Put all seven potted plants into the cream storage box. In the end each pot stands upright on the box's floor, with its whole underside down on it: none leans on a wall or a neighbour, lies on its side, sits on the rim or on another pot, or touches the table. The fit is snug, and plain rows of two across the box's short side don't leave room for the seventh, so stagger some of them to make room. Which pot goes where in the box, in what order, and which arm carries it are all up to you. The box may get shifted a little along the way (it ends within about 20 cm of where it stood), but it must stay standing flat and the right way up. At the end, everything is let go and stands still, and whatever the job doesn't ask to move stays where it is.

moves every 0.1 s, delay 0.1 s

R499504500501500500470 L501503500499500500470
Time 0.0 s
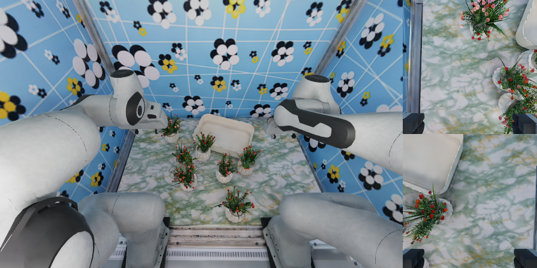C550 R589647367501600498600499502079e590558254 L438642372500600502600500501078e438559255

R499508500502500500470 L502506501498500500470
R496526501502501500486 L508523503498500500486
R493545500501501500507 L513539506498501500507
R489568499 L521560509
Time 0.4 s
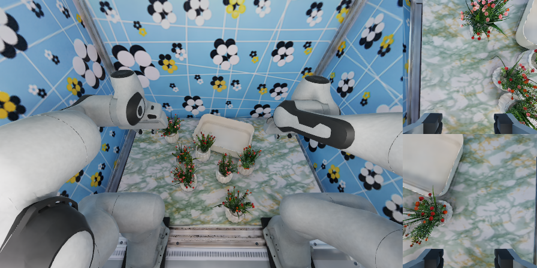C550 R589650368501600501600499502049e590557257 L438644372499600503600501501049e438558258

R485584499499502500500 L527575511
R482592499498503501500 L530583512497500498500
R481595500497504501500 L531585512496500498500
R482588500496504501500 L531585513496500498500
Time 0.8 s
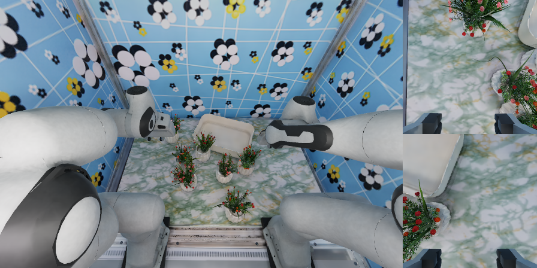C550 R586672368501600503600499502048e589554271 L445664375499600503600501499047e438554271

R483581501496504501500 L530584513496500498500
R486560501497503501500 L529578512497499498500
R489542501497503501500 L526572511497499499500
R492523502498503501500 L520553509497499499500
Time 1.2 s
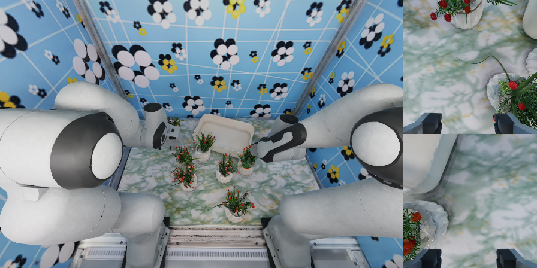C550 R584692367501600500600499501048e588552294 L452685377500600502600501498047e440552294

R493509504 L514537509
R494503504 L509521508
R494501503 L505510507
R494502501 L504505504
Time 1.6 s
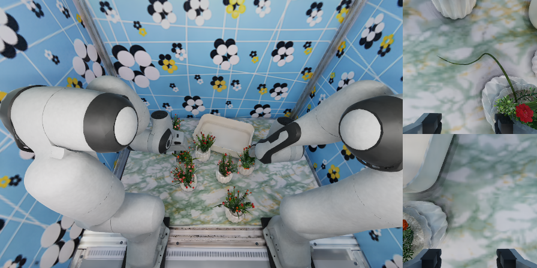C550 R583694368500600500600500501048e588553300 L455694379500600500600500499047e441554307

R494502500 L503504503
R495502500 L503505501
R496502500 L503505501
R498502500 L503505501
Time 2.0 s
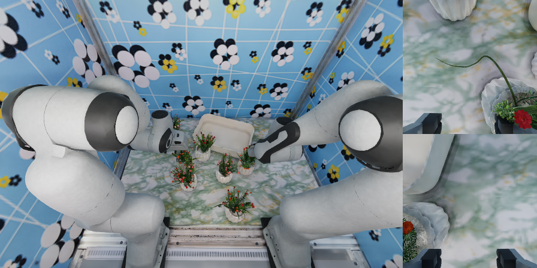C550 R582694368500600500600500499048e588553300 L455693379500600500600500499047e441554308

R499502500 L502505501
R500502500 L502504501
L501503501
hold
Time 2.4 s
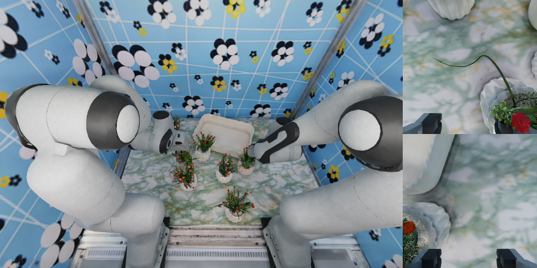C550 R582694368500600500600500499048e588553300 L456695379500600500600500499047e442555309

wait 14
R497500501 L501499499
R493500502 L503498498
R480502503 L511500494
R469504504 L519502490
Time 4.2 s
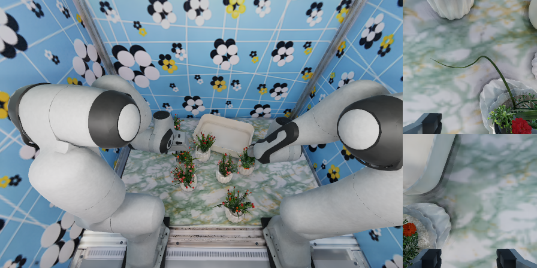C550 R580694369500600500600500499048e587553302 L457695379500600500600500499047e442555310

R466513504 L521510488
R468521504 L520519487
R480528503 L513527490
R491533503 L507533493
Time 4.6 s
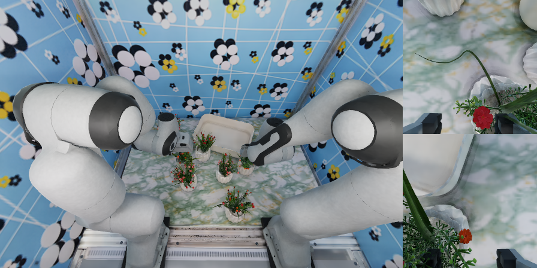C550 R571697369499600501600501498048e585554306 L462697377499600501600501499047e443556312

R498528501 L503530494
R502521499 L501525494
R504512500 L500517496
R504505501 L500510498
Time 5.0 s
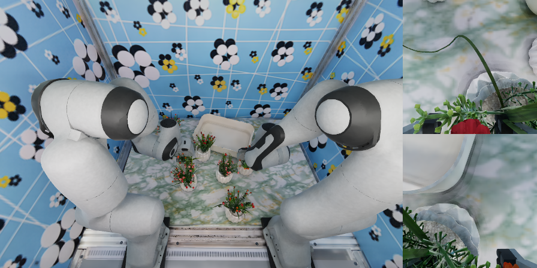C550 R570705368499600499600501498048e584557315 L462703375500600500600500499047e444558317

R503501502 L501506499
R503499503 L501504500
R503500502501499499489 L501505500500500500490
R503500502501499499489 L501505500500500500490
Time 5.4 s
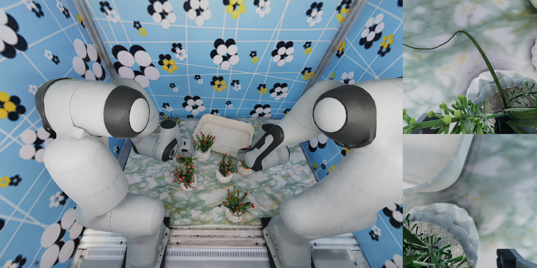C550 R570705369499600499600501498037e584557316 L463704375500600500600500499039e444558319

R502500501501499499490 L501505500500500500487
R501501501500499499494 L501504500499500500494
R500501500500499499483 L500503500499500500484
hold
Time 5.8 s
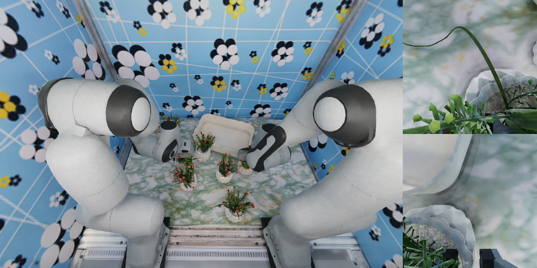C550 R571705369500600500600500499021e585557316 L463705374500600500600500499021e444559320

R499501500500500500487 L500500502500500500486
L500499502500500500495
R500497500500500500490 L500495501500500500490
R500492500500500500491 L500490501500500500490
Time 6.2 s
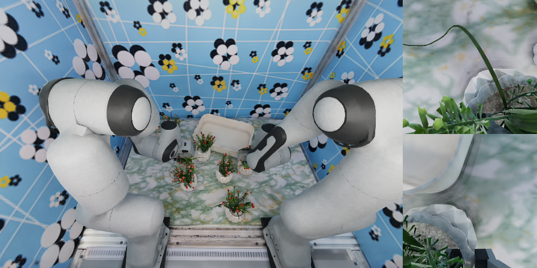C550 R571705369500600500600500499010e585557315 L463705375500600500600500499010e444558319

R500469500500500500491 L500468501500500500490
R500447500 L500446500
R500426500 L499425500
R501412500 L497409498
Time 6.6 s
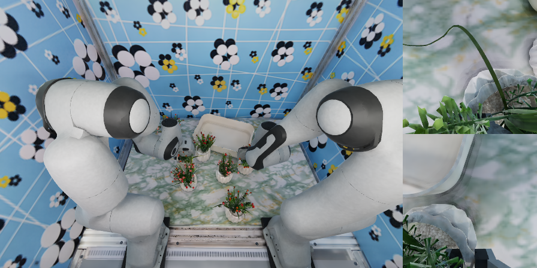C550 R570696371501600498600499498010e585555304 L464697377499600498600501500010e444556310

R501423506502492501491 L503420504503501500490
R498442513502486502491 L511438509503502499490
R492467531501475502491 L529463525
R488485549499466502491 L544483540
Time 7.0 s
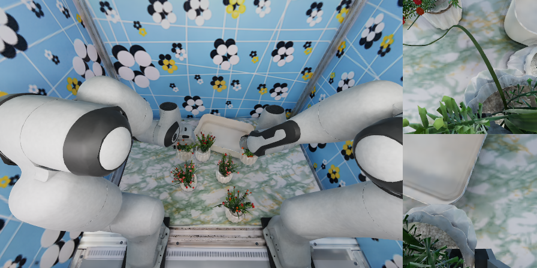C550 R570678377502600503599498513010e587552292 L468679383499600503600501499010e443553300

R485496566497459502491 L557494554
R485502577496455501491 L565501564497500499490
R486506577495457500491 L567505570496500500490
R487507572496460499491 L567506573496500500490
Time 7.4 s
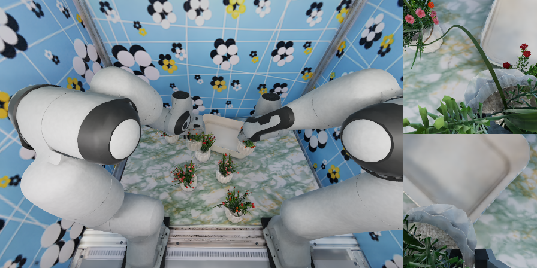C550 R566678397500600503585498552010e586554304 L485677399500600503600500498010e447557312

R490505552496471499491 L566504574496500500490
R492501534497479500491 L566501574
R496496517497488500491 L561498568
R499492506498492500491 L556496562
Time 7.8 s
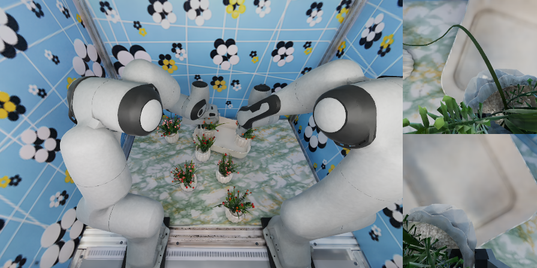C550 R564681408500600501575499567010e584557316 L502680417500600501600500499010e452565329

R500490500499495500491 L541494546
R501489498499495500491 L527492531
R501490498499496500491 L513490517
R501490498499496500491 L505487508
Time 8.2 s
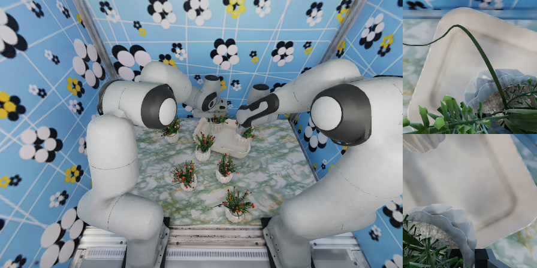C550 R564681409500600501573499568010e584558317 L512682428501600500600499499010e456573339

R501490498 L501485503
R501491498 L500484501
R501493497 L501484500
R500496498 L501485499
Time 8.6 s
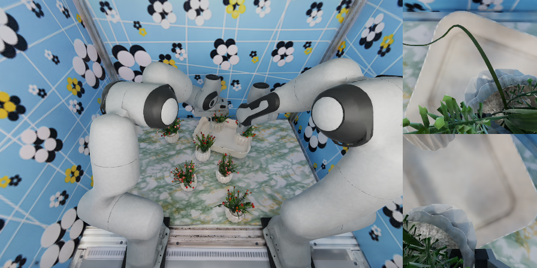C550 R564678409501600500571499570010e584558316 L512682430501600499600499499010e457574341

R500499498 L501486499
R500502498 L500488498
R500503498 L499491497
R500503498 L498494496
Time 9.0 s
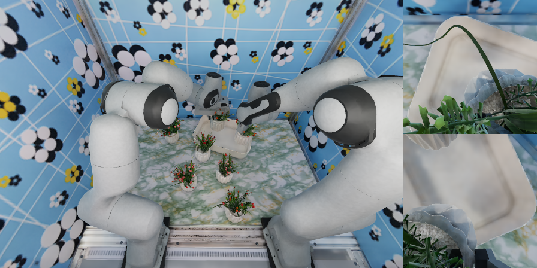C550 R564678409501600500571499570010e584557316 L513679430500600500600500498010e457574340

R500503498 L498497496
R499502498 L498500496
R499501499 L499502496
L499502497
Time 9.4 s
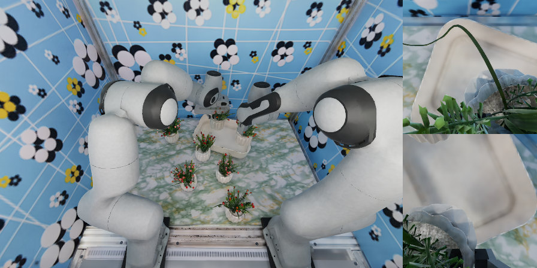C550 R564678408501600500571500570010e584557316 L513678430500600500600500498010e457573340

L499502498
hold
hold
hold
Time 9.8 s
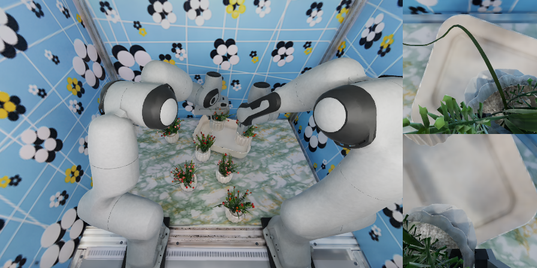C550 R564678408501600500571500570010e584557316 L512679429499600499600501498010e457573339

hold
hold
hold
hold
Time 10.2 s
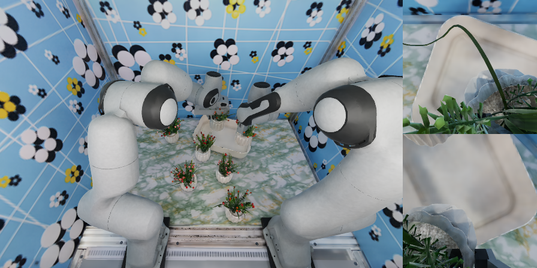C550 R564678408500600500571500570010e584557316 L513678429500600500600500498010e457573339

hold
hold
hold
R499509501 L500508501
R499517503 L500516502
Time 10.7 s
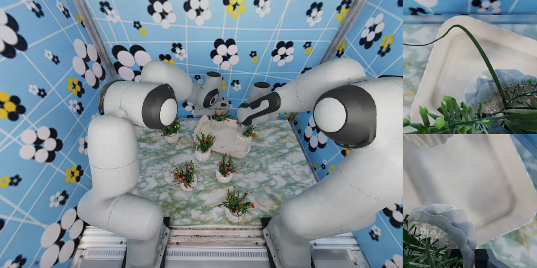C550 R564679408500600500571500570010e584558317 L513679429500600500600500498010e457573340

R498533504 L501532503
R498548505 L502547505
R498556505 L502557506
R499559505 L503561507
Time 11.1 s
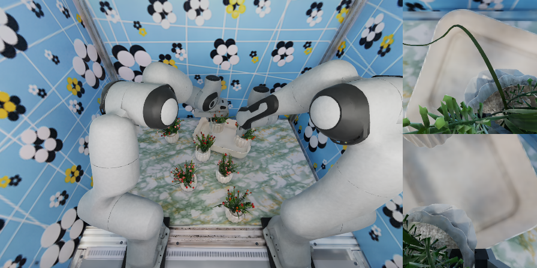C550 R564687408499600501571500570010e584560321 L512686428500600500600500499010e457575342

R500552505 L504555506
R501544504 L504546505
R502531504 L504534505
R503522504 L504524505
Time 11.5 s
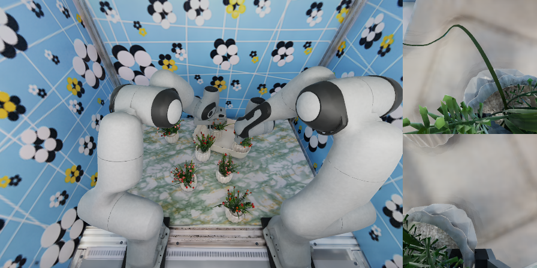C550 R563701407498600500572502570010e583565330 L511700428501600499600499499010e458581347

R503514505 L505516506
R503509506 L505511507
R503507506 L505509507
R503506506 L504509507
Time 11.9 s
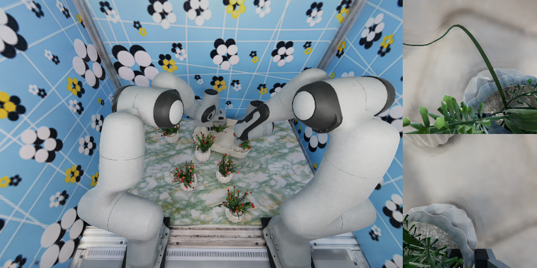C550 R563703406498600500572502570010e583566332 L512702427501600499600499499010e459582348

R503507506 L504509507
R503507506 L504510507
R503507506 L505510507
R502507506 L505508506
R500506505 L503506505
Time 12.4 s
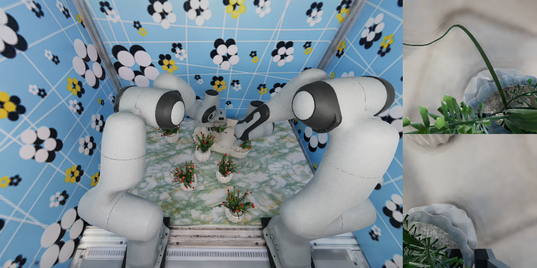C550 R564704407499600500571501570010e583566333 L512704428500600500600500498010e460583348

R498505504 L501503503
R497502503500501499519 L500501503501499500518
R498502500500501500519 L500500502501499500518
R498502499499500500518 L500500501500500500517
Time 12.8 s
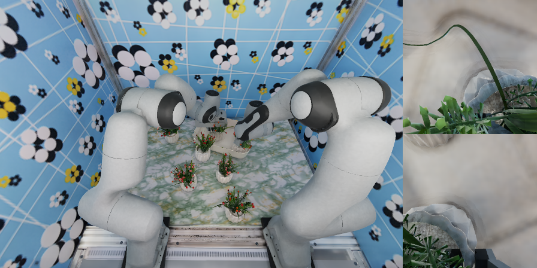C550 R564704408500600501571500570029e582567334 L513704430500600501600500499029e461584349

R499502498
R500496498 L499497498
R500491498 L499492497
R500470498500500500521 L499472497499500500521
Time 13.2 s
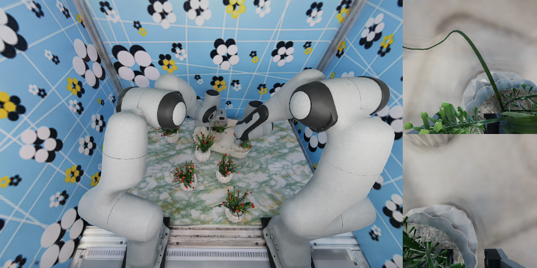C550 R564704408500600501571500570027e582567333 L513704430500600501600500499027e460584349

R500450498499500500521 L499452497499500500521
R498439493499500500513 L496440492499500500510
R496434488 L493435486
R487449472 L480451467497496500500
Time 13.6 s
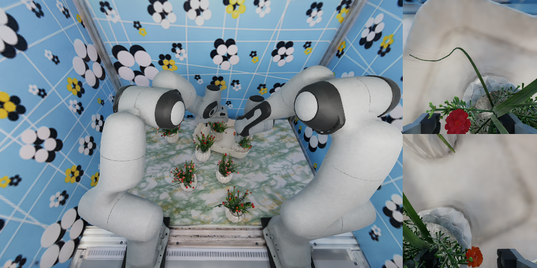C550 R563691410501600502571498570049e583563326 L513690432499600503600501499046e459578344

R478468457 L467470448497493499500
R467489439 L451490426496490498500
R460502427498501502500 L440502413497488498500
R457511422 L433510405498486498500
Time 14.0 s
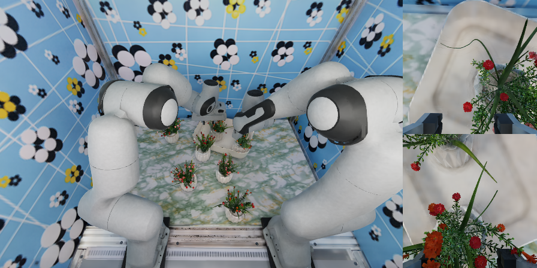C550 R553687398502600500571499571049e581558317 L503688418499600501600501507046e455569334

R458516422 L430514402499485498500
R464517428 L435515408499486498500
R470516435 L440514415499487499500
R482509452 L456507436500490499500
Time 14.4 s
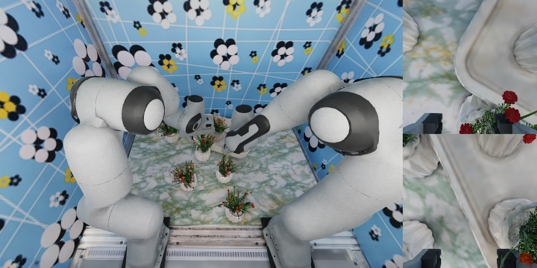C550 R541694381501600500571500571049e578557314 L487694398499600500598501518046e450562325

R491504467 L470502455500492499500
R500498481 L483496472501495499500
R504495489 L490494483500497499500
R505494492 L492494488
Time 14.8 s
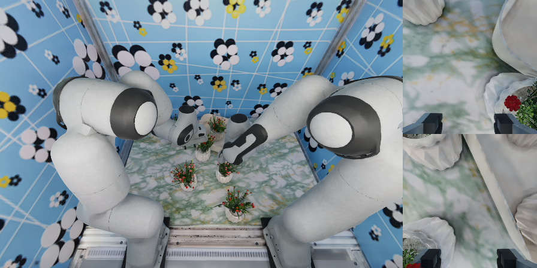C550 R537696375500600500571500571049e577557313 L481696389499600500597501523046e448559320

R505494492 L493494489
R505494492 L493494489
R505495492 L493494489
R504495493 L493495490
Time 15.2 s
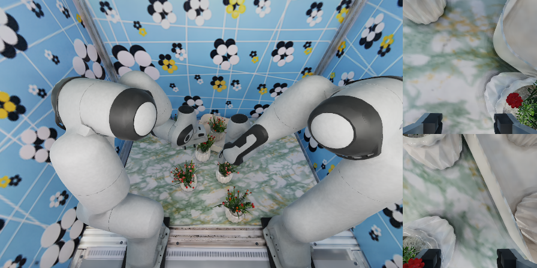C550 R538695374500600500571500570049e577557311 L480695388499600500597501525046e448559319

R503497496 L495495492
R501498498 L497497495
L500499498
R499502501
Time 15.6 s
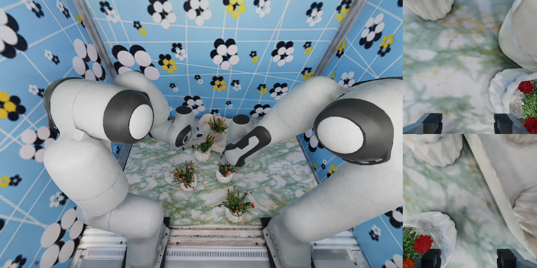C550 R539694372500600501572499570049e578556309 L479694386499600500597500525046e447558316

R499502502 L502502501
R499502502 L501502502
R499502502 L501502502
R499502502 L501502502
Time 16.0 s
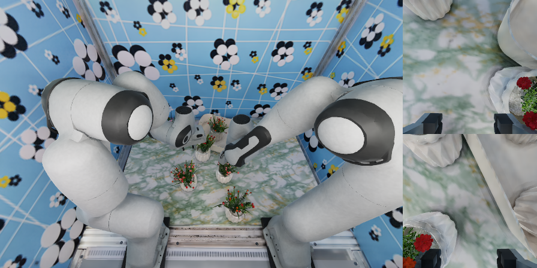C550 R539694372500600501572499569049e578556309 L479694386500600500597500524046e447557316

R499502502 L501502502
R499502502 L501502502
R499502502 L501502502
R499502502 L501502502
R499502502 L501502502
R499502502 L501502502
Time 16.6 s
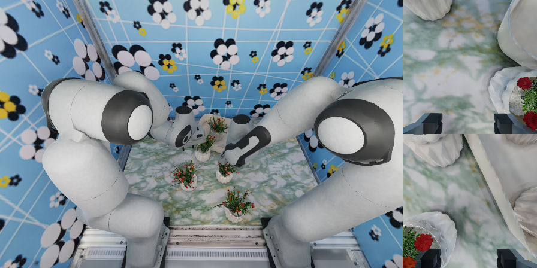C550 R539694372500600501571500570049e578556309 L479694386500600500597500524046e447557316

R499502502 L501502502
R499501502 L501502502
R499501502 L501502502
L501502502
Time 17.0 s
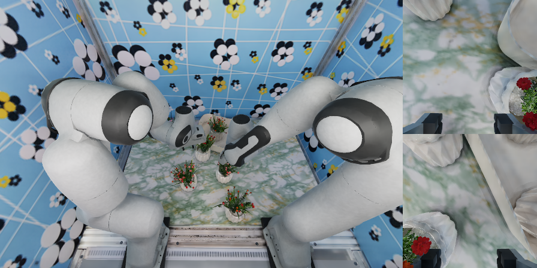C550 R538695373500600500571500570049e578556310 L479694386500600500597500524046e447558316

L501502501
L500502501
hold
hold
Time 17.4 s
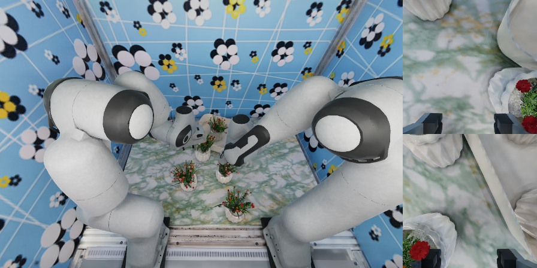C550 R538695373500600500571500570049e578556310 L479694386500600500597500524046e447558317

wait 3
R499499497 L504500501
R498499495 L508500503
R495501486 L520502507
R492503478 L530504510
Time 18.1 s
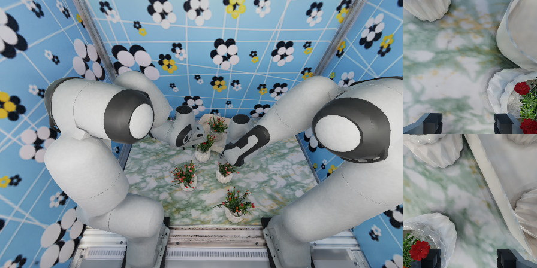C550 R538695373500600500571500570049e577556310 L481694388500600500597500524046e448559319

R490511474 L534514511
R491519473 L533522510
R494526478 L523529506
R497530485 L513533504
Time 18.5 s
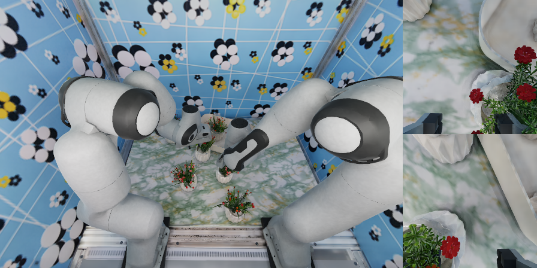C550 R535699367499600500571501571049e576557313 L490699390502600499597499523046e451562324

R500525489 L504527501
R503519492 L499519499
R502511494 L499509499502498502500
R501504495 L500502500502499502500
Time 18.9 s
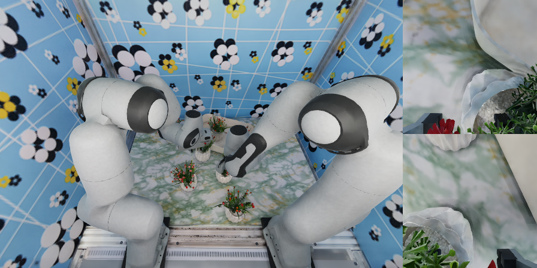C550 R536705365498600499571502570049e574559317 L490706390502600498597499524046e452565330

R500501496 L501498500502499502500
R499499496 L502498500502499502500
R499500496501501498489 L502498500502499502491
R500500496501501498489 L502498500502499502491
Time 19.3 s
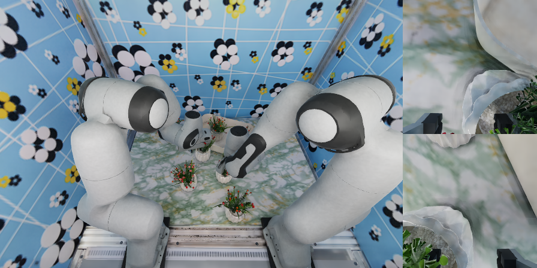C550 R536705365499600500571501570038e574560318 L490706390502600498597499524041e453565330

R500500497501501498489 L501498499502499502485
R500500497500501499494 L501498499501499501495
R501500498500501499483 L500499500501499501484
R502500499
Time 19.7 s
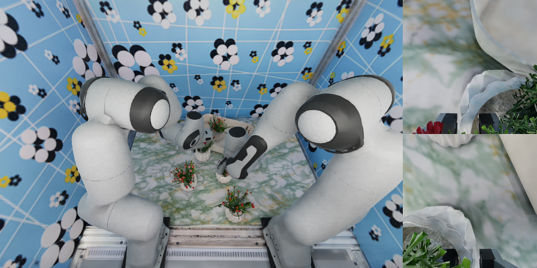C550 R535705365500600500571500570021e573560318 L490706390500600500597500525022e453565330

R502500499500500500486 L498499500500500500486
hold
R501495499500500500490 L498494497500500500491
R502490499499500500492 L497489496500500500491
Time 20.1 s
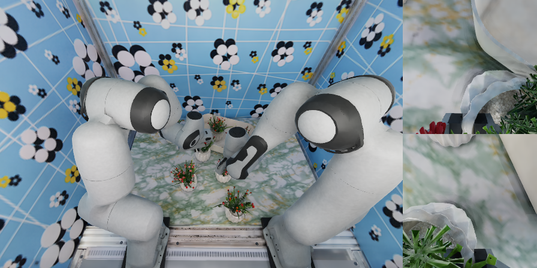C550 R535705365500600501572500570009e574559317 L490706390500600500597500525010e453565329

R502468499499500500492 L496467494500500500491
R502446499499500500492 L495445492
R502426501 L495425492
R502412501 L495412492
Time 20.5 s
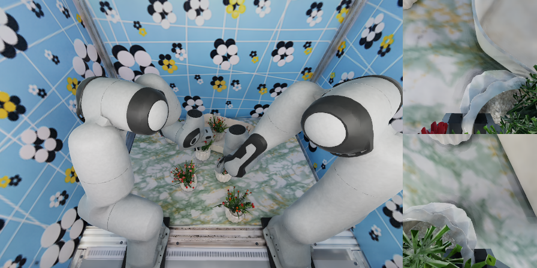C550 R535695365501600498573501569009e577556307 L491696391499600500596501526010e451561322

R504426509502498501492 L497425503501498499491
R504444516502498501492 L499445512500496499491
R504469535 L506471535499490498491
R503487552 L514489556498484498491
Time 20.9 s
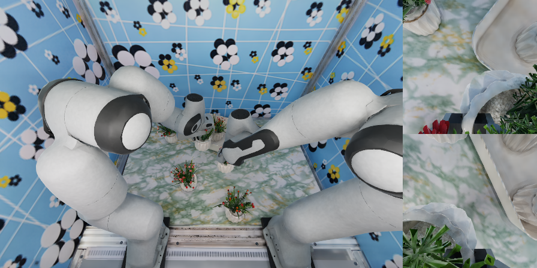C550 R536679369502600502573497569009e581553295 L490679394498600503596501530010e449557313

R503497570497498502492 L521499575497479498491
R503501581497497501492 L525506588496477498491
R502505587496497501492 L527511595496477499491
R500506588496497501492 L527513598496477499491
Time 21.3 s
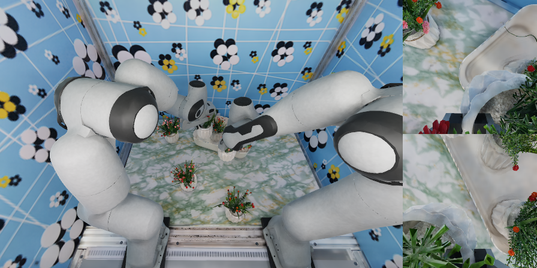C550 R540677390501600503573498568009e581555306 L496676418500600503585498553010e451564326

R498505581497497501492 L527512590497479500491
R497503574497497500492 L526509582497481500491
R496501554497497500492 L522506560498487500491
R496499537498496500492 L517502541498492500491
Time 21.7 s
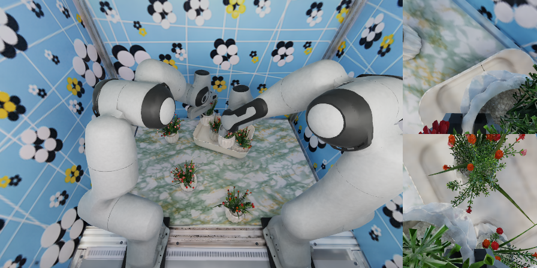C550 R541679409501600501574498567009e579559319 L502679440500600502573499568010e456574340

R495497521498496501492 L511500523498496500491
R496495511498496501492 L507498511
R497494506499496501492 L504496505
R498493505499496501492 L503496502
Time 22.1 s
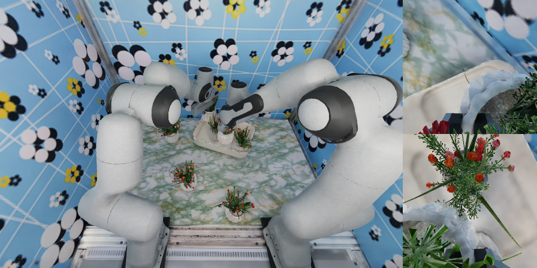C550 R540680412501600501574499568009e579561323 L503680444500600501572499570010e458578345

R498493505499496501492 L503496502
R498493505499496501492 L503498502
R498494505 L503499502
R498496503 L502501501
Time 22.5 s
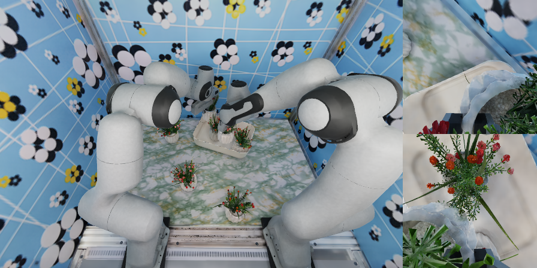C550 R540679414501600501571499570009e579561323 L504678444500600500572500570010e458579345

R498498501 L501502500
R498500499
R498501498
R498502498
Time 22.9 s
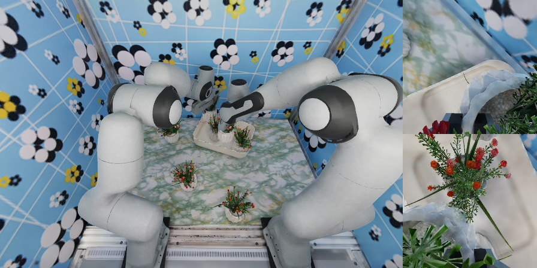C550 R540678414501600501571499571009e579561323 L504679444499600500572501570010e458579345

R498502499
R499502499
hold
hold
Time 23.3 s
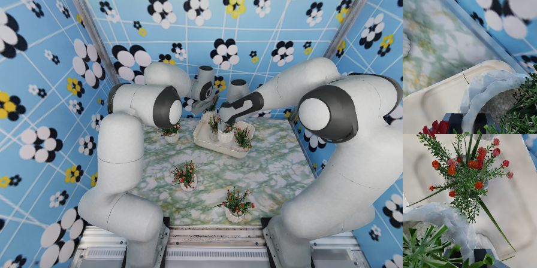C550 R540679413500600500571500570009e579561324 L504679444500600500572500570010e458579345

hold
hold
hold
R500508503 L501507502
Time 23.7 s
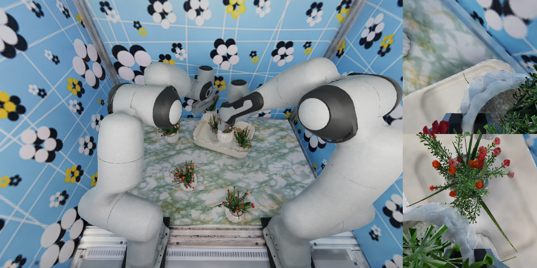C550 R540679413500600500571500570009e579562325 L504679444500600500571500570010e458580346

R501516505 L503516504
R500532506 L503532505
R500545507 L504547506
R500553507 L504555506
R501554507 L503556506
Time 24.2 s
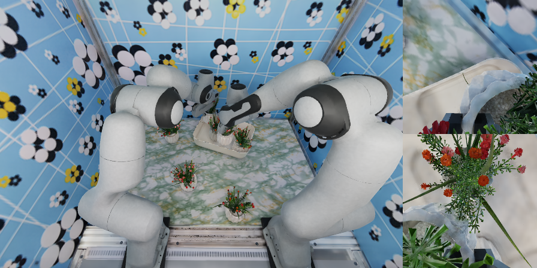C550 R539688413498600499572502570009e578565329 L504688444500600499571501570009e459583348

R502547506 L503548505
R502538505502499497492 L502539504
R502526503503499497492 L502526504
R502517502503500497492 L502517503
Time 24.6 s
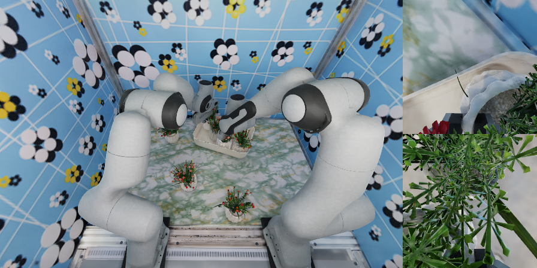C550 R540702413497600497572504570009e577571337 L504702444500600498571501570009e461589352

R501508502504500497492 L502509504
R501503503504500497492 L502505504
R500501503503500497492 L502503504
R500501502503500497492 L502503504
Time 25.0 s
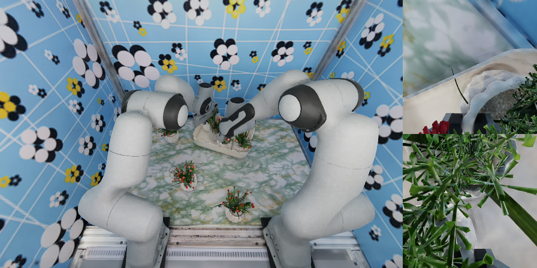C550 R540704413497600497572504570009e577572339 L504704444501600498571501570009e461591353

R500501502503500497492 L502504503
R500501502503500497492 L502504503
R501502502503500497492 L501505502
R501502502503500497492 L500504502
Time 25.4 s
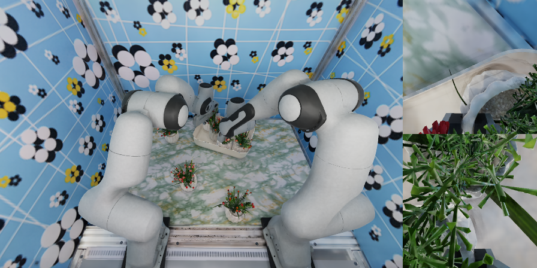C550 R540704413498600498571503570009e576572339 L505704444501600499571500570009e461591353

R500502502503500497492 L500503502
R500502501 L499502502
R500502500501500499520 L499501501501500501519
R501501500500500499520 L499501501501500501519
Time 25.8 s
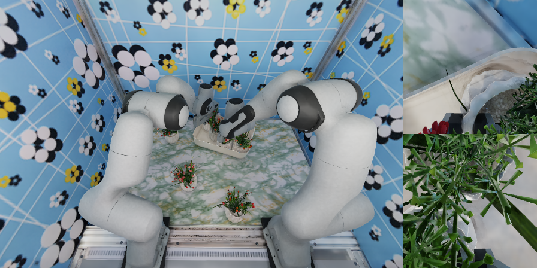C550 R540704414500600500571500570018e576572339 L505705445501600500571500570019e462591354

R501501499500500500519 L499500500501500501518
hold
R501496499 L499496498
R501491499 L499491498
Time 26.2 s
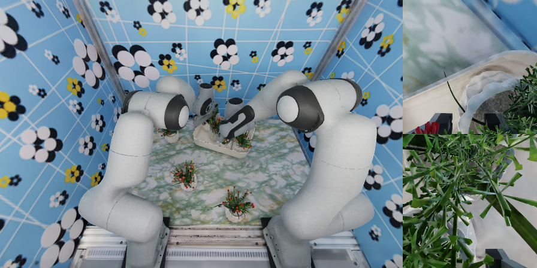C550 R540704414500600500571500570028e575572338 L505704445501600501571499570028e462591354

R501471499500500500521 L498472498499500501520
R501451499500500500521 L498453497499500501520
R499439495499500500512 L494442493498500501510
R496435490 L490437489
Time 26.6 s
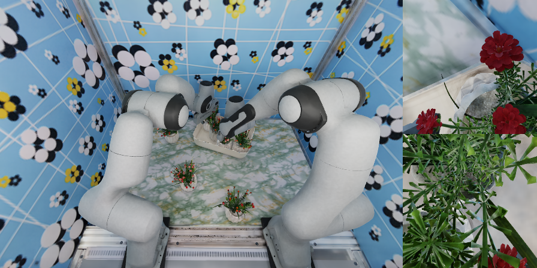C550 R540697415501600502571498570050e576569335 L506697448501600502571498570049e461589352

R484450475 L472453481
R472469461497501502500 L455471474
R459487444496501502500 L433489466497500500500
R450496432496501502500 L418498460497501499500
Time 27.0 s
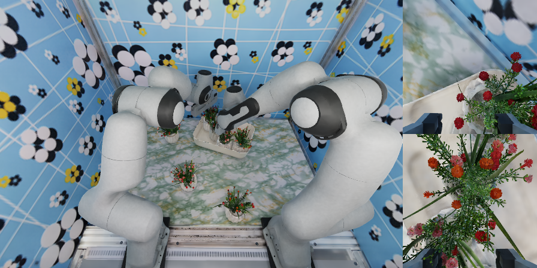C550 R533685411501600503571497571047e576564327 L498685447499600502570499571046e457581347

R445501427496501501500 L412502457497502498500
R444501427498501502500 L411502455498502498500
R446504429 L414505453498502497500
R448508432 L418507453498502497500
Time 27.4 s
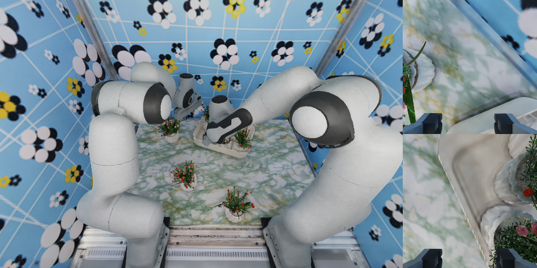C550 R514688391501600501571499570047e571562322 L471688441497600502570501571046e448574343

R450511434 L421511453498502497500
R451514436 L422513454499502497500
R455515442 L429513458499502496500
R458517448 L436511460499502496500
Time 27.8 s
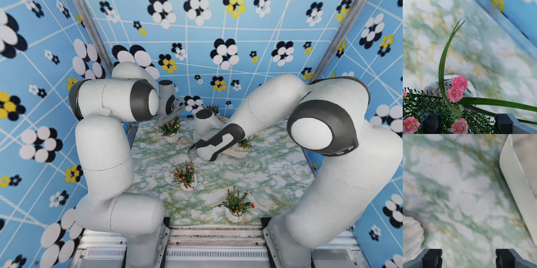C550 R497691372500600501572499570047e565562318 L446693433497600501571501571046e441571340

R471514464 L457506467499502497500
R482511478 L475501473499501497500
R492506492 L492496479500501497500
R498502500 L502494483500502497500
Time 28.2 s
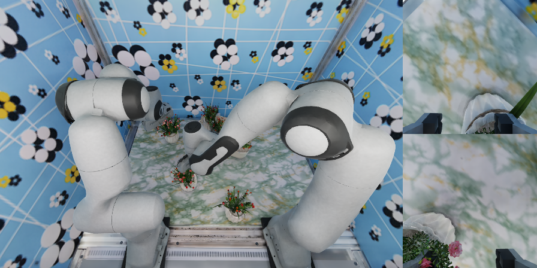C550 R489695362500600501571499570047e561563318 L433696429497600500570502571046e436570339

R499501502 L504494484500502497500
R499500502 L504494484499502497500
R499500502 L504495484499502497500
R499500502 L504495484499502497500
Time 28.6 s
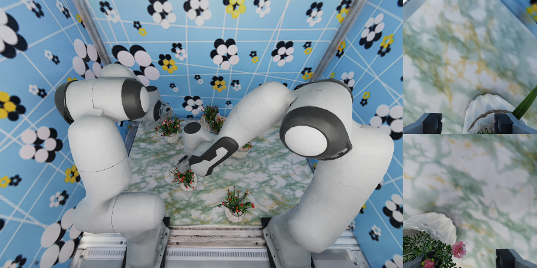C550 R489695362500600501571499570047e561564318 L433696428498600500571501571046e436569338

L503495485499502497500
L502496488
L501498493
L500500497
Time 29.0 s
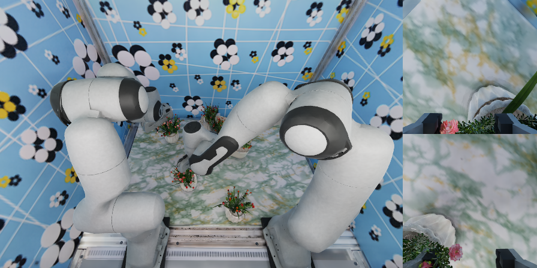C550 R489694363500600501572500570047e561564318 L434695424500600500572500570046e436568336

hold
L499502503
L499502503
L499502503
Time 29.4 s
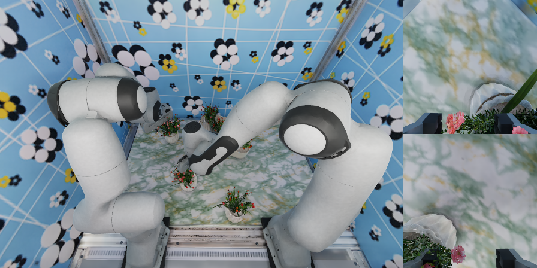C550 R489695362500600501572500570047e561564318 L434694424500600500572500570046e436567335

L500502503
L500502503
L500502503
L500502503
L500502503
L500502503
L500502503
L500502503
L500503503
L500503502
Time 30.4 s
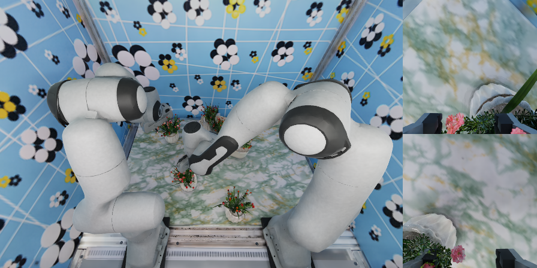C550 R489695362500600500572500570047e561564318 L434694424500600500572500570046e436567336

L500502501
hold
hold
hold
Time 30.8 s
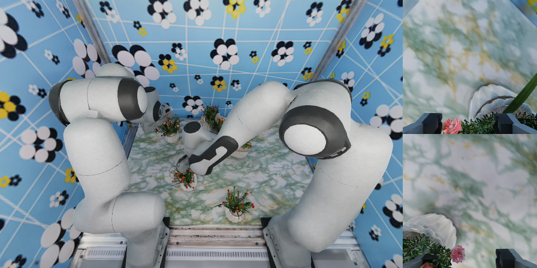C550 R489695362500600500572500570047e561564318 L434695425500600500572500570046e436568336

hold
R499499497 L503500499
R498499493 L505500499
R495501484 L513502495
R492503476 L519503491
R492511473 L521512489
R493520473 L521519487
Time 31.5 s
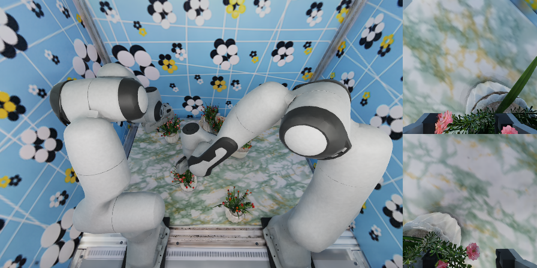C550 R487695359500600500570500571047e560564318 L437696424501600500573500568046e437568337

R497527480 L514526489
R499532488 L508530491501497501500
R502528494500503501500 L504524491501497501500
R504522496500503501500 L502517491500497501500
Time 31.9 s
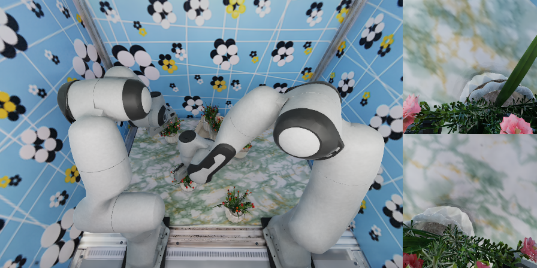C550 R486701354502600500570499572047e557566319 L441703423501600500573499568046e438570339

R503513497501503502500 L502508492500497501500
R500507498501503502500 L501502493500497501500
R499503497502503502500 L501499495501497501500
R499503497502503502500 L501498495501497501500
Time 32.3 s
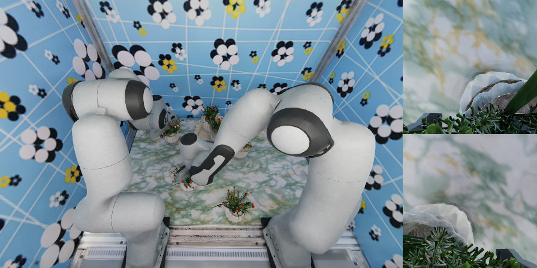C550 R487704354502600499570500572047e556568321 L441706422501600500573499568046e438572341

R499503497502503502490 L501499494501497501490
R500503497501503502490 L501499494500497501490
R501503497501502501487 L501499494500498501487
R502503497 L501498495500499501495
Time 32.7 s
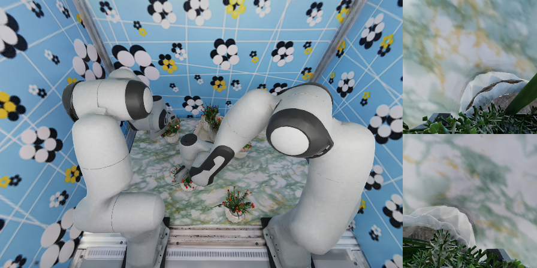C550 R486704353501600500571500570033e555568321 L441706421501600500572499570032e438572341

R502502498500501500483 L501497497500500501483
R501502499 L500497498
R500501500500500500486 L499496499500500501487
L499497499
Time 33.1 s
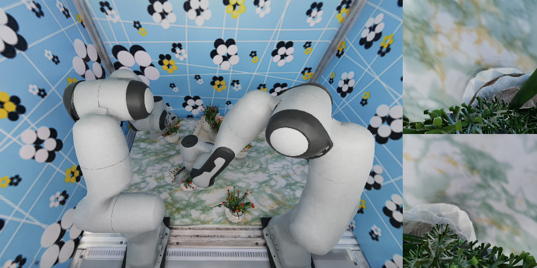C550 R487705353500600500572500570010e555568321 L441706421501600500571500570010e438572341

R500496501500500500491 L499492498500500501490
R500491501500500500491 L499487499500500501490
R500468501500500500491 L499465499500501500490
R500446501 L499444500
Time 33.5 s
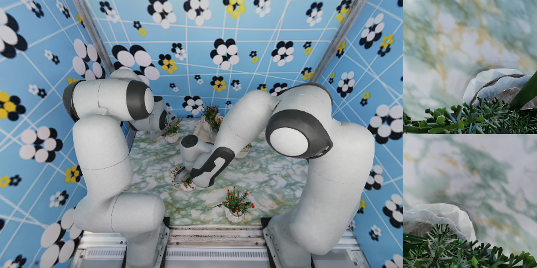C550 R486704353500600500572500570010e557566318 L441703421500600500571500570010e439569337

R501426501 L499427499
R503412500 L500417498
R513424507499494500491 L506433497500508500490
R522443513499490500491 L512453497500515500490
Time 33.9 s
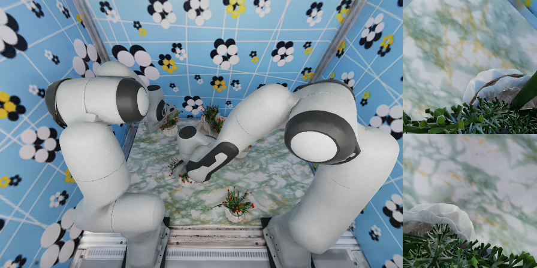C550 R486684356500600502571499570010e564560312 L442682422500600501572499569010e439563329

R538467529498483500491 L524477499500529500490
R551485541497477499491 L534494502499540501490
R559494552497473499491 L541501506498548501490
R563495558497471500491 L545502509498552501490
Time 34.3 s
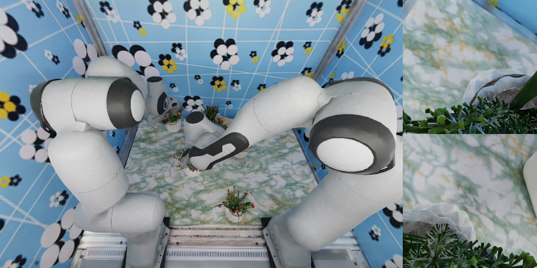C550 R497680367501600503557497582010e570557308 L450678421501600502590499544010e440560323

R561493559497470500491 L545502512498554501490
R559491558497469501491 L544502517499555501490
R555491558497469501491 L544503520499555501490
R552491559497469502491 L544504522498555501490
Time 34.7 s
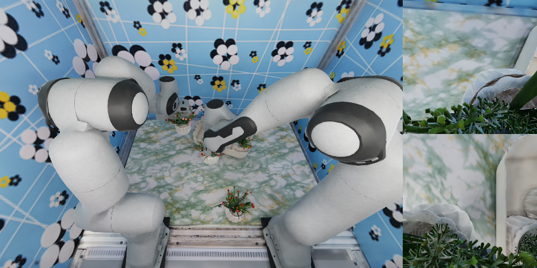C550 R521680388502600503525497597010e575557313 L465677421501600502599500485010e442561325

R550491562497469502491 L545505522498555501490
R549494564496468502491 L546505523498555501490
R549496565496468501491 L546506523498555501490
R549497567495468501491 L547505522498555501490
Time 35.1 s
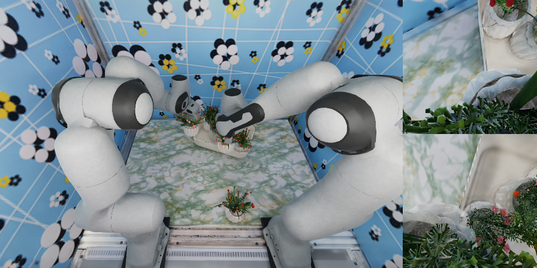C550 R537679404502600504498496600010e579559318 L477677423500600502581501441010e444563328

R549497568496469501491 L547505522498555501490
R549497569496468501491 L547505523498555500490
R545496564496470501491 L543504522498551500490
R541496560496472501491 L539504522498546500490
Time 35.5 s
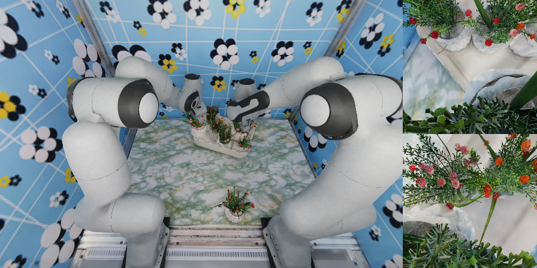C550 R556679425501600502465498594010e583564328 L493677425500600502533501406010e447566333

R527496544497480501491 L528504520498534500490
R514495531497485501491 L519504518498523500490
R503495517497491501491 L509504516498513500490
R497493508497493501491 L504503514499508500490
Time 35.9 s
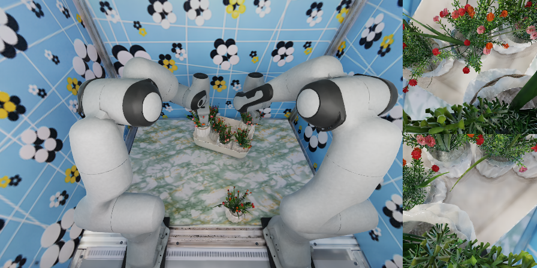C550 R563680433501600502455499589010e586567334 L498678427500600501512501401010e448568336

R496491504498495501491 L502502513499505500490
R496490503498495500491 L502501512499504500490
R496490502498496500491 L502501512499504500490
R496490502498496501491 L502501512499504500490
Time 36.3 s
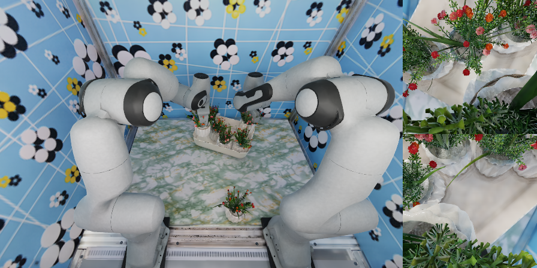C550 R563680434501600501453499588010e586568335 L498678427500600501510501400010e448569337

R496491502498497501491 L502501511499503499490
R498494502 L502502509
R500497500 L500501506
L499501503
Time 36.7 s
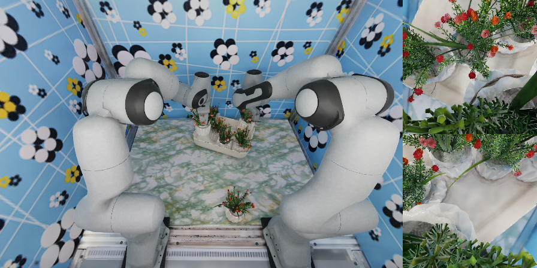C550 R562678435501600500451500587010e586568335 L499679430501600500508500400010e447570339

hold
L499498498
R499501499 L500498498
R498501498 L500498498
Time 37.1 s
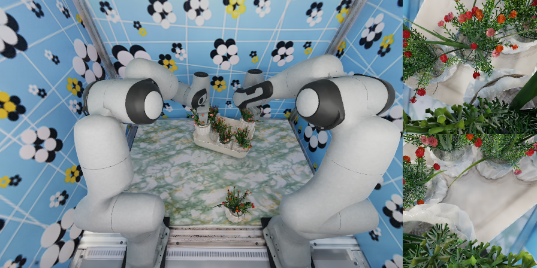C550 R563678435501600500451501587010e586568335 L499679431501600500508500400010e447571340

R498501498 L499498498
R498501499 L499498498
R499501499 L499498498
L499498498
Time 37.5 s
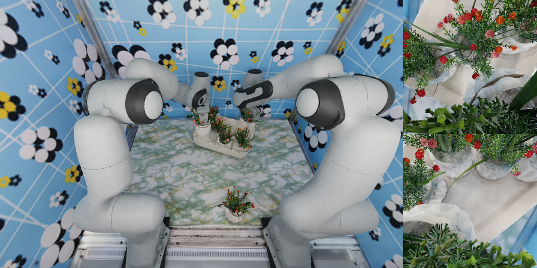C550 R562678435500600500451500587010e586568335 L499679430501600500508500400010e447571339

L499498498
L499498498
L499498498
L499498498
L499498498
L499498498
L499499498
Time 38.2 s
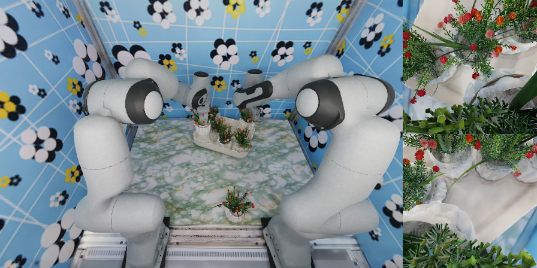C550 R562678435500600499451500587010e586568335 L499679430501600500508500400010e447571339

L499500498
L499501498
L499501498
hold
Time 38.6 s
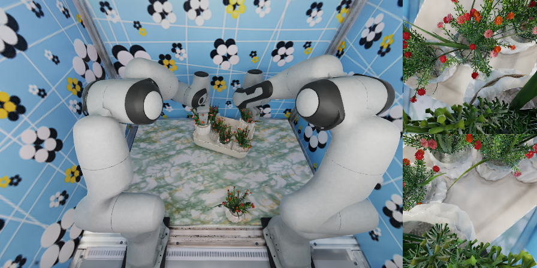C550 R562678435500600499451500587010e586568335 L499678430501600500507500400010e447570339

hold
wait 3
R500508502 L501509503
R500517504 L502517504
R500533505 L503533505
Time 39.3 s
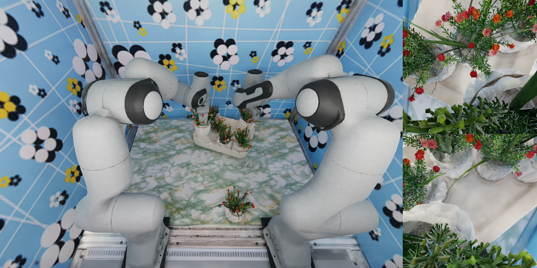C550 R562679434500600499451501587010e586569336 L498679430500600500508500400010e447571339

R500547506 L505548507
R500554506 L506558507
R500556506 L508563507
R501548505 L508557506
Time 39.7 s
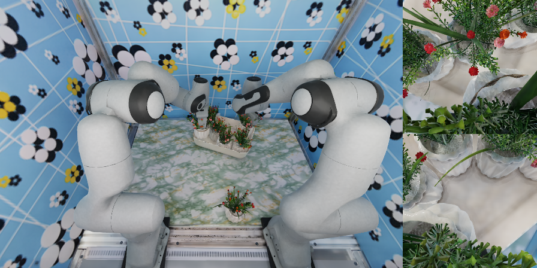C550 R562692434498600498452500588010e586573341 L498690429500600500507500400010e448574343

R501538504502499497491 L507549506
R502526504502499497491 L506536506
R502517504503499497491 L506526506
R501509505502499497491 L506518507
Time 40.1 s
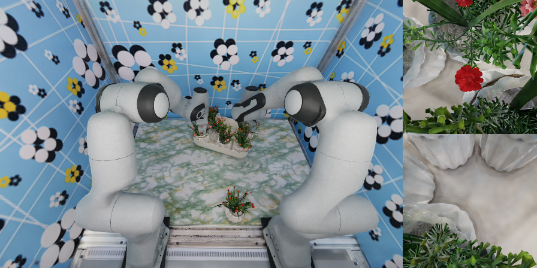C550 R562703433497600498452500588010e586578346 L497701428501600500507500400010e449579348

R502505505502499496491 L507513507
R501503505502499496491 L507512507
R501503505502499496491 L507512507
R501503505502499497491 L506512507
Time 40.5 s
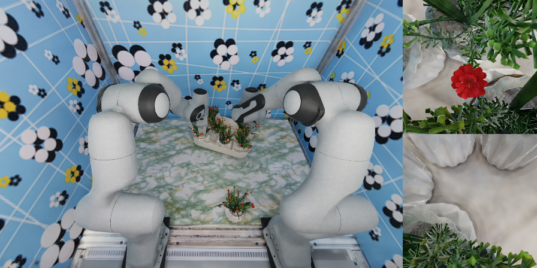C550 R562703433497600498451500587010e586578346 L497701428500600500507500400010e449580348

R502503505502500497491 L506513507
R501504505502501497491 L506513507
R500504504 L507512507
R499503503 L506510507
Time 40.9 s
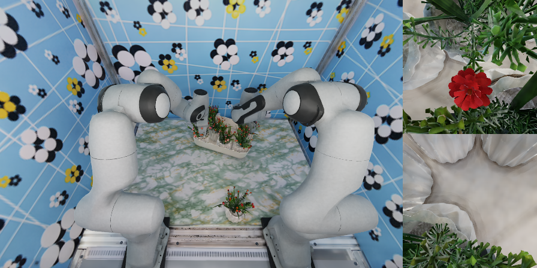C550 R562704434500600500451500587010e585578347 L498703429500600500508500400010e449581349

R499502503 L504506506
R500501503500500500519 L501501504500500500518
R501501502500500500519 L499498502500500501518
R501500501500500500518 L498497499500500501517
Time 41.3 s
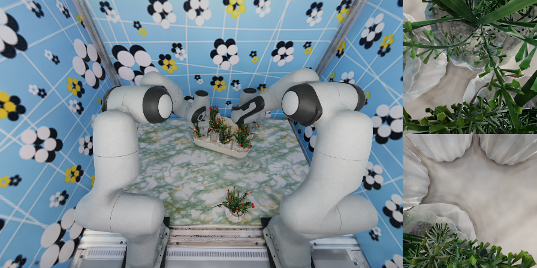C550 R562704435500600501451500587029e585579347 L500705431501600501508501400028e450583351

L498498497
R500496498 L498494495
R500491498 L498489495
R500471498499500500521 L498469495499500501521
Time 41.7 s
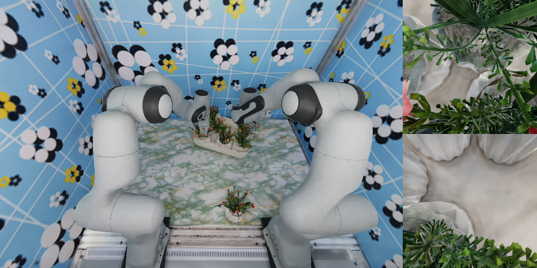C550 R562703436500600501451499587032e585578346 L500704431501600501508501400032e450582350

R500452497499500500521 L498449495499500501521
R503439494499500500512 L500438491499500501511
R506432491 L501434485
R522438485 L507451464498499499500
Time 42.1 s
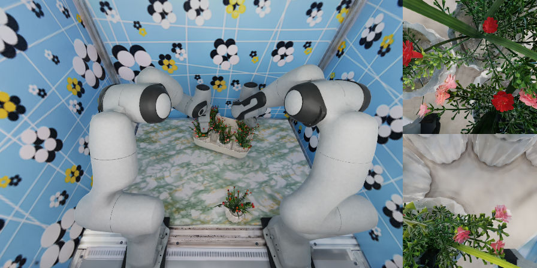C550 R563692438502600502451499587047e586574342 L500692433498600502508503400048e450578346

R538447479497500502500 L512471445497498498500
R557453472497499503500 L519488421497497498500
R569454467497498504500 L523497405497496498500
R574452464497498505500 L527498398498495498500
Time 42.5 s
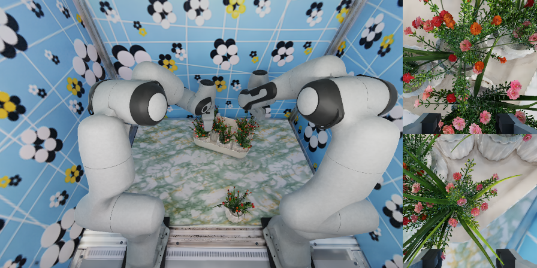C550 R581675436504600502452500588047e590566332 L509686415499600500510500400048e451569335

R574449462497498504500 L526496395499495499500
R566451464498498504500 L524493396500494499500
R557456466498498504500 L522492398501494499500
R535469471498498504500 L521495400501494499500
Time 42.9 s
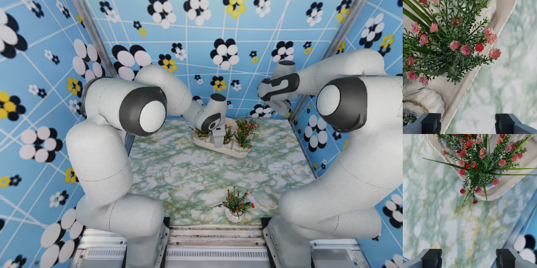C550 R602662431504600501452501588047e594561323 L519686390500600499514499401048e454563325

R518481476498498505500 L520498402501495500500
R502492480499498505500 L520504403501495500500
R494498483499498505500 L520509405501494500500
R492500484499498505500 L520514406501494499500
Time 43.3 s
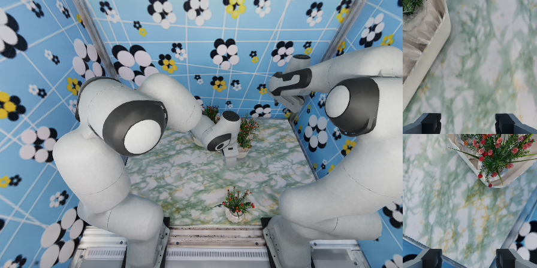C550 R608658428504600501453501588047e595559319 L529688361499600500518500402048e457559314

R492499485499498505500 L520516408500494499500
R493498486499498505500 L517516417501495499500
R493497487499498505500 L514514426501496500500
R494497488499498504500 L508511449
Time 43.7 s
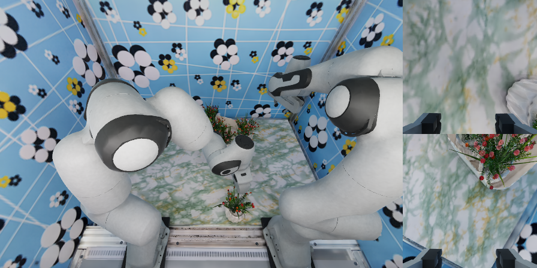C550 R607658427502600500452501588047e595558318 L538692335500600500523500403048e461558309

R496497490500498503500 L503509468
R498497494 L497507486
R500499497 L494506495
L493506498
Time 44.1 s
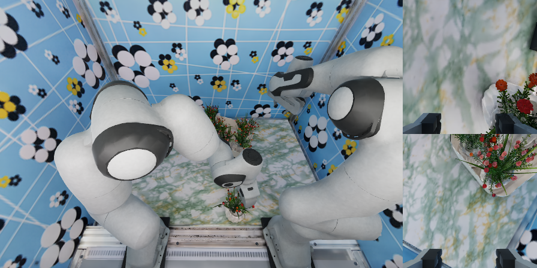C550 R606657424500600500451499587047e594557316 L540693327500600501524501403048e463558307

R500501502 L493506498
R500502503 L493506498
R499502503 L493506498
R500502503 L494506499
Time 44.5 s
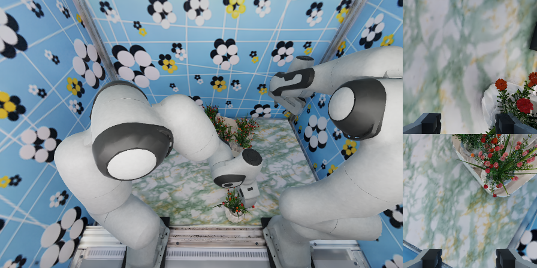C550 R606657424500600500451499587047e594557315 L539694327500600501524501403048e463558307

R500502503 L495505500
R500502503 L498503500
R500502503
R500502503
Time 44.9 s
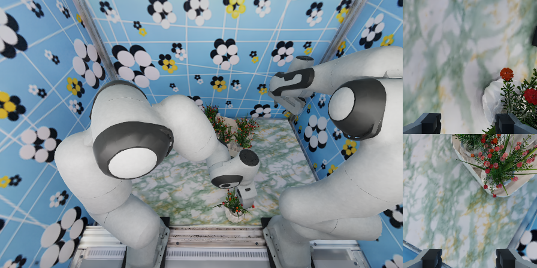C550 R606657424500600500451499587047e594557315 L538695327500600500525500403048e463558307

R500501503
R500501503
R500500503
R501499503
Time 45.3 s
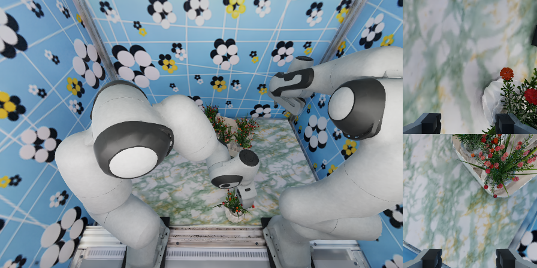C550 R606658424500600500451500587047e594557315 L538695326500600500525500403048e463558308

R501499503
R500499503
R500500502
hold
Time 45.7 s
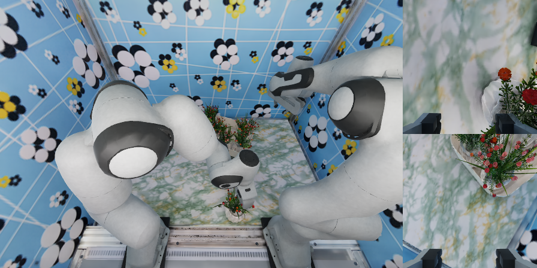C550 R606657425500600500451499587047e594557316 L538695326500600500525500403048e463558308

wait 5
L499500497
L499500494
L496502485
L493504478
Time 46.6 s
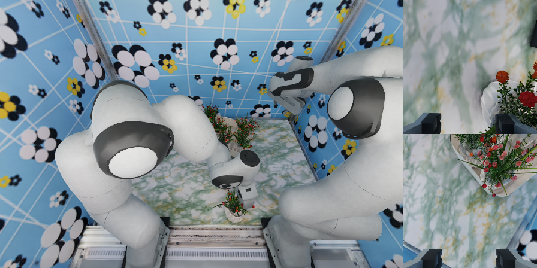C550 R606658425499600500451499587047e595557316 L539694326500600500525500403048e463558307

L491513476
L490520477
L492527483
L494531490
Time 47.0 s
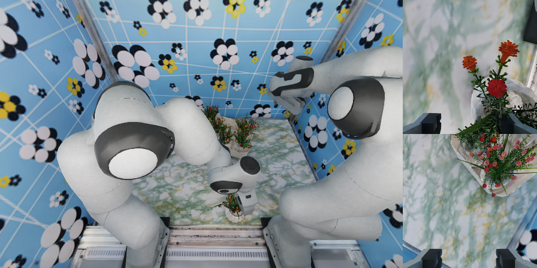C550 R606658425499600500451499587047e595557316 L537698320500600501524501403048e465560309

L493526495
L493520497
L496511498
L498504499
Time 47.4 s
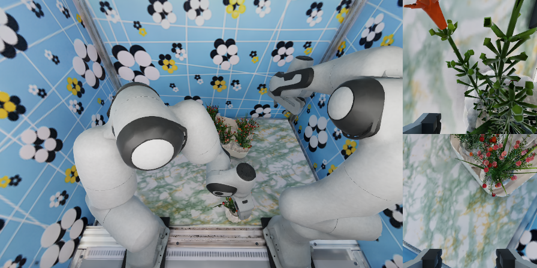C550 R606658425499600500451499587047e595557316 L535705318499600499525499403048e469562313

hold
L501498500
L501498500501500499489
L500499501501500499489
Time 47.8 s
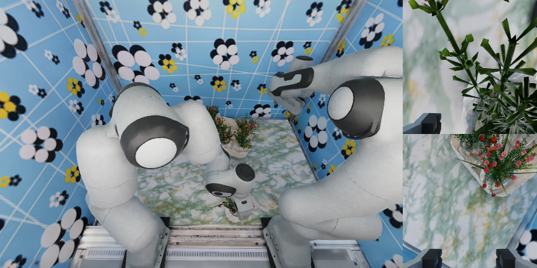C550 R606658425499600500451499587047e595557316 L535706318500600499525499403038e470563314

L500499501501500499488
L499499501501500500493
L499499500501500500483
hold
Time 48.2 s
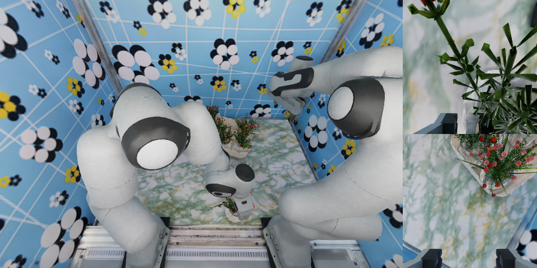C550 R606658425499600500451499587047e595557316 L535706318500600499525499403021e470563313

L499498500501500500487
L499499501
L499494502501500500491
L499489501501500500491
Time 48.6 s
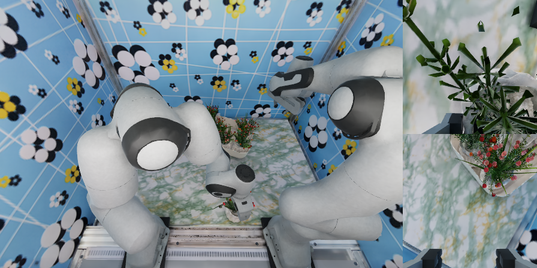C550 R606658425499600500451499587047e595557316 L535706318500600500525500403009e469562312

L499466501501500500491
L499444501
L496426503
L490416507504502501491
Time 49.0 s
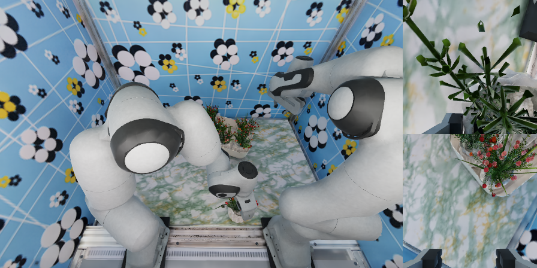C550 R606658425499600500451499587047e595557316 L539697317502600495527495404009e464559305

L485432520505501502491
L483451531505499502491
L485475555503495501491
L489492574500491501491
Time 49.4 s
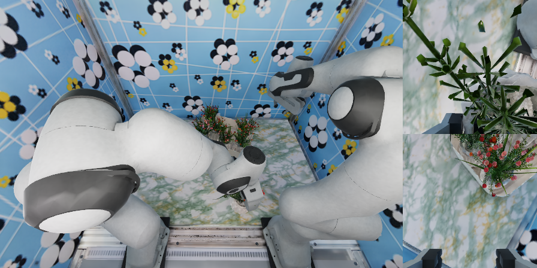C550 R606658425499600500451499587047e595557316 L537678324501600503529502404009e454554290

L493502591497489501491
L499505600496488501491
L506507602494488501491
L510509601493487500491
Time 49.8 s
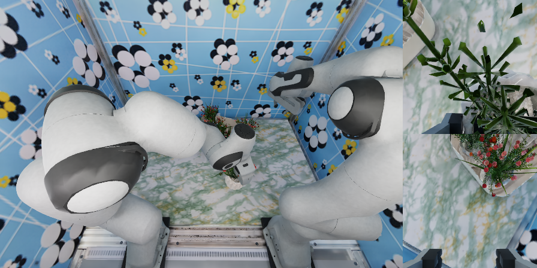C550 R606658425499600500451499587047e595557316 L533676353500600506541505409009e454555299

L513510600493486500491
L513510600494486500491
L513509600495486500491
L513508601495486500491
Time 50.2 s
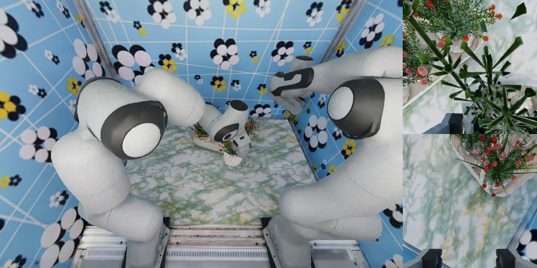C550 R606658425499600500451499587047e595557316 L534677383500600504554503416009e457561319

L512506602496486500491
L512506604496486500491
L512506604496486499491
L512506605496486499491
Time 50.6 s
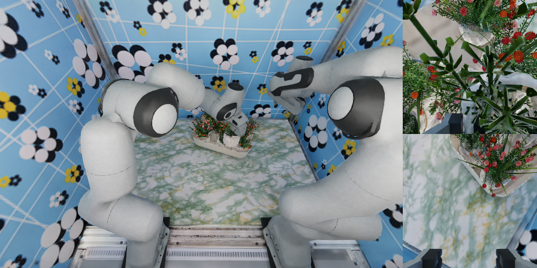C550 R606658425499600500451499587047e595557316 L534677413500600503566502425009e461572335

L513507597497487499491
L514507590497489500491
L514506565497492500491
L514505544498495499491
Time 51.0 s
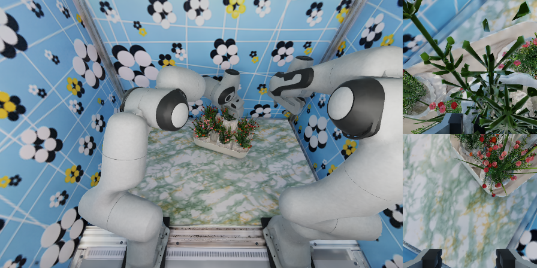C550 R606658425499600500451499587047e595557316 L535678439499600502574502433009e465585348

L512504523498497499491
L509501511
L505498505
L503497503
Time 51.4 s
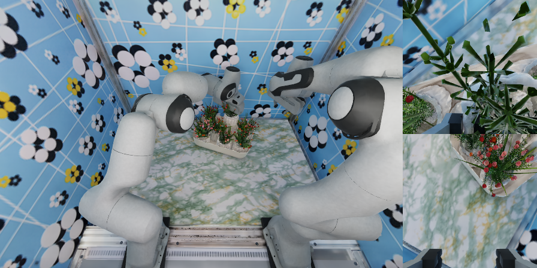C550 R606658425499600500451499587047e595557316 L538680444500600502576501435009e467593352

L502497503
L501498502
L501499502
L502501502
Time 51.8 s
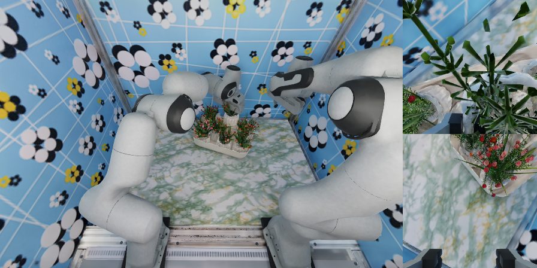C550 R606658425499600500451499587047e595557316 L537678445499600501576501435009e468593352

L502501501
L503501500
L502500499
L501499498
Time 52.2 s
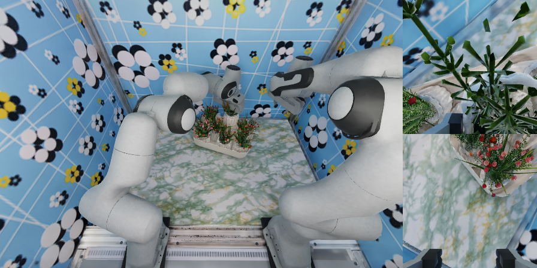C550 R606658425499600500451499587047e595557316 L538679445500600500576501435009e468595353

L500499498
hold
hold
hold
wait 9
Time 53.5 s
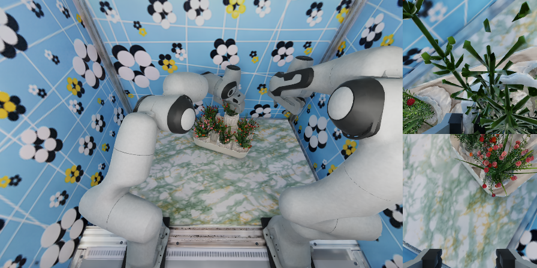C550 R606658425499600500451499587047e595557316 L538679445500600500576500435009e468595353

L500508499
L501516500
L501532501
L502546504
L503554506
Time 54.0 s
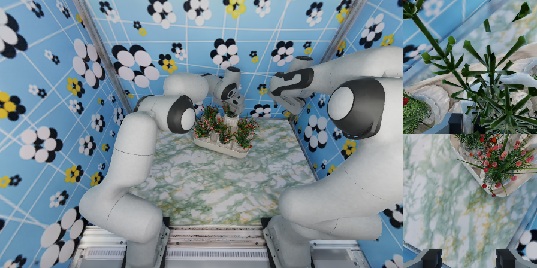C550 R606658425499600500451499587047e594557316 L538684444500600499576499435009e468597354

L502558507
L502551507
L502542506
L502530506503501501491
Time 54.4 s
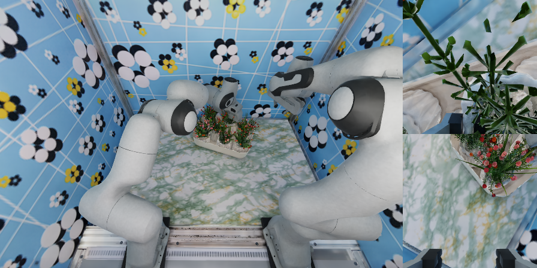C550 R606658425499600500451499587047e594557316 L537699443501600497576497436009e469602357

L503521507504501501491
L503512508504501502491
L504508508504501502491
L504506508504501502491
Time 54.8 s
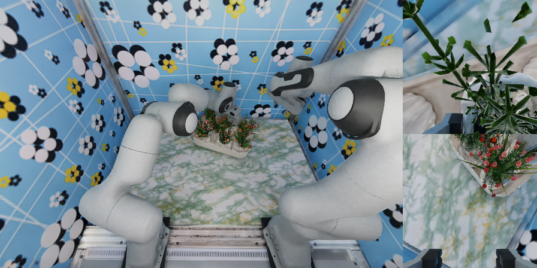C550 R606658425499600500451499587047e594557316 L537703443502600496576496436009e469605357

L504506508504501502491
L504506508504501502491
L503507509504501502491
L503507508504501502491
L503506507503500501491
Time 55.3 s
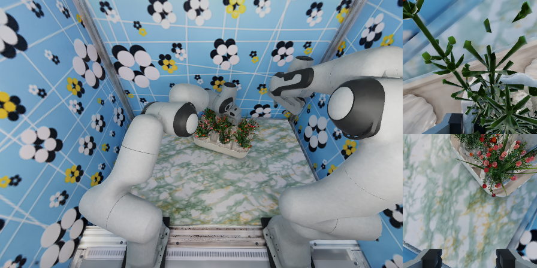C550 R606658425499600500451499587047e594557316 L538704444501600498576498435009e470605357

L502505506
L501504505
L501503505502500501519
L501502504501500501519
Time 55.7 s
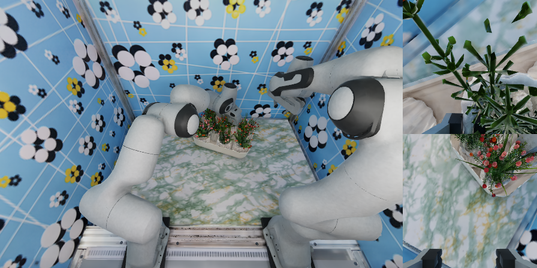C550 R606658425499600500451499587047e594557316 L538704445500600499576499435019e471606357

L502501502501499500518
L501502501
L500498499
L499493499
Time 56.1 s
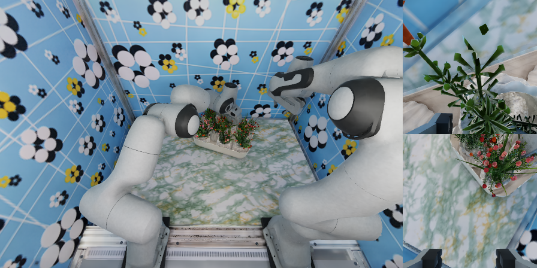C550 R606658425499600500451499587047e594557316 L538704445501600500575500434027e471606357

L499473499500499501521
L499454498500499501521
L496440494499499501510
L492432489
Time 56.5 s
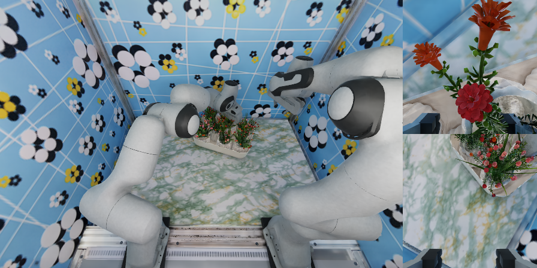C550 R606658425499600500451499587047e594557316 L539697448501600502576501435049e470604356

L480433478
L468438467496499500500
L453439454495499500500
L441437443495499500500
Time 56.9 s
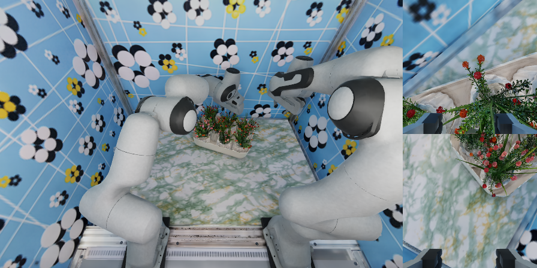C550 R606658425500600500451499587047e594557316 L535679447500600504576503435046e466592351

L438438440495500500500
L440440439495501499500
L453457447496501499500
L466473455496502500500
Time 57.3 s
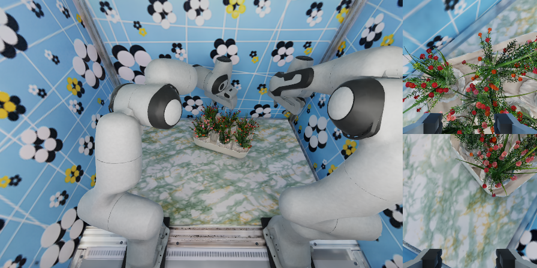C550 R606658425500600500451499587047e594557316 L521661438500600504577502436046e458576342

L479490464496502500500
L489499472496502499500
L494503477495501498500
L494503481496501498500
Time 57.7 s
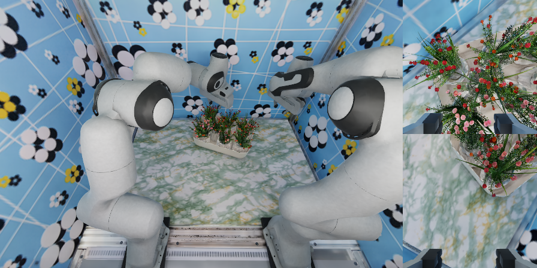C550 R606658425500600500451499587047e594557316 L517658433498600503576503436046e455570336

L494501483496501498500
L494500484497501498500
L494499485497501498500
L494499487
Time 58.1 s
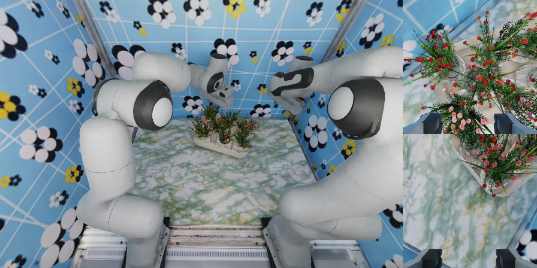C550 R606658425500600500451499587047e594557316 L517658431500600501576501435046e454569335

L496499491
L498500495
L501501498
L502502501
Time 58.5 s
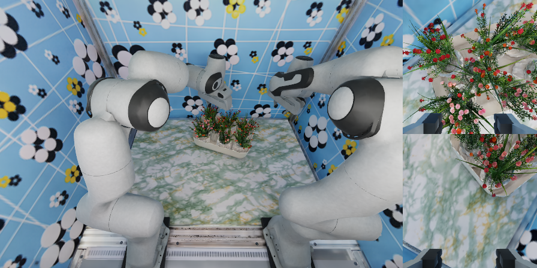C550 R606658425500600500451499587047e594557316 L515657428500600500576500435046e453567333

L502502503
L501502503
L501501503
L501501503
L501501503
L501501503
L501501503
L501501503
L501501503
L501501503
L501501503
L501501502
L501502502
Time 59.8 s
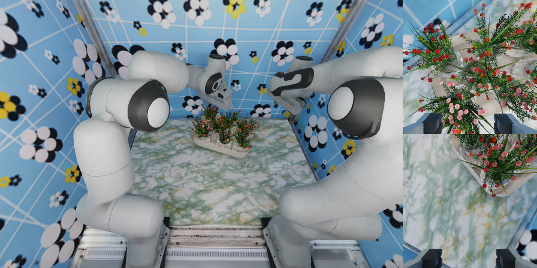C550 R606658425500600500451499587047e594557316 L515658428500600500576500435046e453567333

L501502501
hold
hold
hold
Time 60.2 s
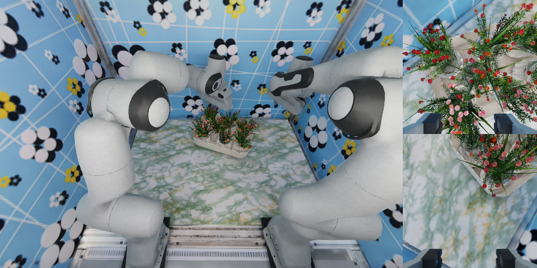C550 R606658425500600500451499587047e594557316 L515658429500600500576499435046e453568334

hold
hold
hold
hold
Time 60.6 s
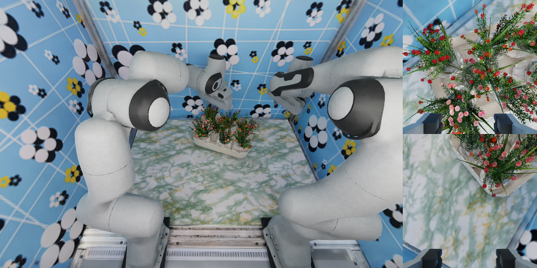C550 R606658425500600500451499587047e594557316 L515658429500600500576499435046e453568334

hold
hold
hold
hold
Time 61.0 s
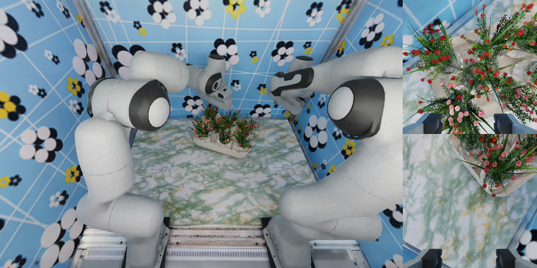C550 R606658425500600500451499587047e594557316 L515658429500600500576499435046e453568334

hold
hold
hold
hold
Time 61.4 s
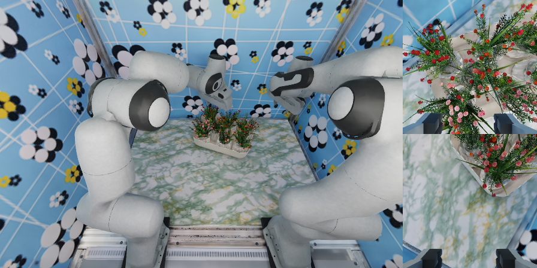C550 R606658425500600500451499587047e594557316 L516658429500600500576499435046e453568334

done
